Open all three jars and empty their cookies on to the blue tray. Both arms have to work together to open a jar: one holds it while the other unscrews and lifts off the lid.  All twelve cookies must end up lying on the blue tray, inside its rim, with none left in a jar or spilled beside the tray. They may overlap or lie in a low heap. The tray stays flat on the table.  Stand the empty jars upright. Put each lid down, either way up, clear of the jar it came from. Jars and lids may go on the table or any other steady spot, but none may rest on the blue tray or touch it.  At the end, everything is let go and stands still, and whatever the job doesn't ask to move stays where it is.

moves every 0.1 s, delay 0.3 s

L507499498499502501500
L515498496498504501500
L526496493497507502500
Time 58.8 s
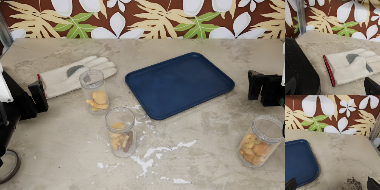C546 R579589359502517598599488500097 L420593352484513598598492517096

L533494490496509503500
L535497488493510505500
L534500488491509506500
L534502488490509507500
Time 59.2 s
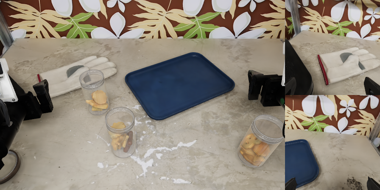C546 R579589359502517598599488500097 L428590351492513599599492509096

L534501489490509507500
L534499489491509507500
L533498489491508507500
L533497489492508507500
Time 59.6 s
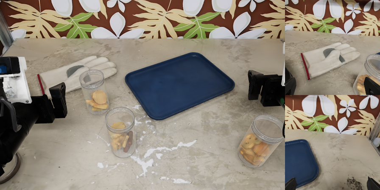C546 R579589359502517598599488500097 L441588346505519598600496496096

L532496489492508507500
L532494489493508507500
L533492489493508506500
L533491489494508505500
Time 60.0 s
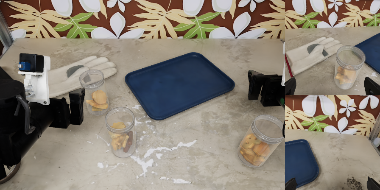C546 R579589359502517598599488500097 L454587342516527595598501483096

L533492489494508505500
L533494489493508505500
L534494489493509505500
L534493489493509505500
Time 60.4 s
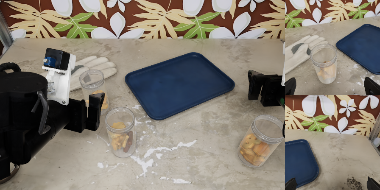C546 R579589359502517598599488500097 L466584338526533591595505470096

L534493489494509504500
L536493489494509504500
L536493488494509504500
L537492488493510504500
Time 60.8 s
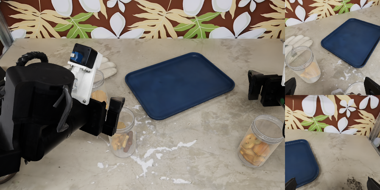C546 R579589359502517598599488500097 L477582335534539585591508460096

L538492488493510504500
L538493488493511504500
L539494487493512504500
L539495486493512504500
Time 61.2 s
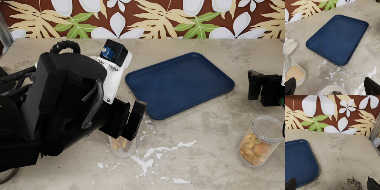C546 R579589359502517598599488500097 L491580331542546578585510448096

L540494486493512504500
R504500500 L540495486493512504500
R507500500 L540495486493512504500
R510500500 L540496486493513504500
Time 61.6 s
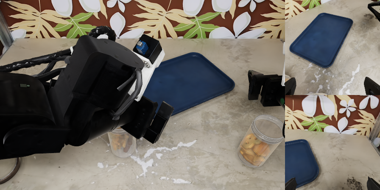C546 R579589359502517598599488500097 L502578327548552571579510439096

R509500500 L540497486493513504500
R511500500 L540497486493513505500
R513500500 L540498486494514505500
R515500500 L541499486494514505500
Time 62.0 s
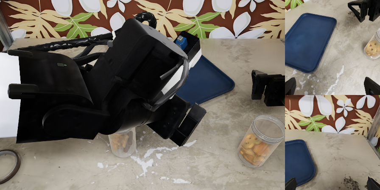C546 R582589359504517598599489498097 L517577323554559560570508429096

R514500501500497499500 L540501486494515506500
R513500501500496499500 L540503486494515506500
R513499502500496499500 L540504486494515506500
R513497503501496500500 L539508487494515506500
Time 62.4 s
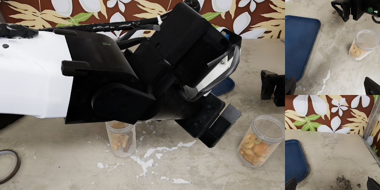C546 R589589358506517598599489496097 L530576320558564550561506421096

R512496504501496500500 L537509489494514506500
R507494505502496499500 L525509491495511505500
R504492506502496499500 L520510492496510504500
R503492506502496499500 L517511493496510504500
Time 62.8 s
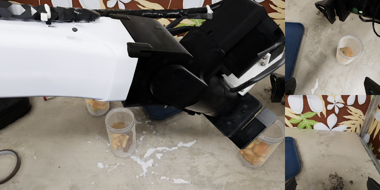C546 R594591357506519598599489496097 L542577318561569540552504414096

R504492506502497499500 L519510496497509503500
R504493505502498499500 L517510497497508502500
R502494505502498499500 L511508497498507502500
R503494505 L509506498498505501500
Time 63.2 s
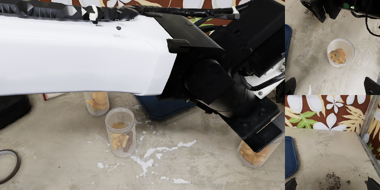C546 R596591357504519598599489498097 L550581317561573531543502410096

R504493505 L509504500499504501500
R505492505502498499500 L509505501499503500500
R505491506503498499500 L509507501500503501500
R505491506503498499500 L509507501500503501500
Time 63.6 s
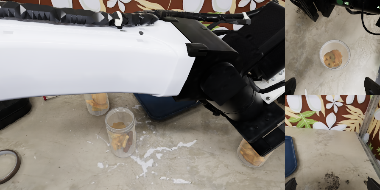C546 R597592357504520598599489498097 L552583316561574527540501408096

R503493505502498499500 L509505502
R502491505503498499500 L507502502
R501490505503498499500 L505500501
R501490506503498499500 L504499500
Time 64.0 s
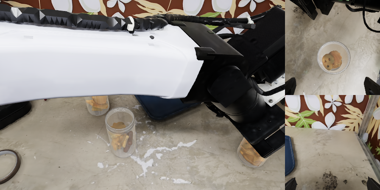C546 R598592357504520598599490498097 L554586317561575527539501408096

R501490506503498499500 L504499500
R501491506503498499500 L504499500
R501493504 L504499500
R500497502 L504499500
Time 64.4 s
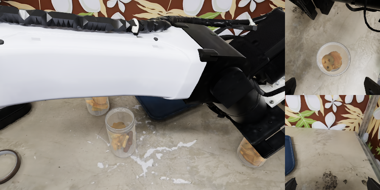C546 R598591358503519598599490499097 L554586317560575526538502408096

R499497501 L502500500
R500497501
R500498501
hold
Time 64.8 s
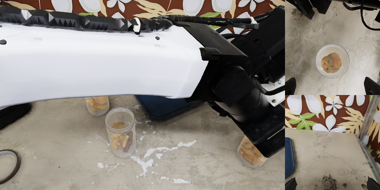C546 R598590358502518598599489500097 L555586316561575526537501407096

hold
hold
hold
hold
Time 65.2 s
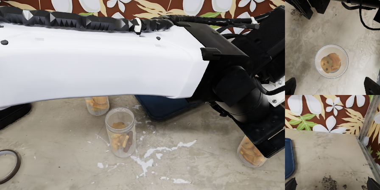C546 R598589359502517599599489500097 L555586316561575525537501407096

hold
L503506500
L506511500
L512519503
L518523506
L520518508501500497500
L519511507501500496500
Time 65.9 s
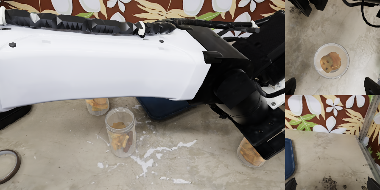C546 R598589359502517599599489500097 L556589316560576525537501407096

L515501506501500495500
L513495505502500495500
L510493503501500495500
L507494502501500496500
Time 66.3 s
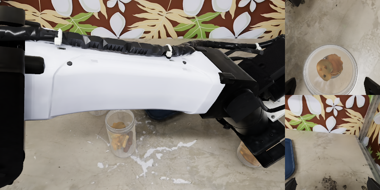C546 R598589359502517599599489500097 L560598318558578524536501407096

L506496502501500497492
L505496502501500497492
L505497502501500497488
L504497501501500497492
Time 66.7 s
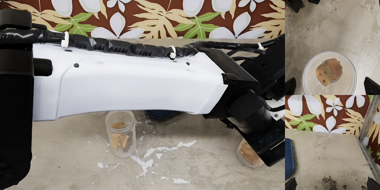C546 R598589359502517599599489500097 L561597318560576524536501407093

L503498500501500498488
L501500500500500499492
L499502500500500500460
L499503500499500501460
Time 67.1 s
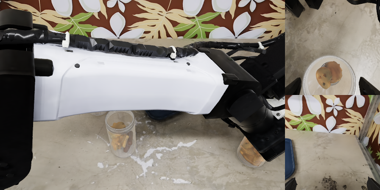C546 R598589359502517599599489500097 L562596319562574525536501407078

L499503499499500501460
L499503499499500501460
R493501496499497500500 L499497499499500501460
R487501492499493500500 L498492499
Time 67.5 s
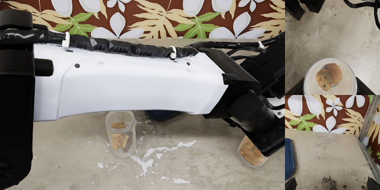C546 R598589359502517599599489500097 L563595319563574525536501407066

R477503484498487500500 L497481499500503501490
R467504476498481500500 L496471499500506500490
R460508471497478500500 L487465499501514499490
R458510470496476501500 L477463499502520498490
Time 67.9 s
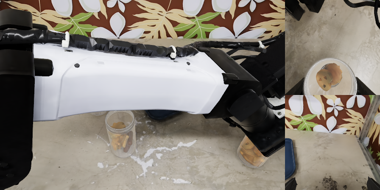C546 R597589358499516599599488503097 L562595318562575524536501407066

R457511469495475501500 L465465498503524498490
R457512468495475501500 L459464495504527496490
R456513467495475501500 L459468491504529495490
R456515466494475502500 L460474488504531494490
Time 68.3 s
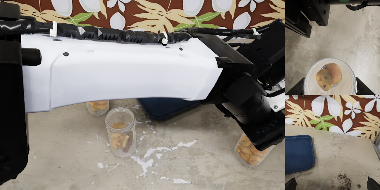C546 R586588352479516596597487523097 L558592319563576514522500403066

R456515466493474502500 L460481487503531495490
R455514466493474502500 L460484486503532495490
R455515465493474502500 L459484485503532495490
R454516463493474503500 L458484484502532495490
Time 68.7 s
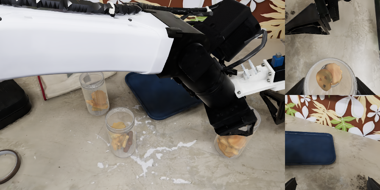C546 R575589345460518590589487543097 L545588320566575500498501400066

R453517462493474503500 L457485482502532495490
R454516462493474503500 L456486481501533495490
R455514463493474503500 L455488479501532495490
R456513463493474503500 L455488478500531495490
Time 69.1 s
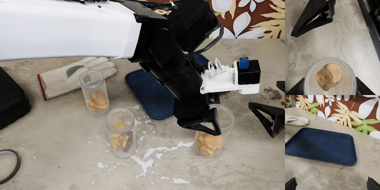C546 R563590338441520578578487562097 L534588320565574483472503404066

R457512463493475502500 L459487479499529495490
R458510464494475502500 L463486479499527495490
R459508466495476502500 L470484481498523495490
R460507468495476502500 L476486482497519496490
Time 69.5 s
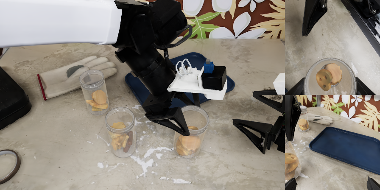C546 R549592330424522561561490579097 L522590319559574468447505415066

R460506470495476502500 L481490484496515497490
R461505472496477502500 L484492485495512498490
R461503476497477503500 L486492486495510499490
R461502479498477503500 L487490488495508499490
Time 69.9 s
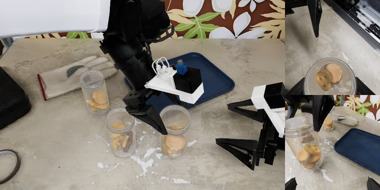C546 R538595323413523544543493590097 L516588318556573461434510426066

R466499486499481503500 L487490488495507499490
R471496492501486503500 L487490488494507499490
R473496496502491503500 L487491489494507499490
R471498498500495502500 L488490489494506499490
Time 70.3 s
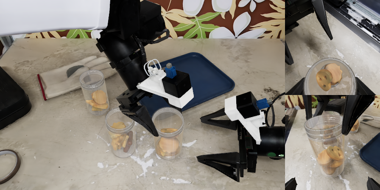C546 R523598316405525519519499598097 L512588317552573456427511433066

R472499501 L490490489494504499490
R475498505 L493489488493503500490
R480498507500503502500 L495489489493502500490
R487497506500503502500 L496489489493501500490
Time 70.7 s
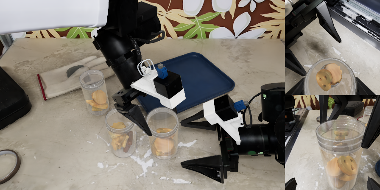C546 R514599313403524510510498600097 L510588316549573454423512437066

R490497505 L496490489493500500490
R490497503 L496490489493500500490
R489499502 L496491491494500500490
R489500501 L497493493496500500490
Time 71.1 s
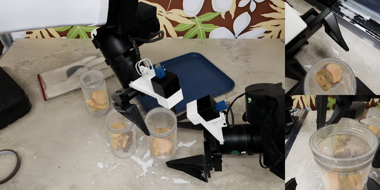C546 R509600315403523511511497599097 L509588316549573453422512438066

R490500502 L497495495
R490500501 L498497497
R493500500 L499498499
R495500500
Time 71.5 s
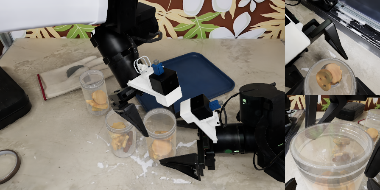C546 R506599316403522512512496599097 L509586314549571449422508438066

R498499500
R498500499
R498500498
R499500498
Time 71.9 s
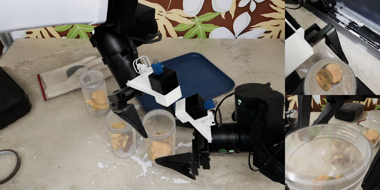C546 R504599316403522513512496599097 L508586313548570448422507438066

R499500498
hold
hold
R499501496
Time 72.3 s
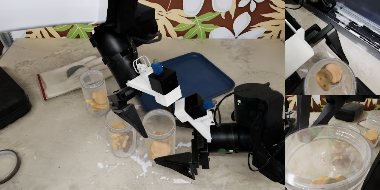C546 R504599316403522513512497599097 L508586313548570448422507438066

R498501493
R499501494499500500460
R501501496500501500460
R503501498500501500460
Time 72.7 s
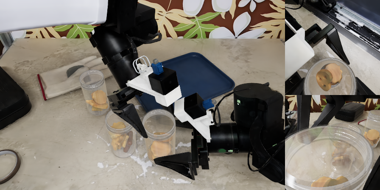C546 R503599316403522512512497599097 L508586313548570448422507438066

R503502497499501500460
R503502497499501500460
R503502497499501500460
R503502497 L500501501500496500490
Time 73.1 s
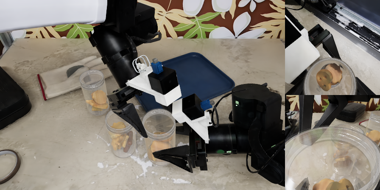C546 R503599315403522512512497599064 L508585313549570448422508438066

R502502497 L500501501500492500490
R502502497 L500501502499483500490
R502502499 L501500504498477500490
R502501500 L502500506497472501490
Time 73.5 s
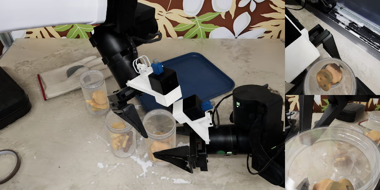C546 R503599315403522513512497599064 L508586313550570449423508436066

R502502501 L503500509497470501490
R502503502 L503500510496469501490
R502504502 L503500510496468501490
R502504502 L502499510496468502490
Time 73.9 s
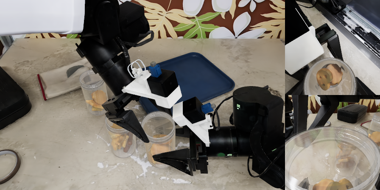C546 R502599314403521511511496599064 L508585312560569460439508421066

R502504501 L502498510496467502490
R502504501 L501497511496467502490
R502505501 L500497510495467502490
R502506502 L500497510495466502490
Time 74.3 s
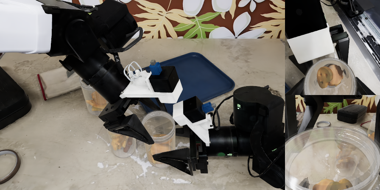C546 R502598314403520511511497599064 L507585313569568476463505407066

R502506502 L499497511495466501490
R502507502 L499496511495465501490
R502507502 L498496512496465500490
R502508503499501497490 L497494513496464500490
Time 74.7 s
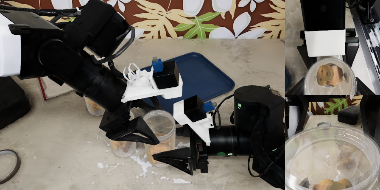C546 R502598313402519510510497599064 L507584313573568493489501401066

R503509503499502497490 L497493513496464500490
R503509503499502497490 L496492514496463500490
R503510504499503497490 L495492515497463499490
R503511505499503496490 L494491516497462499490
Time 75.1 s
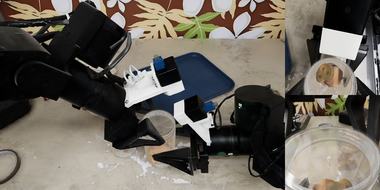C546 R502597313402518509509497600064 L506583312571570510517497401066

R503512506499504495490 L493490516498461498490
R503510505500503496490 L492493515499470499490
R499502503503500499490 L494497513500479501490
R497498500504498501490 L488497513500487501490
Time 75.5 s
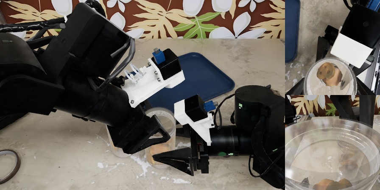C546 R503599313403521511512501599064 L505580314566570529545494411066

R497495499504497502490 L483494512501491501490
R499493504499498502490 L474490510502491501490
R502492510494499502490 L465491509502491501490
R505493518487500502490 L460498503502491503490
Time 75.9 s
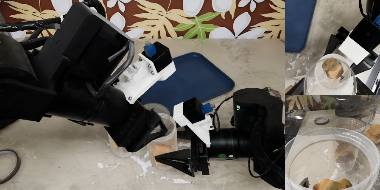C546 R504602314404524513514501599064 L501579314561571535556493417066

R506494523480500501490 L457508498500491505490
R506496522474500501490 L458518493499492506490
R506499519470500500490 L458522492499491507490
R505501515468500500490 L459526493499491507490
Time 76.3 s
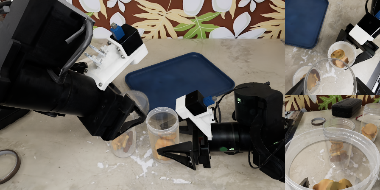C546 R506600320404524515517506598064 L490574315560568542562493422066

R504502513467501500490 L461527494500491506490
R503502513466501500490 L463530500500491506490
R503501513466502500490 L466533503501491506490
R502500513467503500490 L472534511502492505490
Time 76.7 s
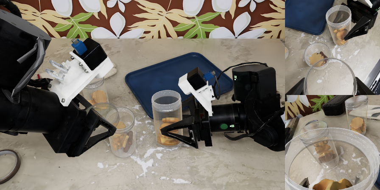C546 R509601329405528513522530593064 L477578311556570544567493426066

R501500511467503501490 L477534516503494504490
R499500510467504501490 L483530524506494502490
R498500510467504501490 L490525530508495500490
R495500510467505501490 L494525532509494499490
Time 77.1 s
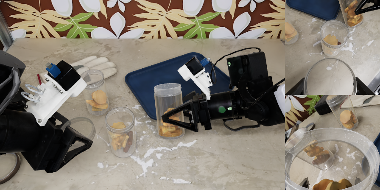C546 R510602335406533511527553580064 L465588311548573549574495433066

R493501511468505501490 L495526534509493499490
R490503510468505500490 L497528532509492499490
R487504510468506500490 L498528532509491499490
R485504510468506500490 L499530526508492499490
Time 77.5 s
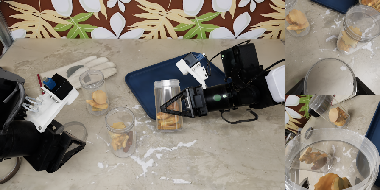C546 R510604339407536508533570563064 L461597317544572553579497438066

R484505510469507500490 L499533522507491500490
R486502505477505500490 L499520518507493499490
R485502504477505500490 L499515513506495500490
R485502506476506499490 L499513510505496500490
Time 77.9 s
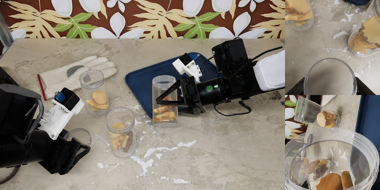C546 R507607344408539505538585536064 L460613321540574554582498442066

R483502509474508499490 L496519503501497502490
R483502508472509499490 L492523498498497504490
R486500506471510499490 L494513501500497503490
R487497506471511500490 L495508502501497502490
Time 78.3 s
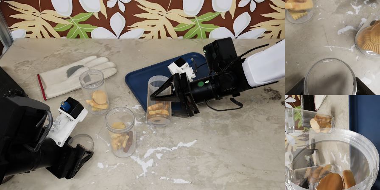C546 R503608346408540503540590515064 L459619321539574555583498444066

R489493505471511500490 L494508501500497503531
R489490504471511500490 L494509501500497503531
R489487504471511500490 L494509501500497503527
R489486504471511500490 L493509500500496503500
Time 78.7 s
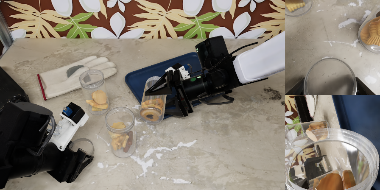C546 R501609348409541503541590487064 L459620322539574555583499444069

R490485503470511500490 L493506498499497503500
R490483503471511500490 L493504495498498502500
R490482504471511500490 L493498492497498502500
R490481505471511500490 L493492490497499502500
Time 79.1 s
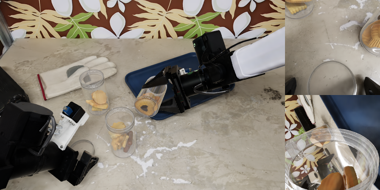C546 R499606349409542503537584460064 L459620323538573557583500445095

R491480507472511500490 L492480489497500502500
R491480507472511500490 L493471489497501502500
R492481507472510500490 L498460491496503503500
R492482507472510500490 L502456492495506504500
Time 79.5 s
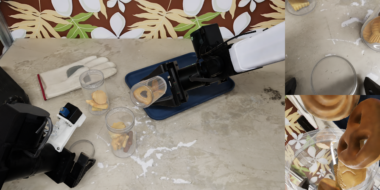C546 R497601352409542503531571437064 L457619320536574556584500445095

R493487504477507500490 L502468491494506505500
R494492502480506500490 L507471490493508506500
R495495500482505499490 L513471489492509506500
R495496500483504500490 L518465493494509504500
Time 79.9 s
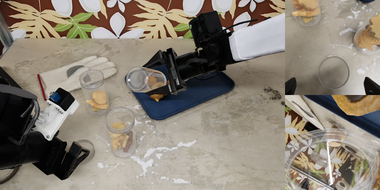C546 R495595355409542503523556420064 L457605320536575556583501444095

R495495500488502500490 L524464498495509504500
R495497499492501500490 L525471499494508504500
R496498498494500500490 L520478499495506504500
R496499498495499500490 L520481501497504502500
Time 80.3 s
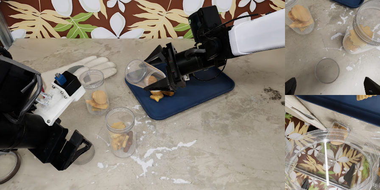C546 R495593356410543503519545413064 L462596319537580548578501437095

R496498498496499500490 L519484501498503502500
R496498498496499501490 L521485502498503502500
R496498497497499501490 L517485503
R497499497 L513485503500501500500
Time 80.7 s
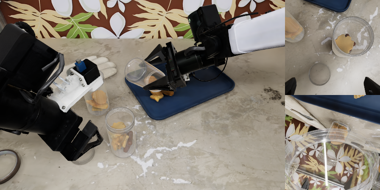C546 R495593356410543502518543412064 L470591318537584541573501431095

R497499497 L511486503
R498498498 L511486503500501500500
R499498499 L511486503
L510487503500501500500
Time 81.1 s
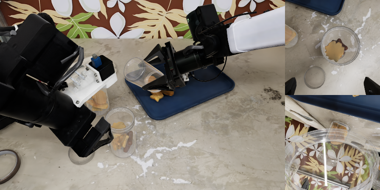C546 R494593356410543501518541411064 L474589319537585538571501429095

L510487503
L510487503500501500500
L508488502
L505490502
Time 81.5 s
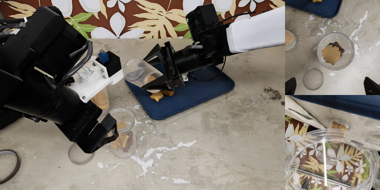C546 R494593356409542500519541411064 L477588319537586537570501428095

L503491501
L503492501
L504491502
L504491502
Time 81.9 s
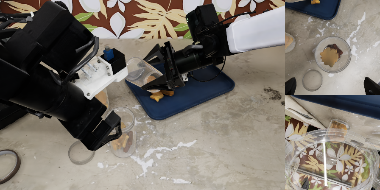C546 R494593356409542500519540411064 L478587319536586536569501428095

L503492502
L502496501
hold
hold
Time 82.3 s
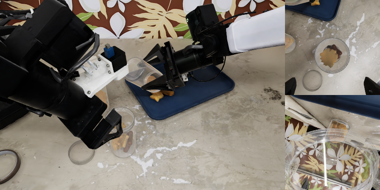C546 R494593356409542500519540410064 L479585320537585536569501428095

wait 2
R500500500512495500490 L504505502
R500500500524490500490 L508510504
R500500500543482501490 L513520508
R500500500558475502490 L516526513
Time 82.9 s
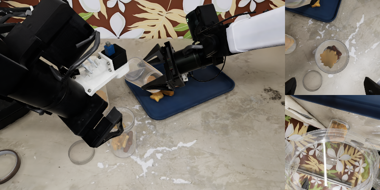C546 R494593356409542500519542411064 L479585320537586536569501428095

R500500500569470502490 L514527513
R500500500575468502490 L511525511
R500500500577467502490 L508516508502500497500
R500500500579466502490 L506511506502500497500
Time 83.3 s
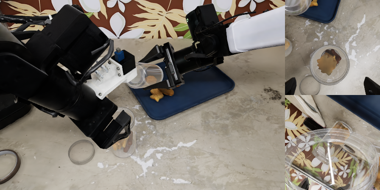C546 R494594356409542501534575443064 L483592322535587535569501428095

R500500500579466502490 L504508504
R500500500580466502490 L502507502
R500500500571469502490 L500508501500500500493
R500500500563473502490 L499508500500500500493
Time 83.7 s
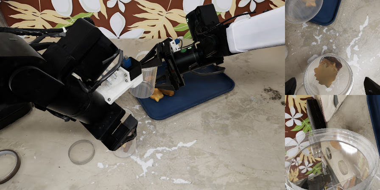C546 R495595357408540501540590517064 L485594324537585536569501428095

R499501510546483501490 L499508500500500500487
R497502519533492501490 L499508500500500500491
R496502532525499501490 L499506499500500500488
R495500542522504501490 L500504500500500500493
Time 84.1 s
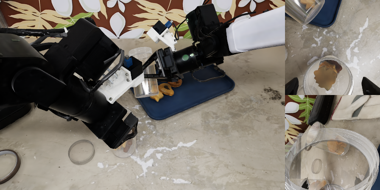C546 R495595358408539500528566570064 L485595324537585537569501428087

R496498549521507501490 L500501500500500500460
R496496551520509501490 L500501501500500500460
R497495551519510501490 L500501500500500500460
R497495552519510501490 L500501500500500500460
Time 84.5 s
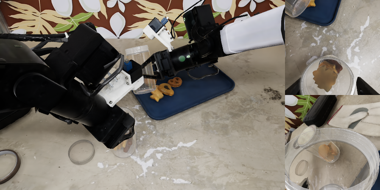C546 R492596368407537506524547585064 L485596324537585537569501428067

R498495555519511501490 L500498499499500500460
R500494556519513501490 L500494499
R501494557519513501490 L500490499
R503494557519514501490 L500487499500501500490
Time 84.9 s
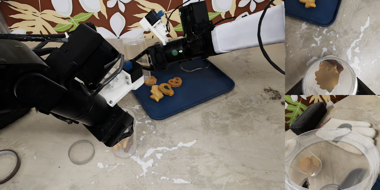C546 R490596379407534515528535590064 L485596324537585537569501428067

R503494558519514502490 L500482500500503500490
R504495557519514502490 L501477501501505499490
R504497556519514502490 L502473503502508498490
R505498555519514502490 L503472504503510498490
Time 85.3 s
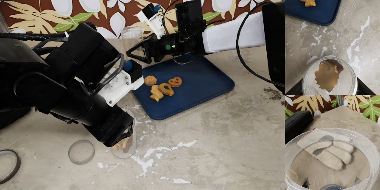C546 R487596396409529530536518592064 L485596324536586536569501428067

R505505549519513503490 L502473505503513497490
R505511544518513503490 L504473506503516497490
R507519531514510502490 L505476508504517497490
R508522520510508501490 L507478509504519497490
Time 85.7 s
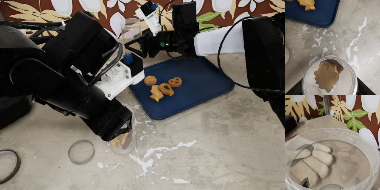C546 R486598411411522541543505590064 L485592325539586534565502424067

R508516513507506501490 L507483510503519497490
R508509511505505501490 L507485511503520497490
R508504510505505500490 L508486512503520497490
R508506509503505500490 L509486512504520496490
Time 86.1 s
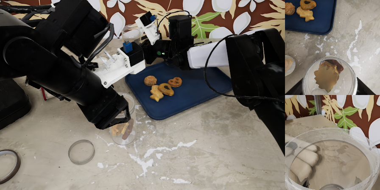C546 R486607415413519546547501588064 L485588328544584532556502417067

R508506509502505499490 L510486511504521496490
R508506509502505499490 L509487511504521496490
R508506509502505499534 L510487512504521496490
R508506509502505499534 L510488512504520496490
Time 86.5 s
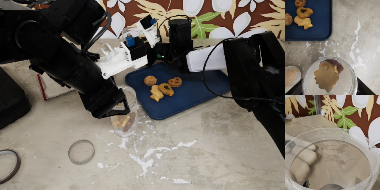C546 R486608416413517547547499588064 L486588334549583525541503409067

R508506509501505499529 L509489511503520496490
R508503509502505499500 L509489510503520495490
R509497507502504500500 L508489510503520495490
R510492504502503500500 L508489509503520495490
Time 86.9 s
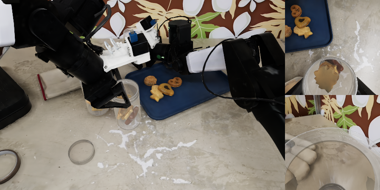C546 R486610416414517547548499588096 L488588339553583519526505404067

R513484499 L508489509503521495490
R516478494 L508489508502521495490
R520464489 L507490507502519495490
R522441488504500501500 L507490505501518495490
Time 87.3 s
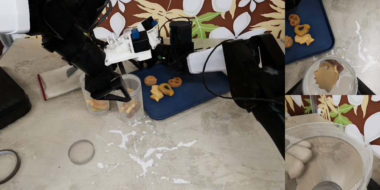C546 R488611417415517550550498587096 L490588344556582513513507401067

R521435489505499502500 L506490502501516495490
R522436484505493501500 L506490503501516495490
R522446477503487499500 L506490504501517495490
R522463466501482497500 L506490505500517495490
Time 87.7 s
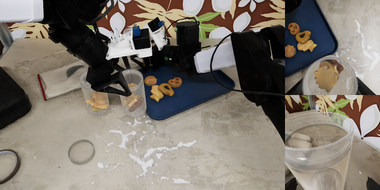C546 R494608415417520551552500585096 L491588348559581507498509400067

R521473459499479496500 L506491505500517495490
R518481453498477496500 L505491502499516495490
R516485449498476496500 L504491500499515495490
R514487446498476496500 L504490498499513495490
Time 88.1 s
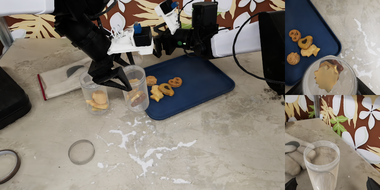C546 R503594410412519544544495590096 L493588353560580500484512402067

R515488444498476497500 L503490497498512495490
R513489446498477497500 L503490496498510495490
R512491448497478498500 L503490496498509495490
R510492450497480499500 L503491495497508496490
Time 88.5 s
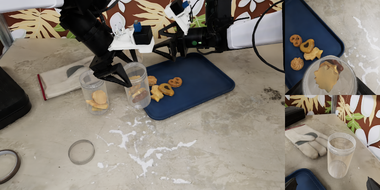C546 R507593399407524526526494596096 L494588355560580495474514405067

R509489454497481499500 L504490496497508496490
R507484457499483500500 L504490497497507495490
R507481460499484501500 L503490496497507495490
R506487458497484501500 L502491495497507495490
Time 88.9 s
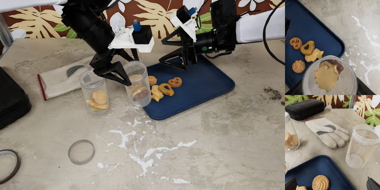C546 R510596388405529510509495600096 L495588357560580492468515407067

R506488458496485502500 L502490496497507495490
R504493457494485502500 L503490496497507495490
R503502455491485501500 L503490496496507495490
R498507452490483500500 L503490496496507495490
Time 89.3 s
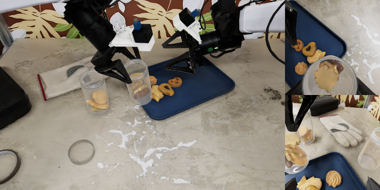C546 R512593381405532498495489599096 L495588358560579490463517408067

R492509449490482500500 L502490495496507496490
R486505455490485500500 L502491494496506496490
R482502461490488500500 L502491493496505496490
R476501469491492500500 L502491492495504496490
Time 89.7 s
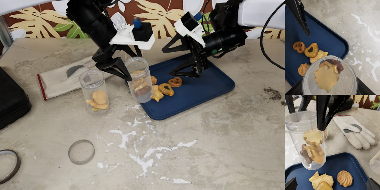C546 R512595373407534486481489597096 L496588360560579488459518410067

R474502475492496500500 L502491492495503495490
R474504478492498500500 L502490492495502495490
R477502480492500500500 L501491491495502495490
R480492485495500501500 L502491491496502496490
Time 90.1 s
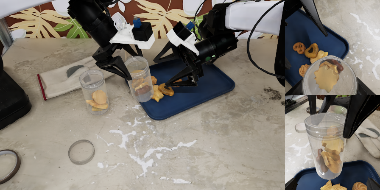C546 R506597366409534476471490595096 L496588360559579487457518412067

R486485489496501501500 L502492493496502496490
R489481491497501501500 L502494495498501497490
R490481489496501501500 L501496497
R490483487496500501500
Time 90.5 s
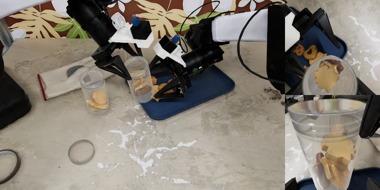C546 R499604362410534473469494595096 L496587359561578484456516412067

R489485485495500501500
R489485485495500501500
R490485485495500501500
R492483487496500501500
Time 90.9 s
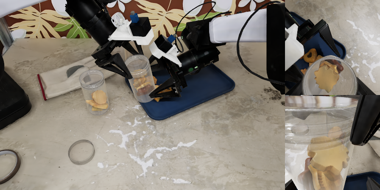C546 R496604363410534474470493595096 L496585358563576482456516412067

R495482488496500501500
R497482489496500501500
R499482488496499500500
R499482487495499500500
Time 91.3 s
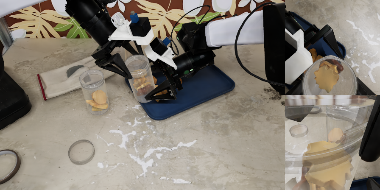C546 R494605362409534474471493595096 L496586358562576482456516412067

R499482487495499500500
R499484489496499501500
R499489491497499501500
R500497494496500500500
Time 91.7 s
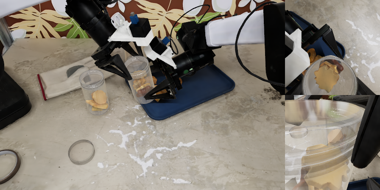C546 R494604362409534474471494595096 L496586358562576482456515412067

R501501496496500500500
R500501498
hold
hold
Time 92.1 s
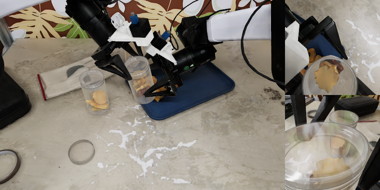C546 R493600359410534473470496595096 L496586358562576482456515412067

hold
hold
hold
hold
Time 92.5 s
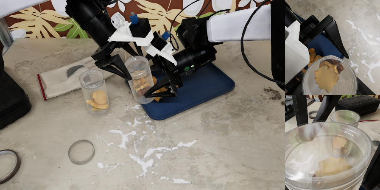C546 R493600359410533473470498595096 L496586358562576482456515412067

R500502501
R500501498
R501500495
R501500495501500500460
R501498496501500500460
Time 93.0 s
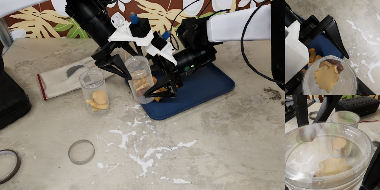C546 R493600359410533473470497595096 L496586358562576482456515412067

R500493499502500501460
R500493499502500501460
R500493499502500501460
R500493499502500501460
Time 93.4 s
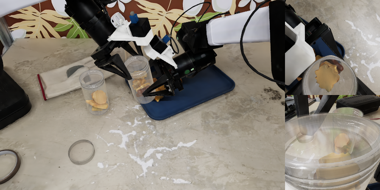C546 R494602358410533472470499595064 L496586358562576482456515412067

R500493499 L500501501499496500490
R500494499 L500502501498492500490
R500495500 L500503502496484499490
R501495502 L501503504495477499490
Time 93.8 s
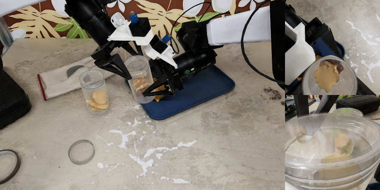C546 R494601357410533472470499596064 L496585357562576482456516412067

R501496502 L502503506493473498490
R501496502 L503503508493470498490
R500497502 L503503509492469498490
R500498502 L502504510492468498490
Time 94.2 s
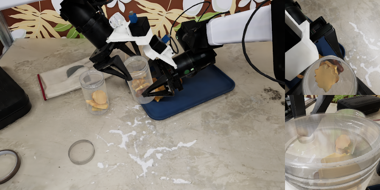C546 R493601357410533472470498595064 L495585357565575489468515407067

R500498502 L501502510491468498490
R500498502 L501502510492468498490
R500499502 L500501510492468498490
R501499502 L499500511492467498490
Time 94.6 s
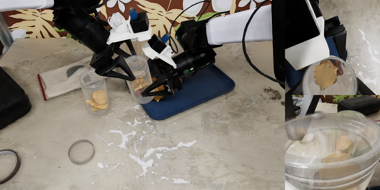C546 R493600356410533472469498595064 L495584356568573503494509401067

R501499502 L499500511492467498490
R500500502 L499499510493467498490
R501500502 L498499510493467497490
R501501502 L497498511493466497490
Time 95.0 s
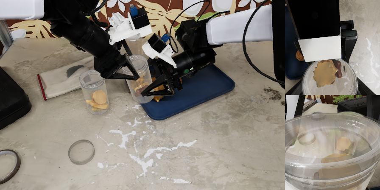C546 R493600356410532472469498595064 L494584356566573518525502403067

R501501502 L496497510493466497490
R501502501 L496496510493466497490
R501503501 L495495509493466496490
R501504501 L494495509494465496490
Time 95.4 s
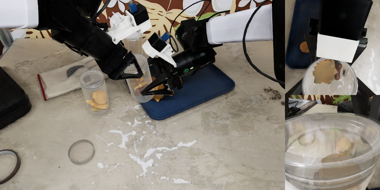C546 R493599356409531472469498595064 L493583356560574531551496414067

R501504501 L492494509494465496490
R501505501 L492495509495465497490
R501504500 L491498509496474499490
R501504499 L491498508497482500490
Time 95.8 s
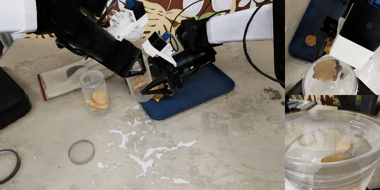C546 R492599357409531472469496595064 L493581356552575542572488432067

R500503499 L482497504499488501490
R499502498 L475495499500492502490
R501501498496502499490 L463493493500492503490
R502501498493504498490 L454494489499491505490
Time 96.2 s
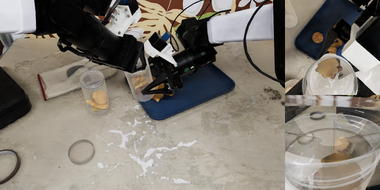C546 R493599357410533473470496595064 L491581356545576547583484446067

R503502498492505497490 L462497488499493505490
R505501498488508496490 L465501484498494505490
R506499499486510495490 L465505481498494506490
R506499500486510495490 L466506482497495506490
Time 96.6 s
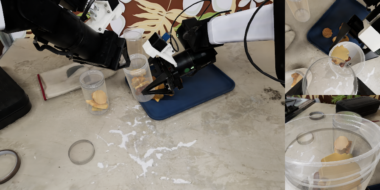C546 R493600357409533473471499596064 L481577353541576551587485452067

R505499502485511495490 L465507482498495506490
R505501502484512494490 L463509483498495506490
R505502500484511494490 L466513483498496507490
R506502501483512495490 L465518489499496507490
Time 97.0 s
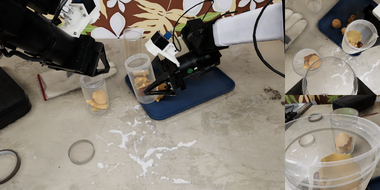C546 R496600357408533477480513597064 L469575346536578552590487458067

R506501502482513495490 L465523494500496506490
R505501502485512495490 L469523499500496506490
R505500503485512495490 L474524508502497505490
R505500503484512496490 L477524517504497504490
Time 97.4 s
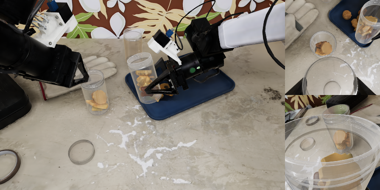C546 R498600356408533481492530595064 L457580340529580552593490464067

R504501502485511496490 L479523518505497504490
R505502502484512496490 L481526521505497504490
R505502502484512496490 L484529524505497504490
R505501501485511497490 L484530524504496503490
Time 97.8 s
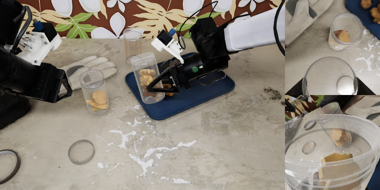C546 R500600356407534486503545589064 L447589340522582552595494469067

R504500503485512497490 L484534524503495504490
R505500503484512497490 L485535525504494504490
R504501503486511497490 L487532524504495504490
R504502503485512497490 L490535520504495504490
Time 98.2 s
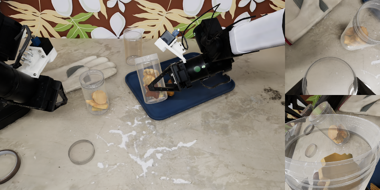C546 R502601356407535490513558580064 L442598343519583553596495473067

R505503502485512497490 L492536518504495504490
R504503502486512498490 L494536516503495504490
R505503503484513498490 L495533511502497503490
R506504504482515498490 L497526509502498502490
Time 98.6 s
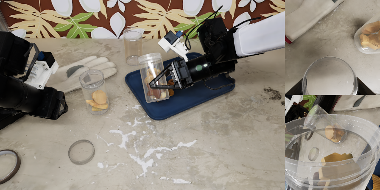C546 R503601355407536494523570568064 L439610345514584553597498477067

R507506505480516498490 L498519505501498501490
R507507505479517498490 L497516503499498502490
R507508505479517498490 L497512503
R506508505479517499490 L497510503
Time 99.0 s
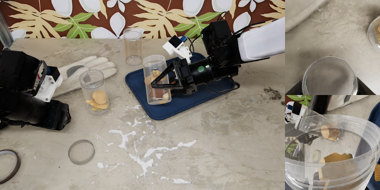C546 R505602355407537498530579553064 L438619345512585551598499478067

R505507506479517499490 L498509503500498501531
R505506506478517500490 L498508503500498501531
R504505506478517500490 L498508503500498501527
R504504506478516500490 L498508503
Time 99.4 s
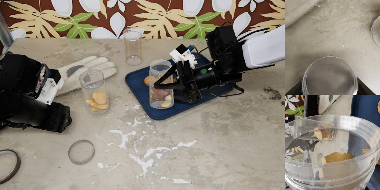C546 R508606354408539503539589524064 L438620345512585551598500478069

R502502506478515501490 L498504501
R501499506477515501490 L498501497
R499497505477514501490 L498494492
R497494506476514501490 L498487490
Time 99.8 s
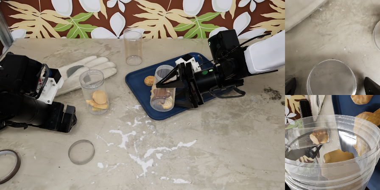C546 R509607354409540506540592499064 L438621347511584553598501479095

R495490508476514501490 L499474488497501500500
R493487510476514501490 L501463490499503500500
R492483512477513501490 L505454494499505500500
R492483512476513501490 L508450496499507500500
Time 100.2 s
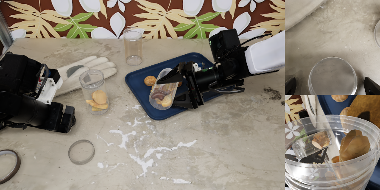C546 R509606354409541508537588472064 L437620345510585552598501480095

R493486509483510501490 L508464495498507500500
R493487508483510501490 L512467494497508500500
R493487508481510501490 L517467494496509501500
R493487508486508500490 L516470497498508500500
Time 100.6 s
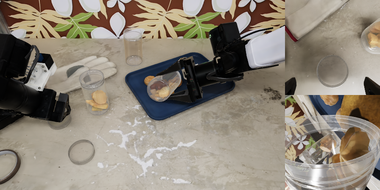C546 R508602357409541509531579447064 L437606345510584553598501479095

R492485510485508501490 L521467502500508500500
R492486510482509501490 L524470502499508500500
R493489508485508500490 L522474502499508500500
R493490507485507500490 L521477505499506500500
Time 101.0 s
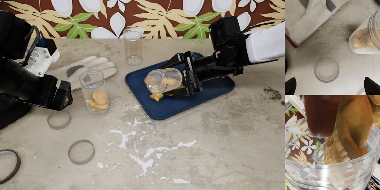C546 R507599359409541509523567430064 L442598346513585551596501473095

R493493506485507500490 L519485504498505501500
R493493507486507500490 L521486504498505501500
R493495506488506500490 L518486504499504500500
R494498505490505499490 L514487504
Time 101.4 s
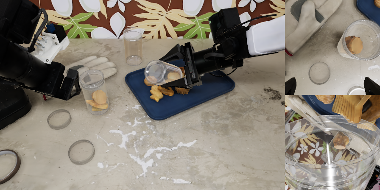C546 R506594361409541510517556419064 L449591348517585550594501466095

R494500504492504499490 L511488504500502500500
R494501504494503499490 L511488504
R494502504495502499490 L510488503
R494502504495502499490 L509488503500501500500
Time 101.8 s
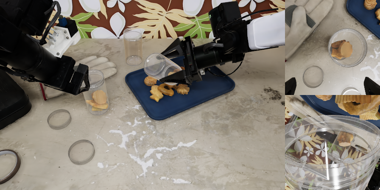C546 R506592363409541510512548413064 L454589349519585549593501462095

R494502504496502499490 L508489503
R494504503495502499490 L508489503500501500500
R495506503496502499490 L507490503
R494506503497501499490 L505491502
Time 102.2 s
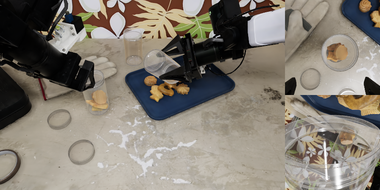C546 R506590363409541510510544411064 L457587350520585548592501461095

R494506503 L503492501
R495506503 L502493500
R495507502 L502493501
R495509502 L501494501
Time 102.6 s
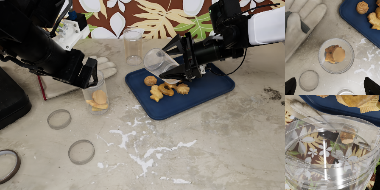C546 R506589364409541510509541409064 L459586350520585548592500460095

R496509502 L500496501
R498507502
R500502503
R501499502
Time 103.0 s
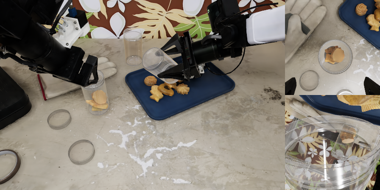C546 R504590364410542509510540409064 L459585351520585548592501460095

R500498502
hold
hold
hold
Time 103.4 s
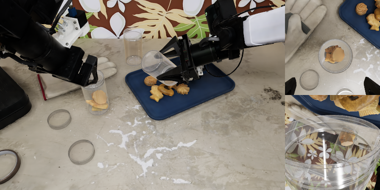C546 R504591364410542509509540409064 L459585351520585548592501460096

hold
R500499500512495499490 L505505503500502500500
R500499500524490498490 L511509505
R500500500543482497490 L514519511
R500499500558475496490 L515525516502503499500
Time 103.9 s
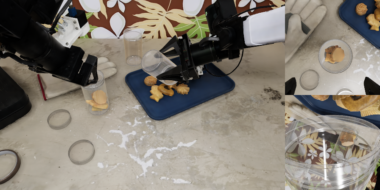C546 R504591364410542509510541409064 L459585351520586548592501460096

R500499499569470495490 L511524518503501499500
R501500499574468494490 L508522515503501499500
R501500499577466494490 L505517510
R501500499578466494490 L504513506
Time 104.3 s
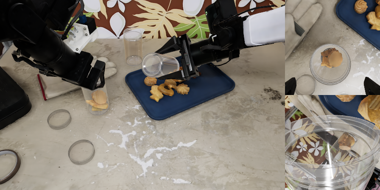C546 R505592365410542511527575440064 L463591354521586546591501458096

R501500499579466494490 L502509503
R501500499579466494490 L501507501
R501500499571469494490 L500507499500501500493
R501500498562473495490 L500508498500501500493
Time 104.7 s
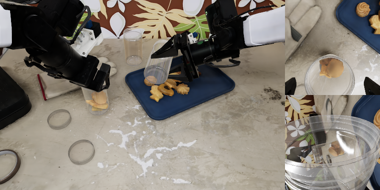C546 R505593365409540511541591504064 L464594357521585547591501458096

R498502489545480498490 L500508498500501500487
R496503480532487500490 L500508498499501500491
R493504467523491502490 L500507498499500500488
R490498459520492504490 L500504500500500500493
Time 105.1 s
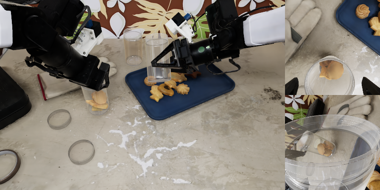C546 R505593367408539510534561572064 L464595357522585548591501458085

R488488460521493506490 L500502500500500500460
R488484462522494508490 L500501500500500500460
R489486463522495508490 L500500500500500500460
R489488462521496508490 L500500500500500500460
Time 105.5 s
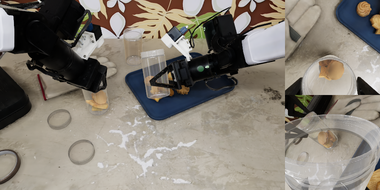C546 R503599357408538508528551581064 L464596357521585548591501458070

R488486464521496508490 L500496500500500500460
R488483466522497509490 L500492500
R488481468524498510490 L500487500500502500490
R489481468524498511490 L500483500500503500490
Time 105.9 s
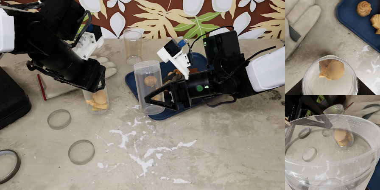C546 R499599343405531508519536591064 L464596357521585548591501458066

R490481468525499512490 L501478500501506500490
R490480468526499513490 L503475500502509499490
R491484466525499513490 L505474500503513498490
R491487465524498512490 L505474499503517498490
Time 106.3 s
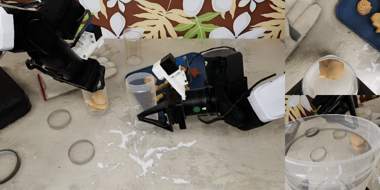C546 R494597332403523508513519597064 L464595356521586546590501456066

R494500469520498510490 L506474499504519497490
R496515472516497508490 L509474498505521497490
R501527482509499504490 L511475496505522497490
R503529488505499502490 L513475495505522497490
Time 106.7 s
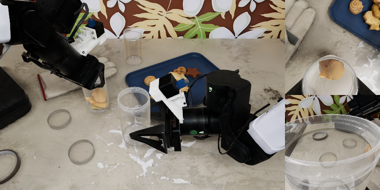C546 R489595321401511507507500600064 L465593356527586543584501446066

R504521494503500501490 L514476496506523496490
R504516495502500500490 L514477496505522496490
R504511496 L514480495505523496490
R504509496501501499490 L515481495505523496490
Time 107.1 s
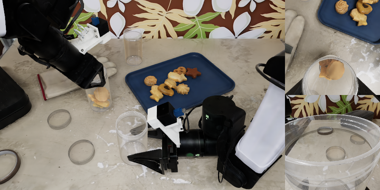C546 R489607316401511505505498600064 L468590356536585539572501430066

R503506496 L515485494504523496490
R503503497 L515488494503522496490
R503502497501500500534 L515489494503522496490
R503503496500500500534 L515489494503522496490
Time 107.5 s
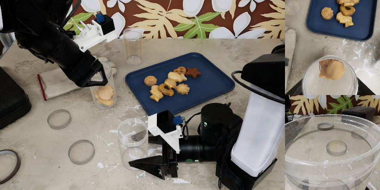C546 R489610316401512505505498600064 L471588355545583534556503418066

R503503496500500500529 L515488494503523496490
R503503496 L515488494503523496490
R505500496 L515488493503523496490
R508497496 L515489491502523495490
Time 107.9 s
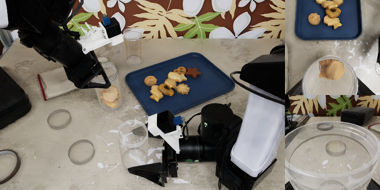C546 R489610316401511506505497600096 L475588353551582526539504408066

R512489497 L515490490502523495490
R515479498 L515490490501523495490
R521468499 L515490490501522495490
R526464499 L515489489501521495490
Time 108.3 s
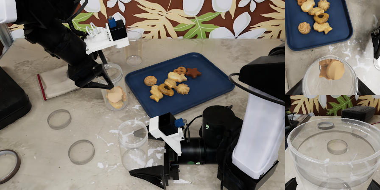C546 R490610315401512506505498600096 L479588353556581517520506402066

R523475496498498498500 L512489489501517495490
R522482495497497496500 L512489488500518495490
R521488494494496494500 L513489488500519495490
R522491500494495493500 L515490488500521495490
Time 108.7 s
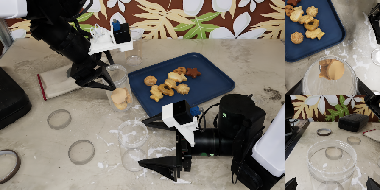C546 R497597317401508509508493599096 L482588352559580509503508400066

R521493504494494493500 L516490486500522495490
R518499510494494493500 L516490484500523495490
R516500514494494493500 L516490484499523495490
R515500515495493493500 L514490484499521495490
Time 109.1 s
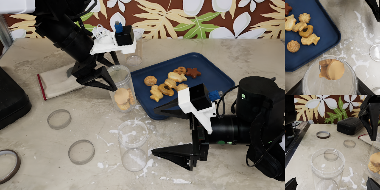C546 R503591318401512507506492599096 L485588352560580500487511401066

R515498516496493494500 L513490484498519495490
R514499516496493494500 L511490483497517495490
R513503514495493495500 L511489484497515495490
R511507515494493494500 L510489484497514495490
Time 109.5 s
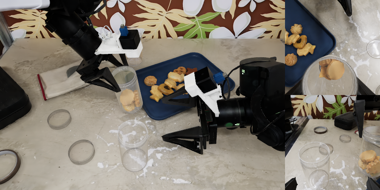C546 R507591325402518505504493600096 L488588351560580492470513405066

R511508516494493495500 L510489484497513496490
R509507520494493495500 L510489485496513496490
R508506522494493495500 L510489485496513496490
R501509520494493495500 L509489485495513496490
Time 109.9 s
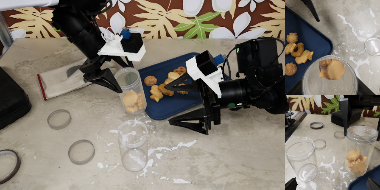C546 R510591335403524502500492600096 L491588349559579485457516411066

R494510518494493495500 L508490484495512496490
R489510507494494496500 L508489483495512495490
R486508499494496497500 L508489482495512496490
R480507491494497498500 L507489484495510496490
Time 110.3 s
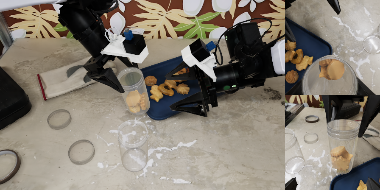C546 R511593346405530497494492600096 L493588349557580480447517417066

R475506491495498498500 L506489485494507496490
R474507495495500499500 L504490485494504496490
R477508497495501499500 L503490486493502496490
R482509498495502499500 L504489487494502496490
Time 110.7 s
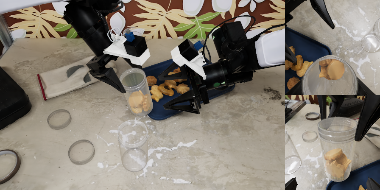C546 R505596347406532492490493599096 L494588348555580476440518422066

R490508498495502499500 L504489487493502496490
R492507497495502499500 L503490489494501497490
R493507496495502499500 L502493492496501498490
R492507495495501499500 L501498494497500499490
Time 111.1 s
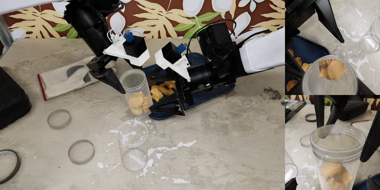C546 R498597346406532492489493599096 L495587346556578473439517423066

R491508495494501499500 L500500497
R492508495494501499500
R492508496495501499500
R494507495495500499500
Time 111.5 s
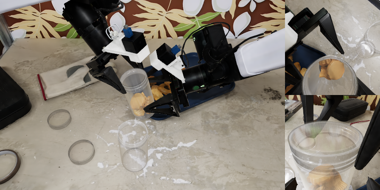C546 R495597347405532493490493599096 L495585344558576470439516423066

R497506496495500499500
R500506496495500499500
R501504497495501499500
R501504496496500499500
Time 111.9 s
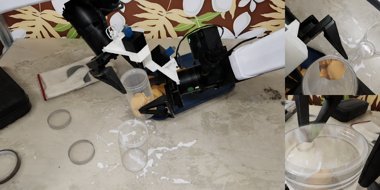C546 R493598346405532493490493599096 L496585344558576470439516423066

R501505496495500499500
R501505496496500499500
R501504496496500499500
R501503496497500499500
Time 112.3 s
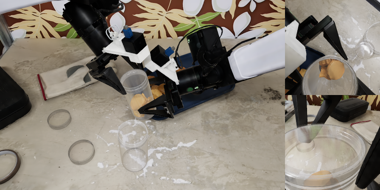C546 R493598346405532493491494599096 L495586344557576469439515423066

R501502497
R500501498
hold
hold
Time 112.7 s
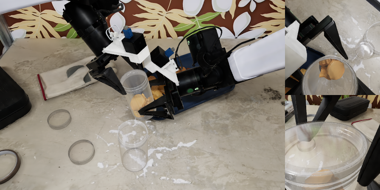C546 R493599346406532493491497600096 L495586344558576470439515423066

hold
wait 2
R500499497500500500460
R500498495500500500460
R500498495500500500460
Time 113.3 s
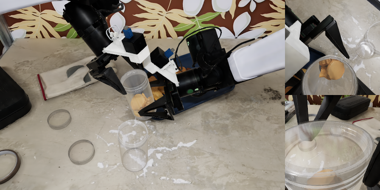C546 R493600345406532492491497600096 L495586344558576470439516423066

R500496498501500500460 L500498500
R500496499502500500460 L500497500
R500496499502500500460 L500497500
R500496499 L500498500499496500490
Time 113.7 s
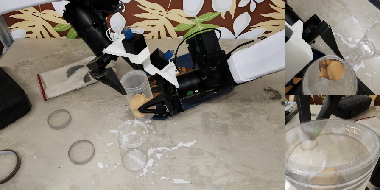C546 R493600344406532492491499600064 L495586344557576470439516423066

R500496499 L500498500498492500490
R500496499 L500498501497484500490
R500495500 L501496502495477499490
R501494503 L503496504494472499490
R502495504 L504496506493470498490
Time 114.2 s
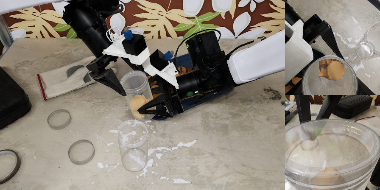C546 R493601344406532491490500600064 L495586344558576471440515421066

R502497505 L504497507493469498490
R501498504 L504498508493468498490
R500499504 L503497509493468498490
R500499503 L502496510493468499490
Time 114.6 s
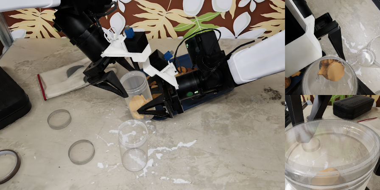C546 R493600343406532491490499599064 L494585343565575483463511408066

R500499502 L501495510493468499490
R499499502 L500494509493468498490
R500499502 L499494509493467498490
L499493510493467498490
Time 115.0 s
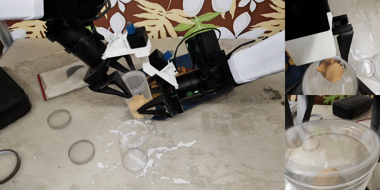C546 R493600343406533491490499599064 L494585343567574495487505401066

R500500502 L499492510494466498490
R500500502 L498492511494466497490
R501501503 L497491511494466497490
R501501503 L496489512495466497490
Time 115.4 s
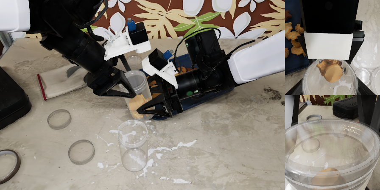C546 R492599343406532491490499599064 L493585343566574511518498402066

R501501502 L496488511495466497490
R501501502 L496487511495465496490
R501502503 L495487511495464496490
R501502501 L494488510496465497490
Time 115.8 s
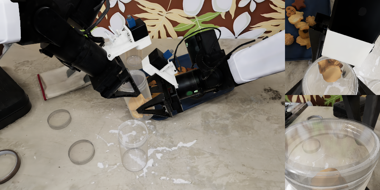C546 R492599342406531490489498599064 L492584342561576523544492410066

R500499497 L494494510498475499490
R498498495498497502490 L494498510499483500490
R497498494497497502490 L486498509501489500490
R497497494498497502490 L481496507502493501490
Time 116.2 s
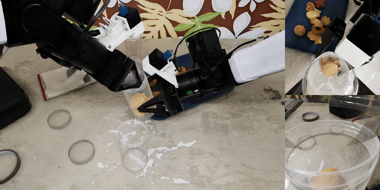C546 R493600345406535494493496600064 L491580343554576536568486428066

R500497497494500502490 L472497501502491502490
R504497501491502501490 L464501498502487503490
R509498506485507500490 L462509490501484504490
R513498511480510499490 L462513487500483505490
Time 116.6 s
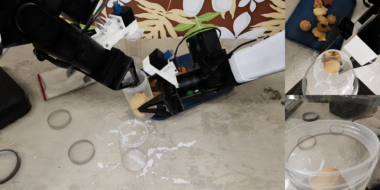C546 R493600344406534494492497600064 L487579343551576539573485434066

R516498514477513499490 L465517485500482505490
R516498514475514498490 L467519485500481505490
R515498514474514499490 L472522482500480505490
R514497513474514499490 L476523481501480505490
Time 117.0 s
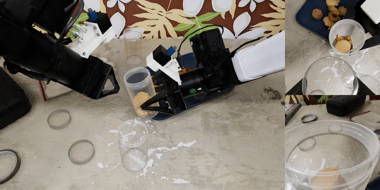C546 R497600347406534497501512599064 L476582336544579544581486444066

R514497514474514499490 L481524480501478505490
R514498514474514500490 L482524480501475505490
R513498513474514500490 L485524481502472505490
R513500513474515500490 L486524482502470504490
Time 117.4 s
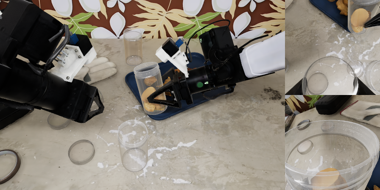C546 R502601350406535501514535593064 L468589326534582547590488457066

R512500512473515500490 L490525482503468503490
R512500513473515500490 L492524483503467502490
R513501514474515500490 L498525482503469502490
R513503514474515501490 L501527482503472502490
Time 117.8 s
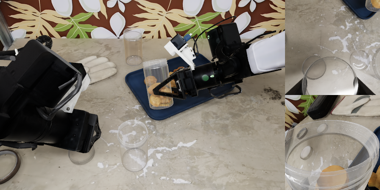C546 R506601353407536506526555579064 L466597315521584550597491476066

R514507513474515501490 L505530483503475503490
R514509513474515501490 L507530484503478503490
R510508510481511500490 L503521493504482502490
R509509510481512500490 L504522498505485502490
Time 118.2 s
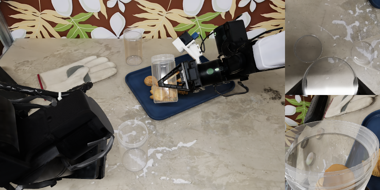C546 R510600356407536510535573559064 L470605305509586550600492496066

R510509511480513501490 L507525500505488502490
R512512513477515501490 L505529502505494504490
R514514515476516501490 L504526504505499503490
R512515514476516501490 L498517507506500502490
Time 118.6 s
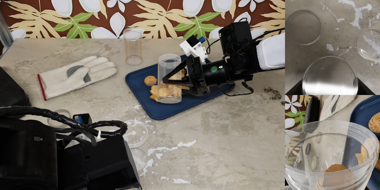C546 R513601357408537512539582542064 L471613300500587549600496507066

R511513514476515501490 L494513507505500504490
R509511515476515502490 L494508507505500504490
R508509516476515502490 L495505507505500504490
R505506515476515502490 L494505506505500504531
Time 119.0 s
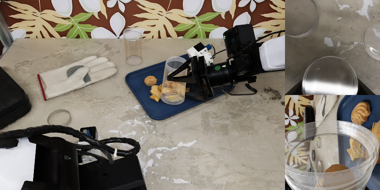C546 R516605359409539515541591512064 L472620298498588548599497510066

R503504514476514503490 L494505506505500504531
R501500513475514503490 L494505507505500505527
R500498513475514503490 L492507505504500506500
R498495512474514503490 L492504503503500505500
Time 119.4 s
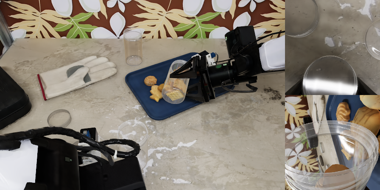C546 R518605361410539517537592485064 L473620299499587549599496510095

R497493511473514503490 L494501499501500503500
R496493510473514503490 L496496496
R497492510473514502490 L497492495
R497492511473514502490 L497486494
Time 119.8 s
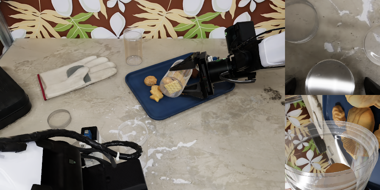C546 R517603363410539518531588463064 L472621300496585553600499509095

R497490512473513502490 L500480493
R497490512473513503490 L504467493
R497491511473513503490 L506460492
R497497507479510501490 L504466494
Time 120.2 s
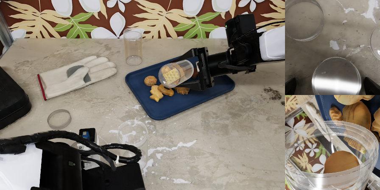C546 R516599366410540519521576439064 L470620299493585552600502509095

R497499507480509501490 L500470494
R498499508482508501490 L497473494
R497499509483508501490 L499472495
R498502506486506500490 L500475496
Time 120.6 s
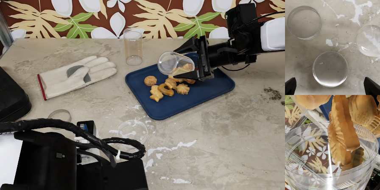C546 R516594369410540519511562422064 L472611297496585552600500509095

R498505504488505499490 L499478497
R498506504490504499490 L499481497
R498506504491504499490 L501480497
R498506504492504499490 L502480497
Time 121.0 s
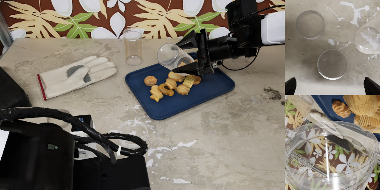C546 R516590371410540519505552415064 L472606296494585552600501509095

R499506504493504499490 L503480497
R498505504493503499490 L502481498
R498505505494503499490 L502482498
R498506504496502499490 L502485499
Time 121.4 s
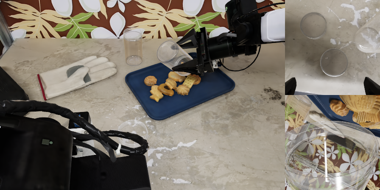C546 R515590372411540519502545411064 L471603295493585552600502509095

R499508503497502498490 L502487499
R499508502497502498490 L502489499
R499508502498501498490 L503489499
R499508502498501498490 L504489499500500497500
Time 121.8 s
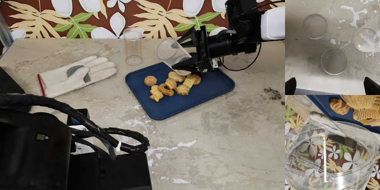C546 R515589372411540519500543410064 L471601295493585552600503509095

R499507502 L504489499500500497500
R499505502 L503491499
R499502501 L501495499
hold
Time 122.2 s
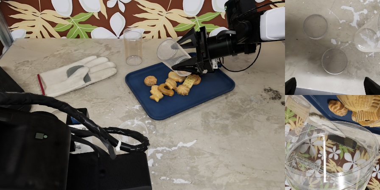C546 R515590372411541519500541409064 L471600295493585552600502509095

hold
hold
hold
R500500500512495498490
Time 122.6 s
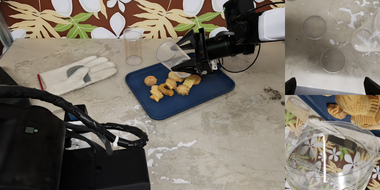C546 R515591373411543519500541409064 L472598294494585552600501510095

R500500500523490496490
R500500500543481493490
R500500500558475490490
R500500500568470488490
R500500500573468487490
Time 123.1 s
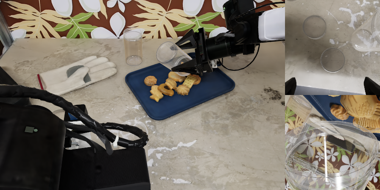C546 R515591373412542519508554416064 L472598294494585552600501510095

R500500500576466487490
R500500500578466486490
R500500500579465486490
R500500500579465486490
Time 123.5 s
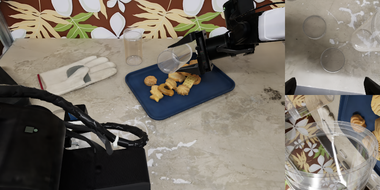C546 R516593373411541520534589469064 L472598294495585552600501510095

R499499500571469488490
R499499500562472489490
R504501492546482492490
R509504485534491495490
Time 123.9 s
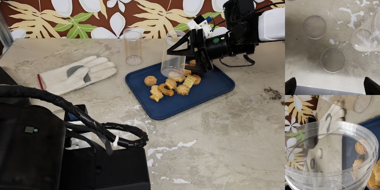C546 R517593375410540520544578545064 L472598294495585552600501510095

R515505474526498497490
R520497470526502499490
R521484472529503500490
R524479476531505501490
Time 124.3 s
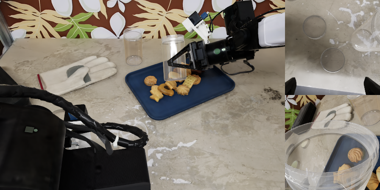C546 R518600370411541519541556572064 L472598294495585552600501510095

R526479479532506501490
R525481479533506500490
R525480479534506500490
R524479478535506500490
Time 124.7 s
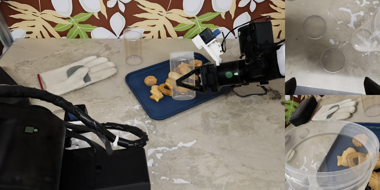C546 R524599358412537530544540580064 L472598294495585552600501510095

R524479478537506500490
R523480478537506500490
R520486481534506500490
R518491484530506500490
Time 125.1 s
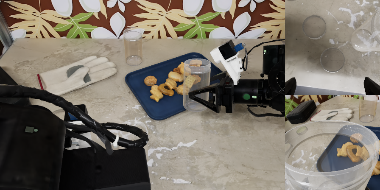C546 R530598349415529543549520585064 L472598294495585552600501510095

R513497489525505500490
R510505492520505500490
R507511494513504499490
R506513496510503499490
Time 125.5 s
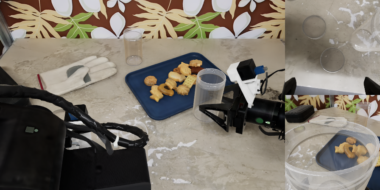C546 R535599343417519552554502584064 L472598294495585552600500510095

R505511497507502499490
R505513497504502499490
R505509496503502499490
R505507496501502499490
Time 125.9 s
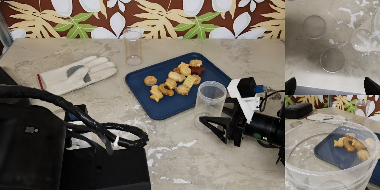C546 R536607342418517554555499584064 L472598294495585552600500510095

R505503496
R505503495
R505503495500502499534
R505503495500502499534
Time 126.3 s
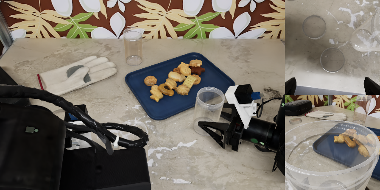C546 R536610342418517554555498584064 L472598294495585552600501510095

R505503495500502499529
R505503496
R505499496
R505495497
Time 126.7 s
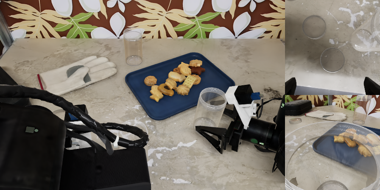C546 R536611341418517555555498583096 L472598294495585552600501510095

R507488495
R509481494
R512473490
R513471486500497501500
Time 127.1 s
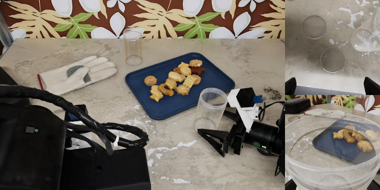C546 R538611340420519556557499582096 L472598294495585552600501510095

R512474482497496501500
R511478480495495501500
R509483478493495502500
R509485478492495502500
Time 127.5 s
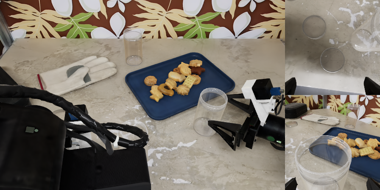C546 R544599340422515560560492580096 L472598294495585552600500510095

R506489481491495502500
R503491484492494502500
R500495489494494502500
R498498492495495503500
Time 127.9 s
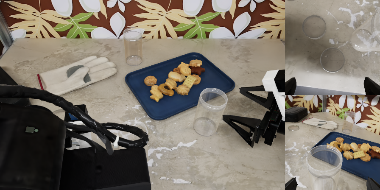C546 R549593336422515561560491580096 L472598294495585552600500510095

R496498494497496502500
R496495496499496502500
R497494497500497502500
R497493497500497502500
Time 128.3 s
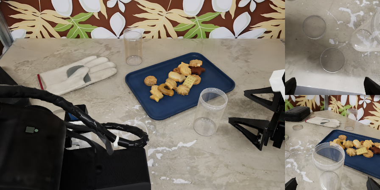C546 R550593334421518558559497581096 L472598294495585552600500510095

R497493498501497501500
R498494499
R499496500
hold
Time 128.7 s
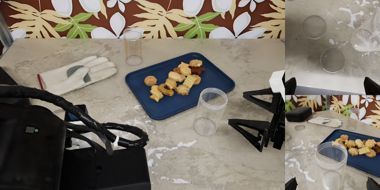C546 R549592333419518556557498582096 L472598294495585552600500510095

hold
hold
hold
hold
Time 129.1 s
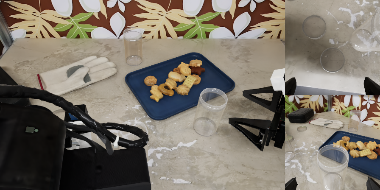C546 R549591333419517555556498583096 L472598294495585552600500510096

hold
hold
hold
hold
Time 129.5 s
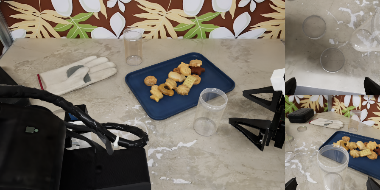C546 R549591333419517555556498583096 L472598294495585552600500510096

hold
hold
hold
hold
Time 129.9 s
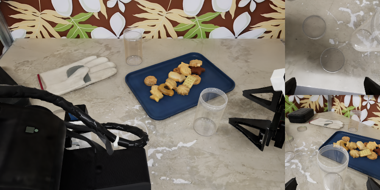C546 R549591333419517555556498583096 L472598294495585552600500510096

hold
hold
hold
hold
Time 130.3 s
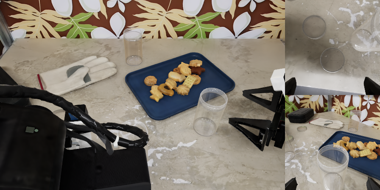C546 R549591333419517555556498583096 L472598294495585552600500510096

done
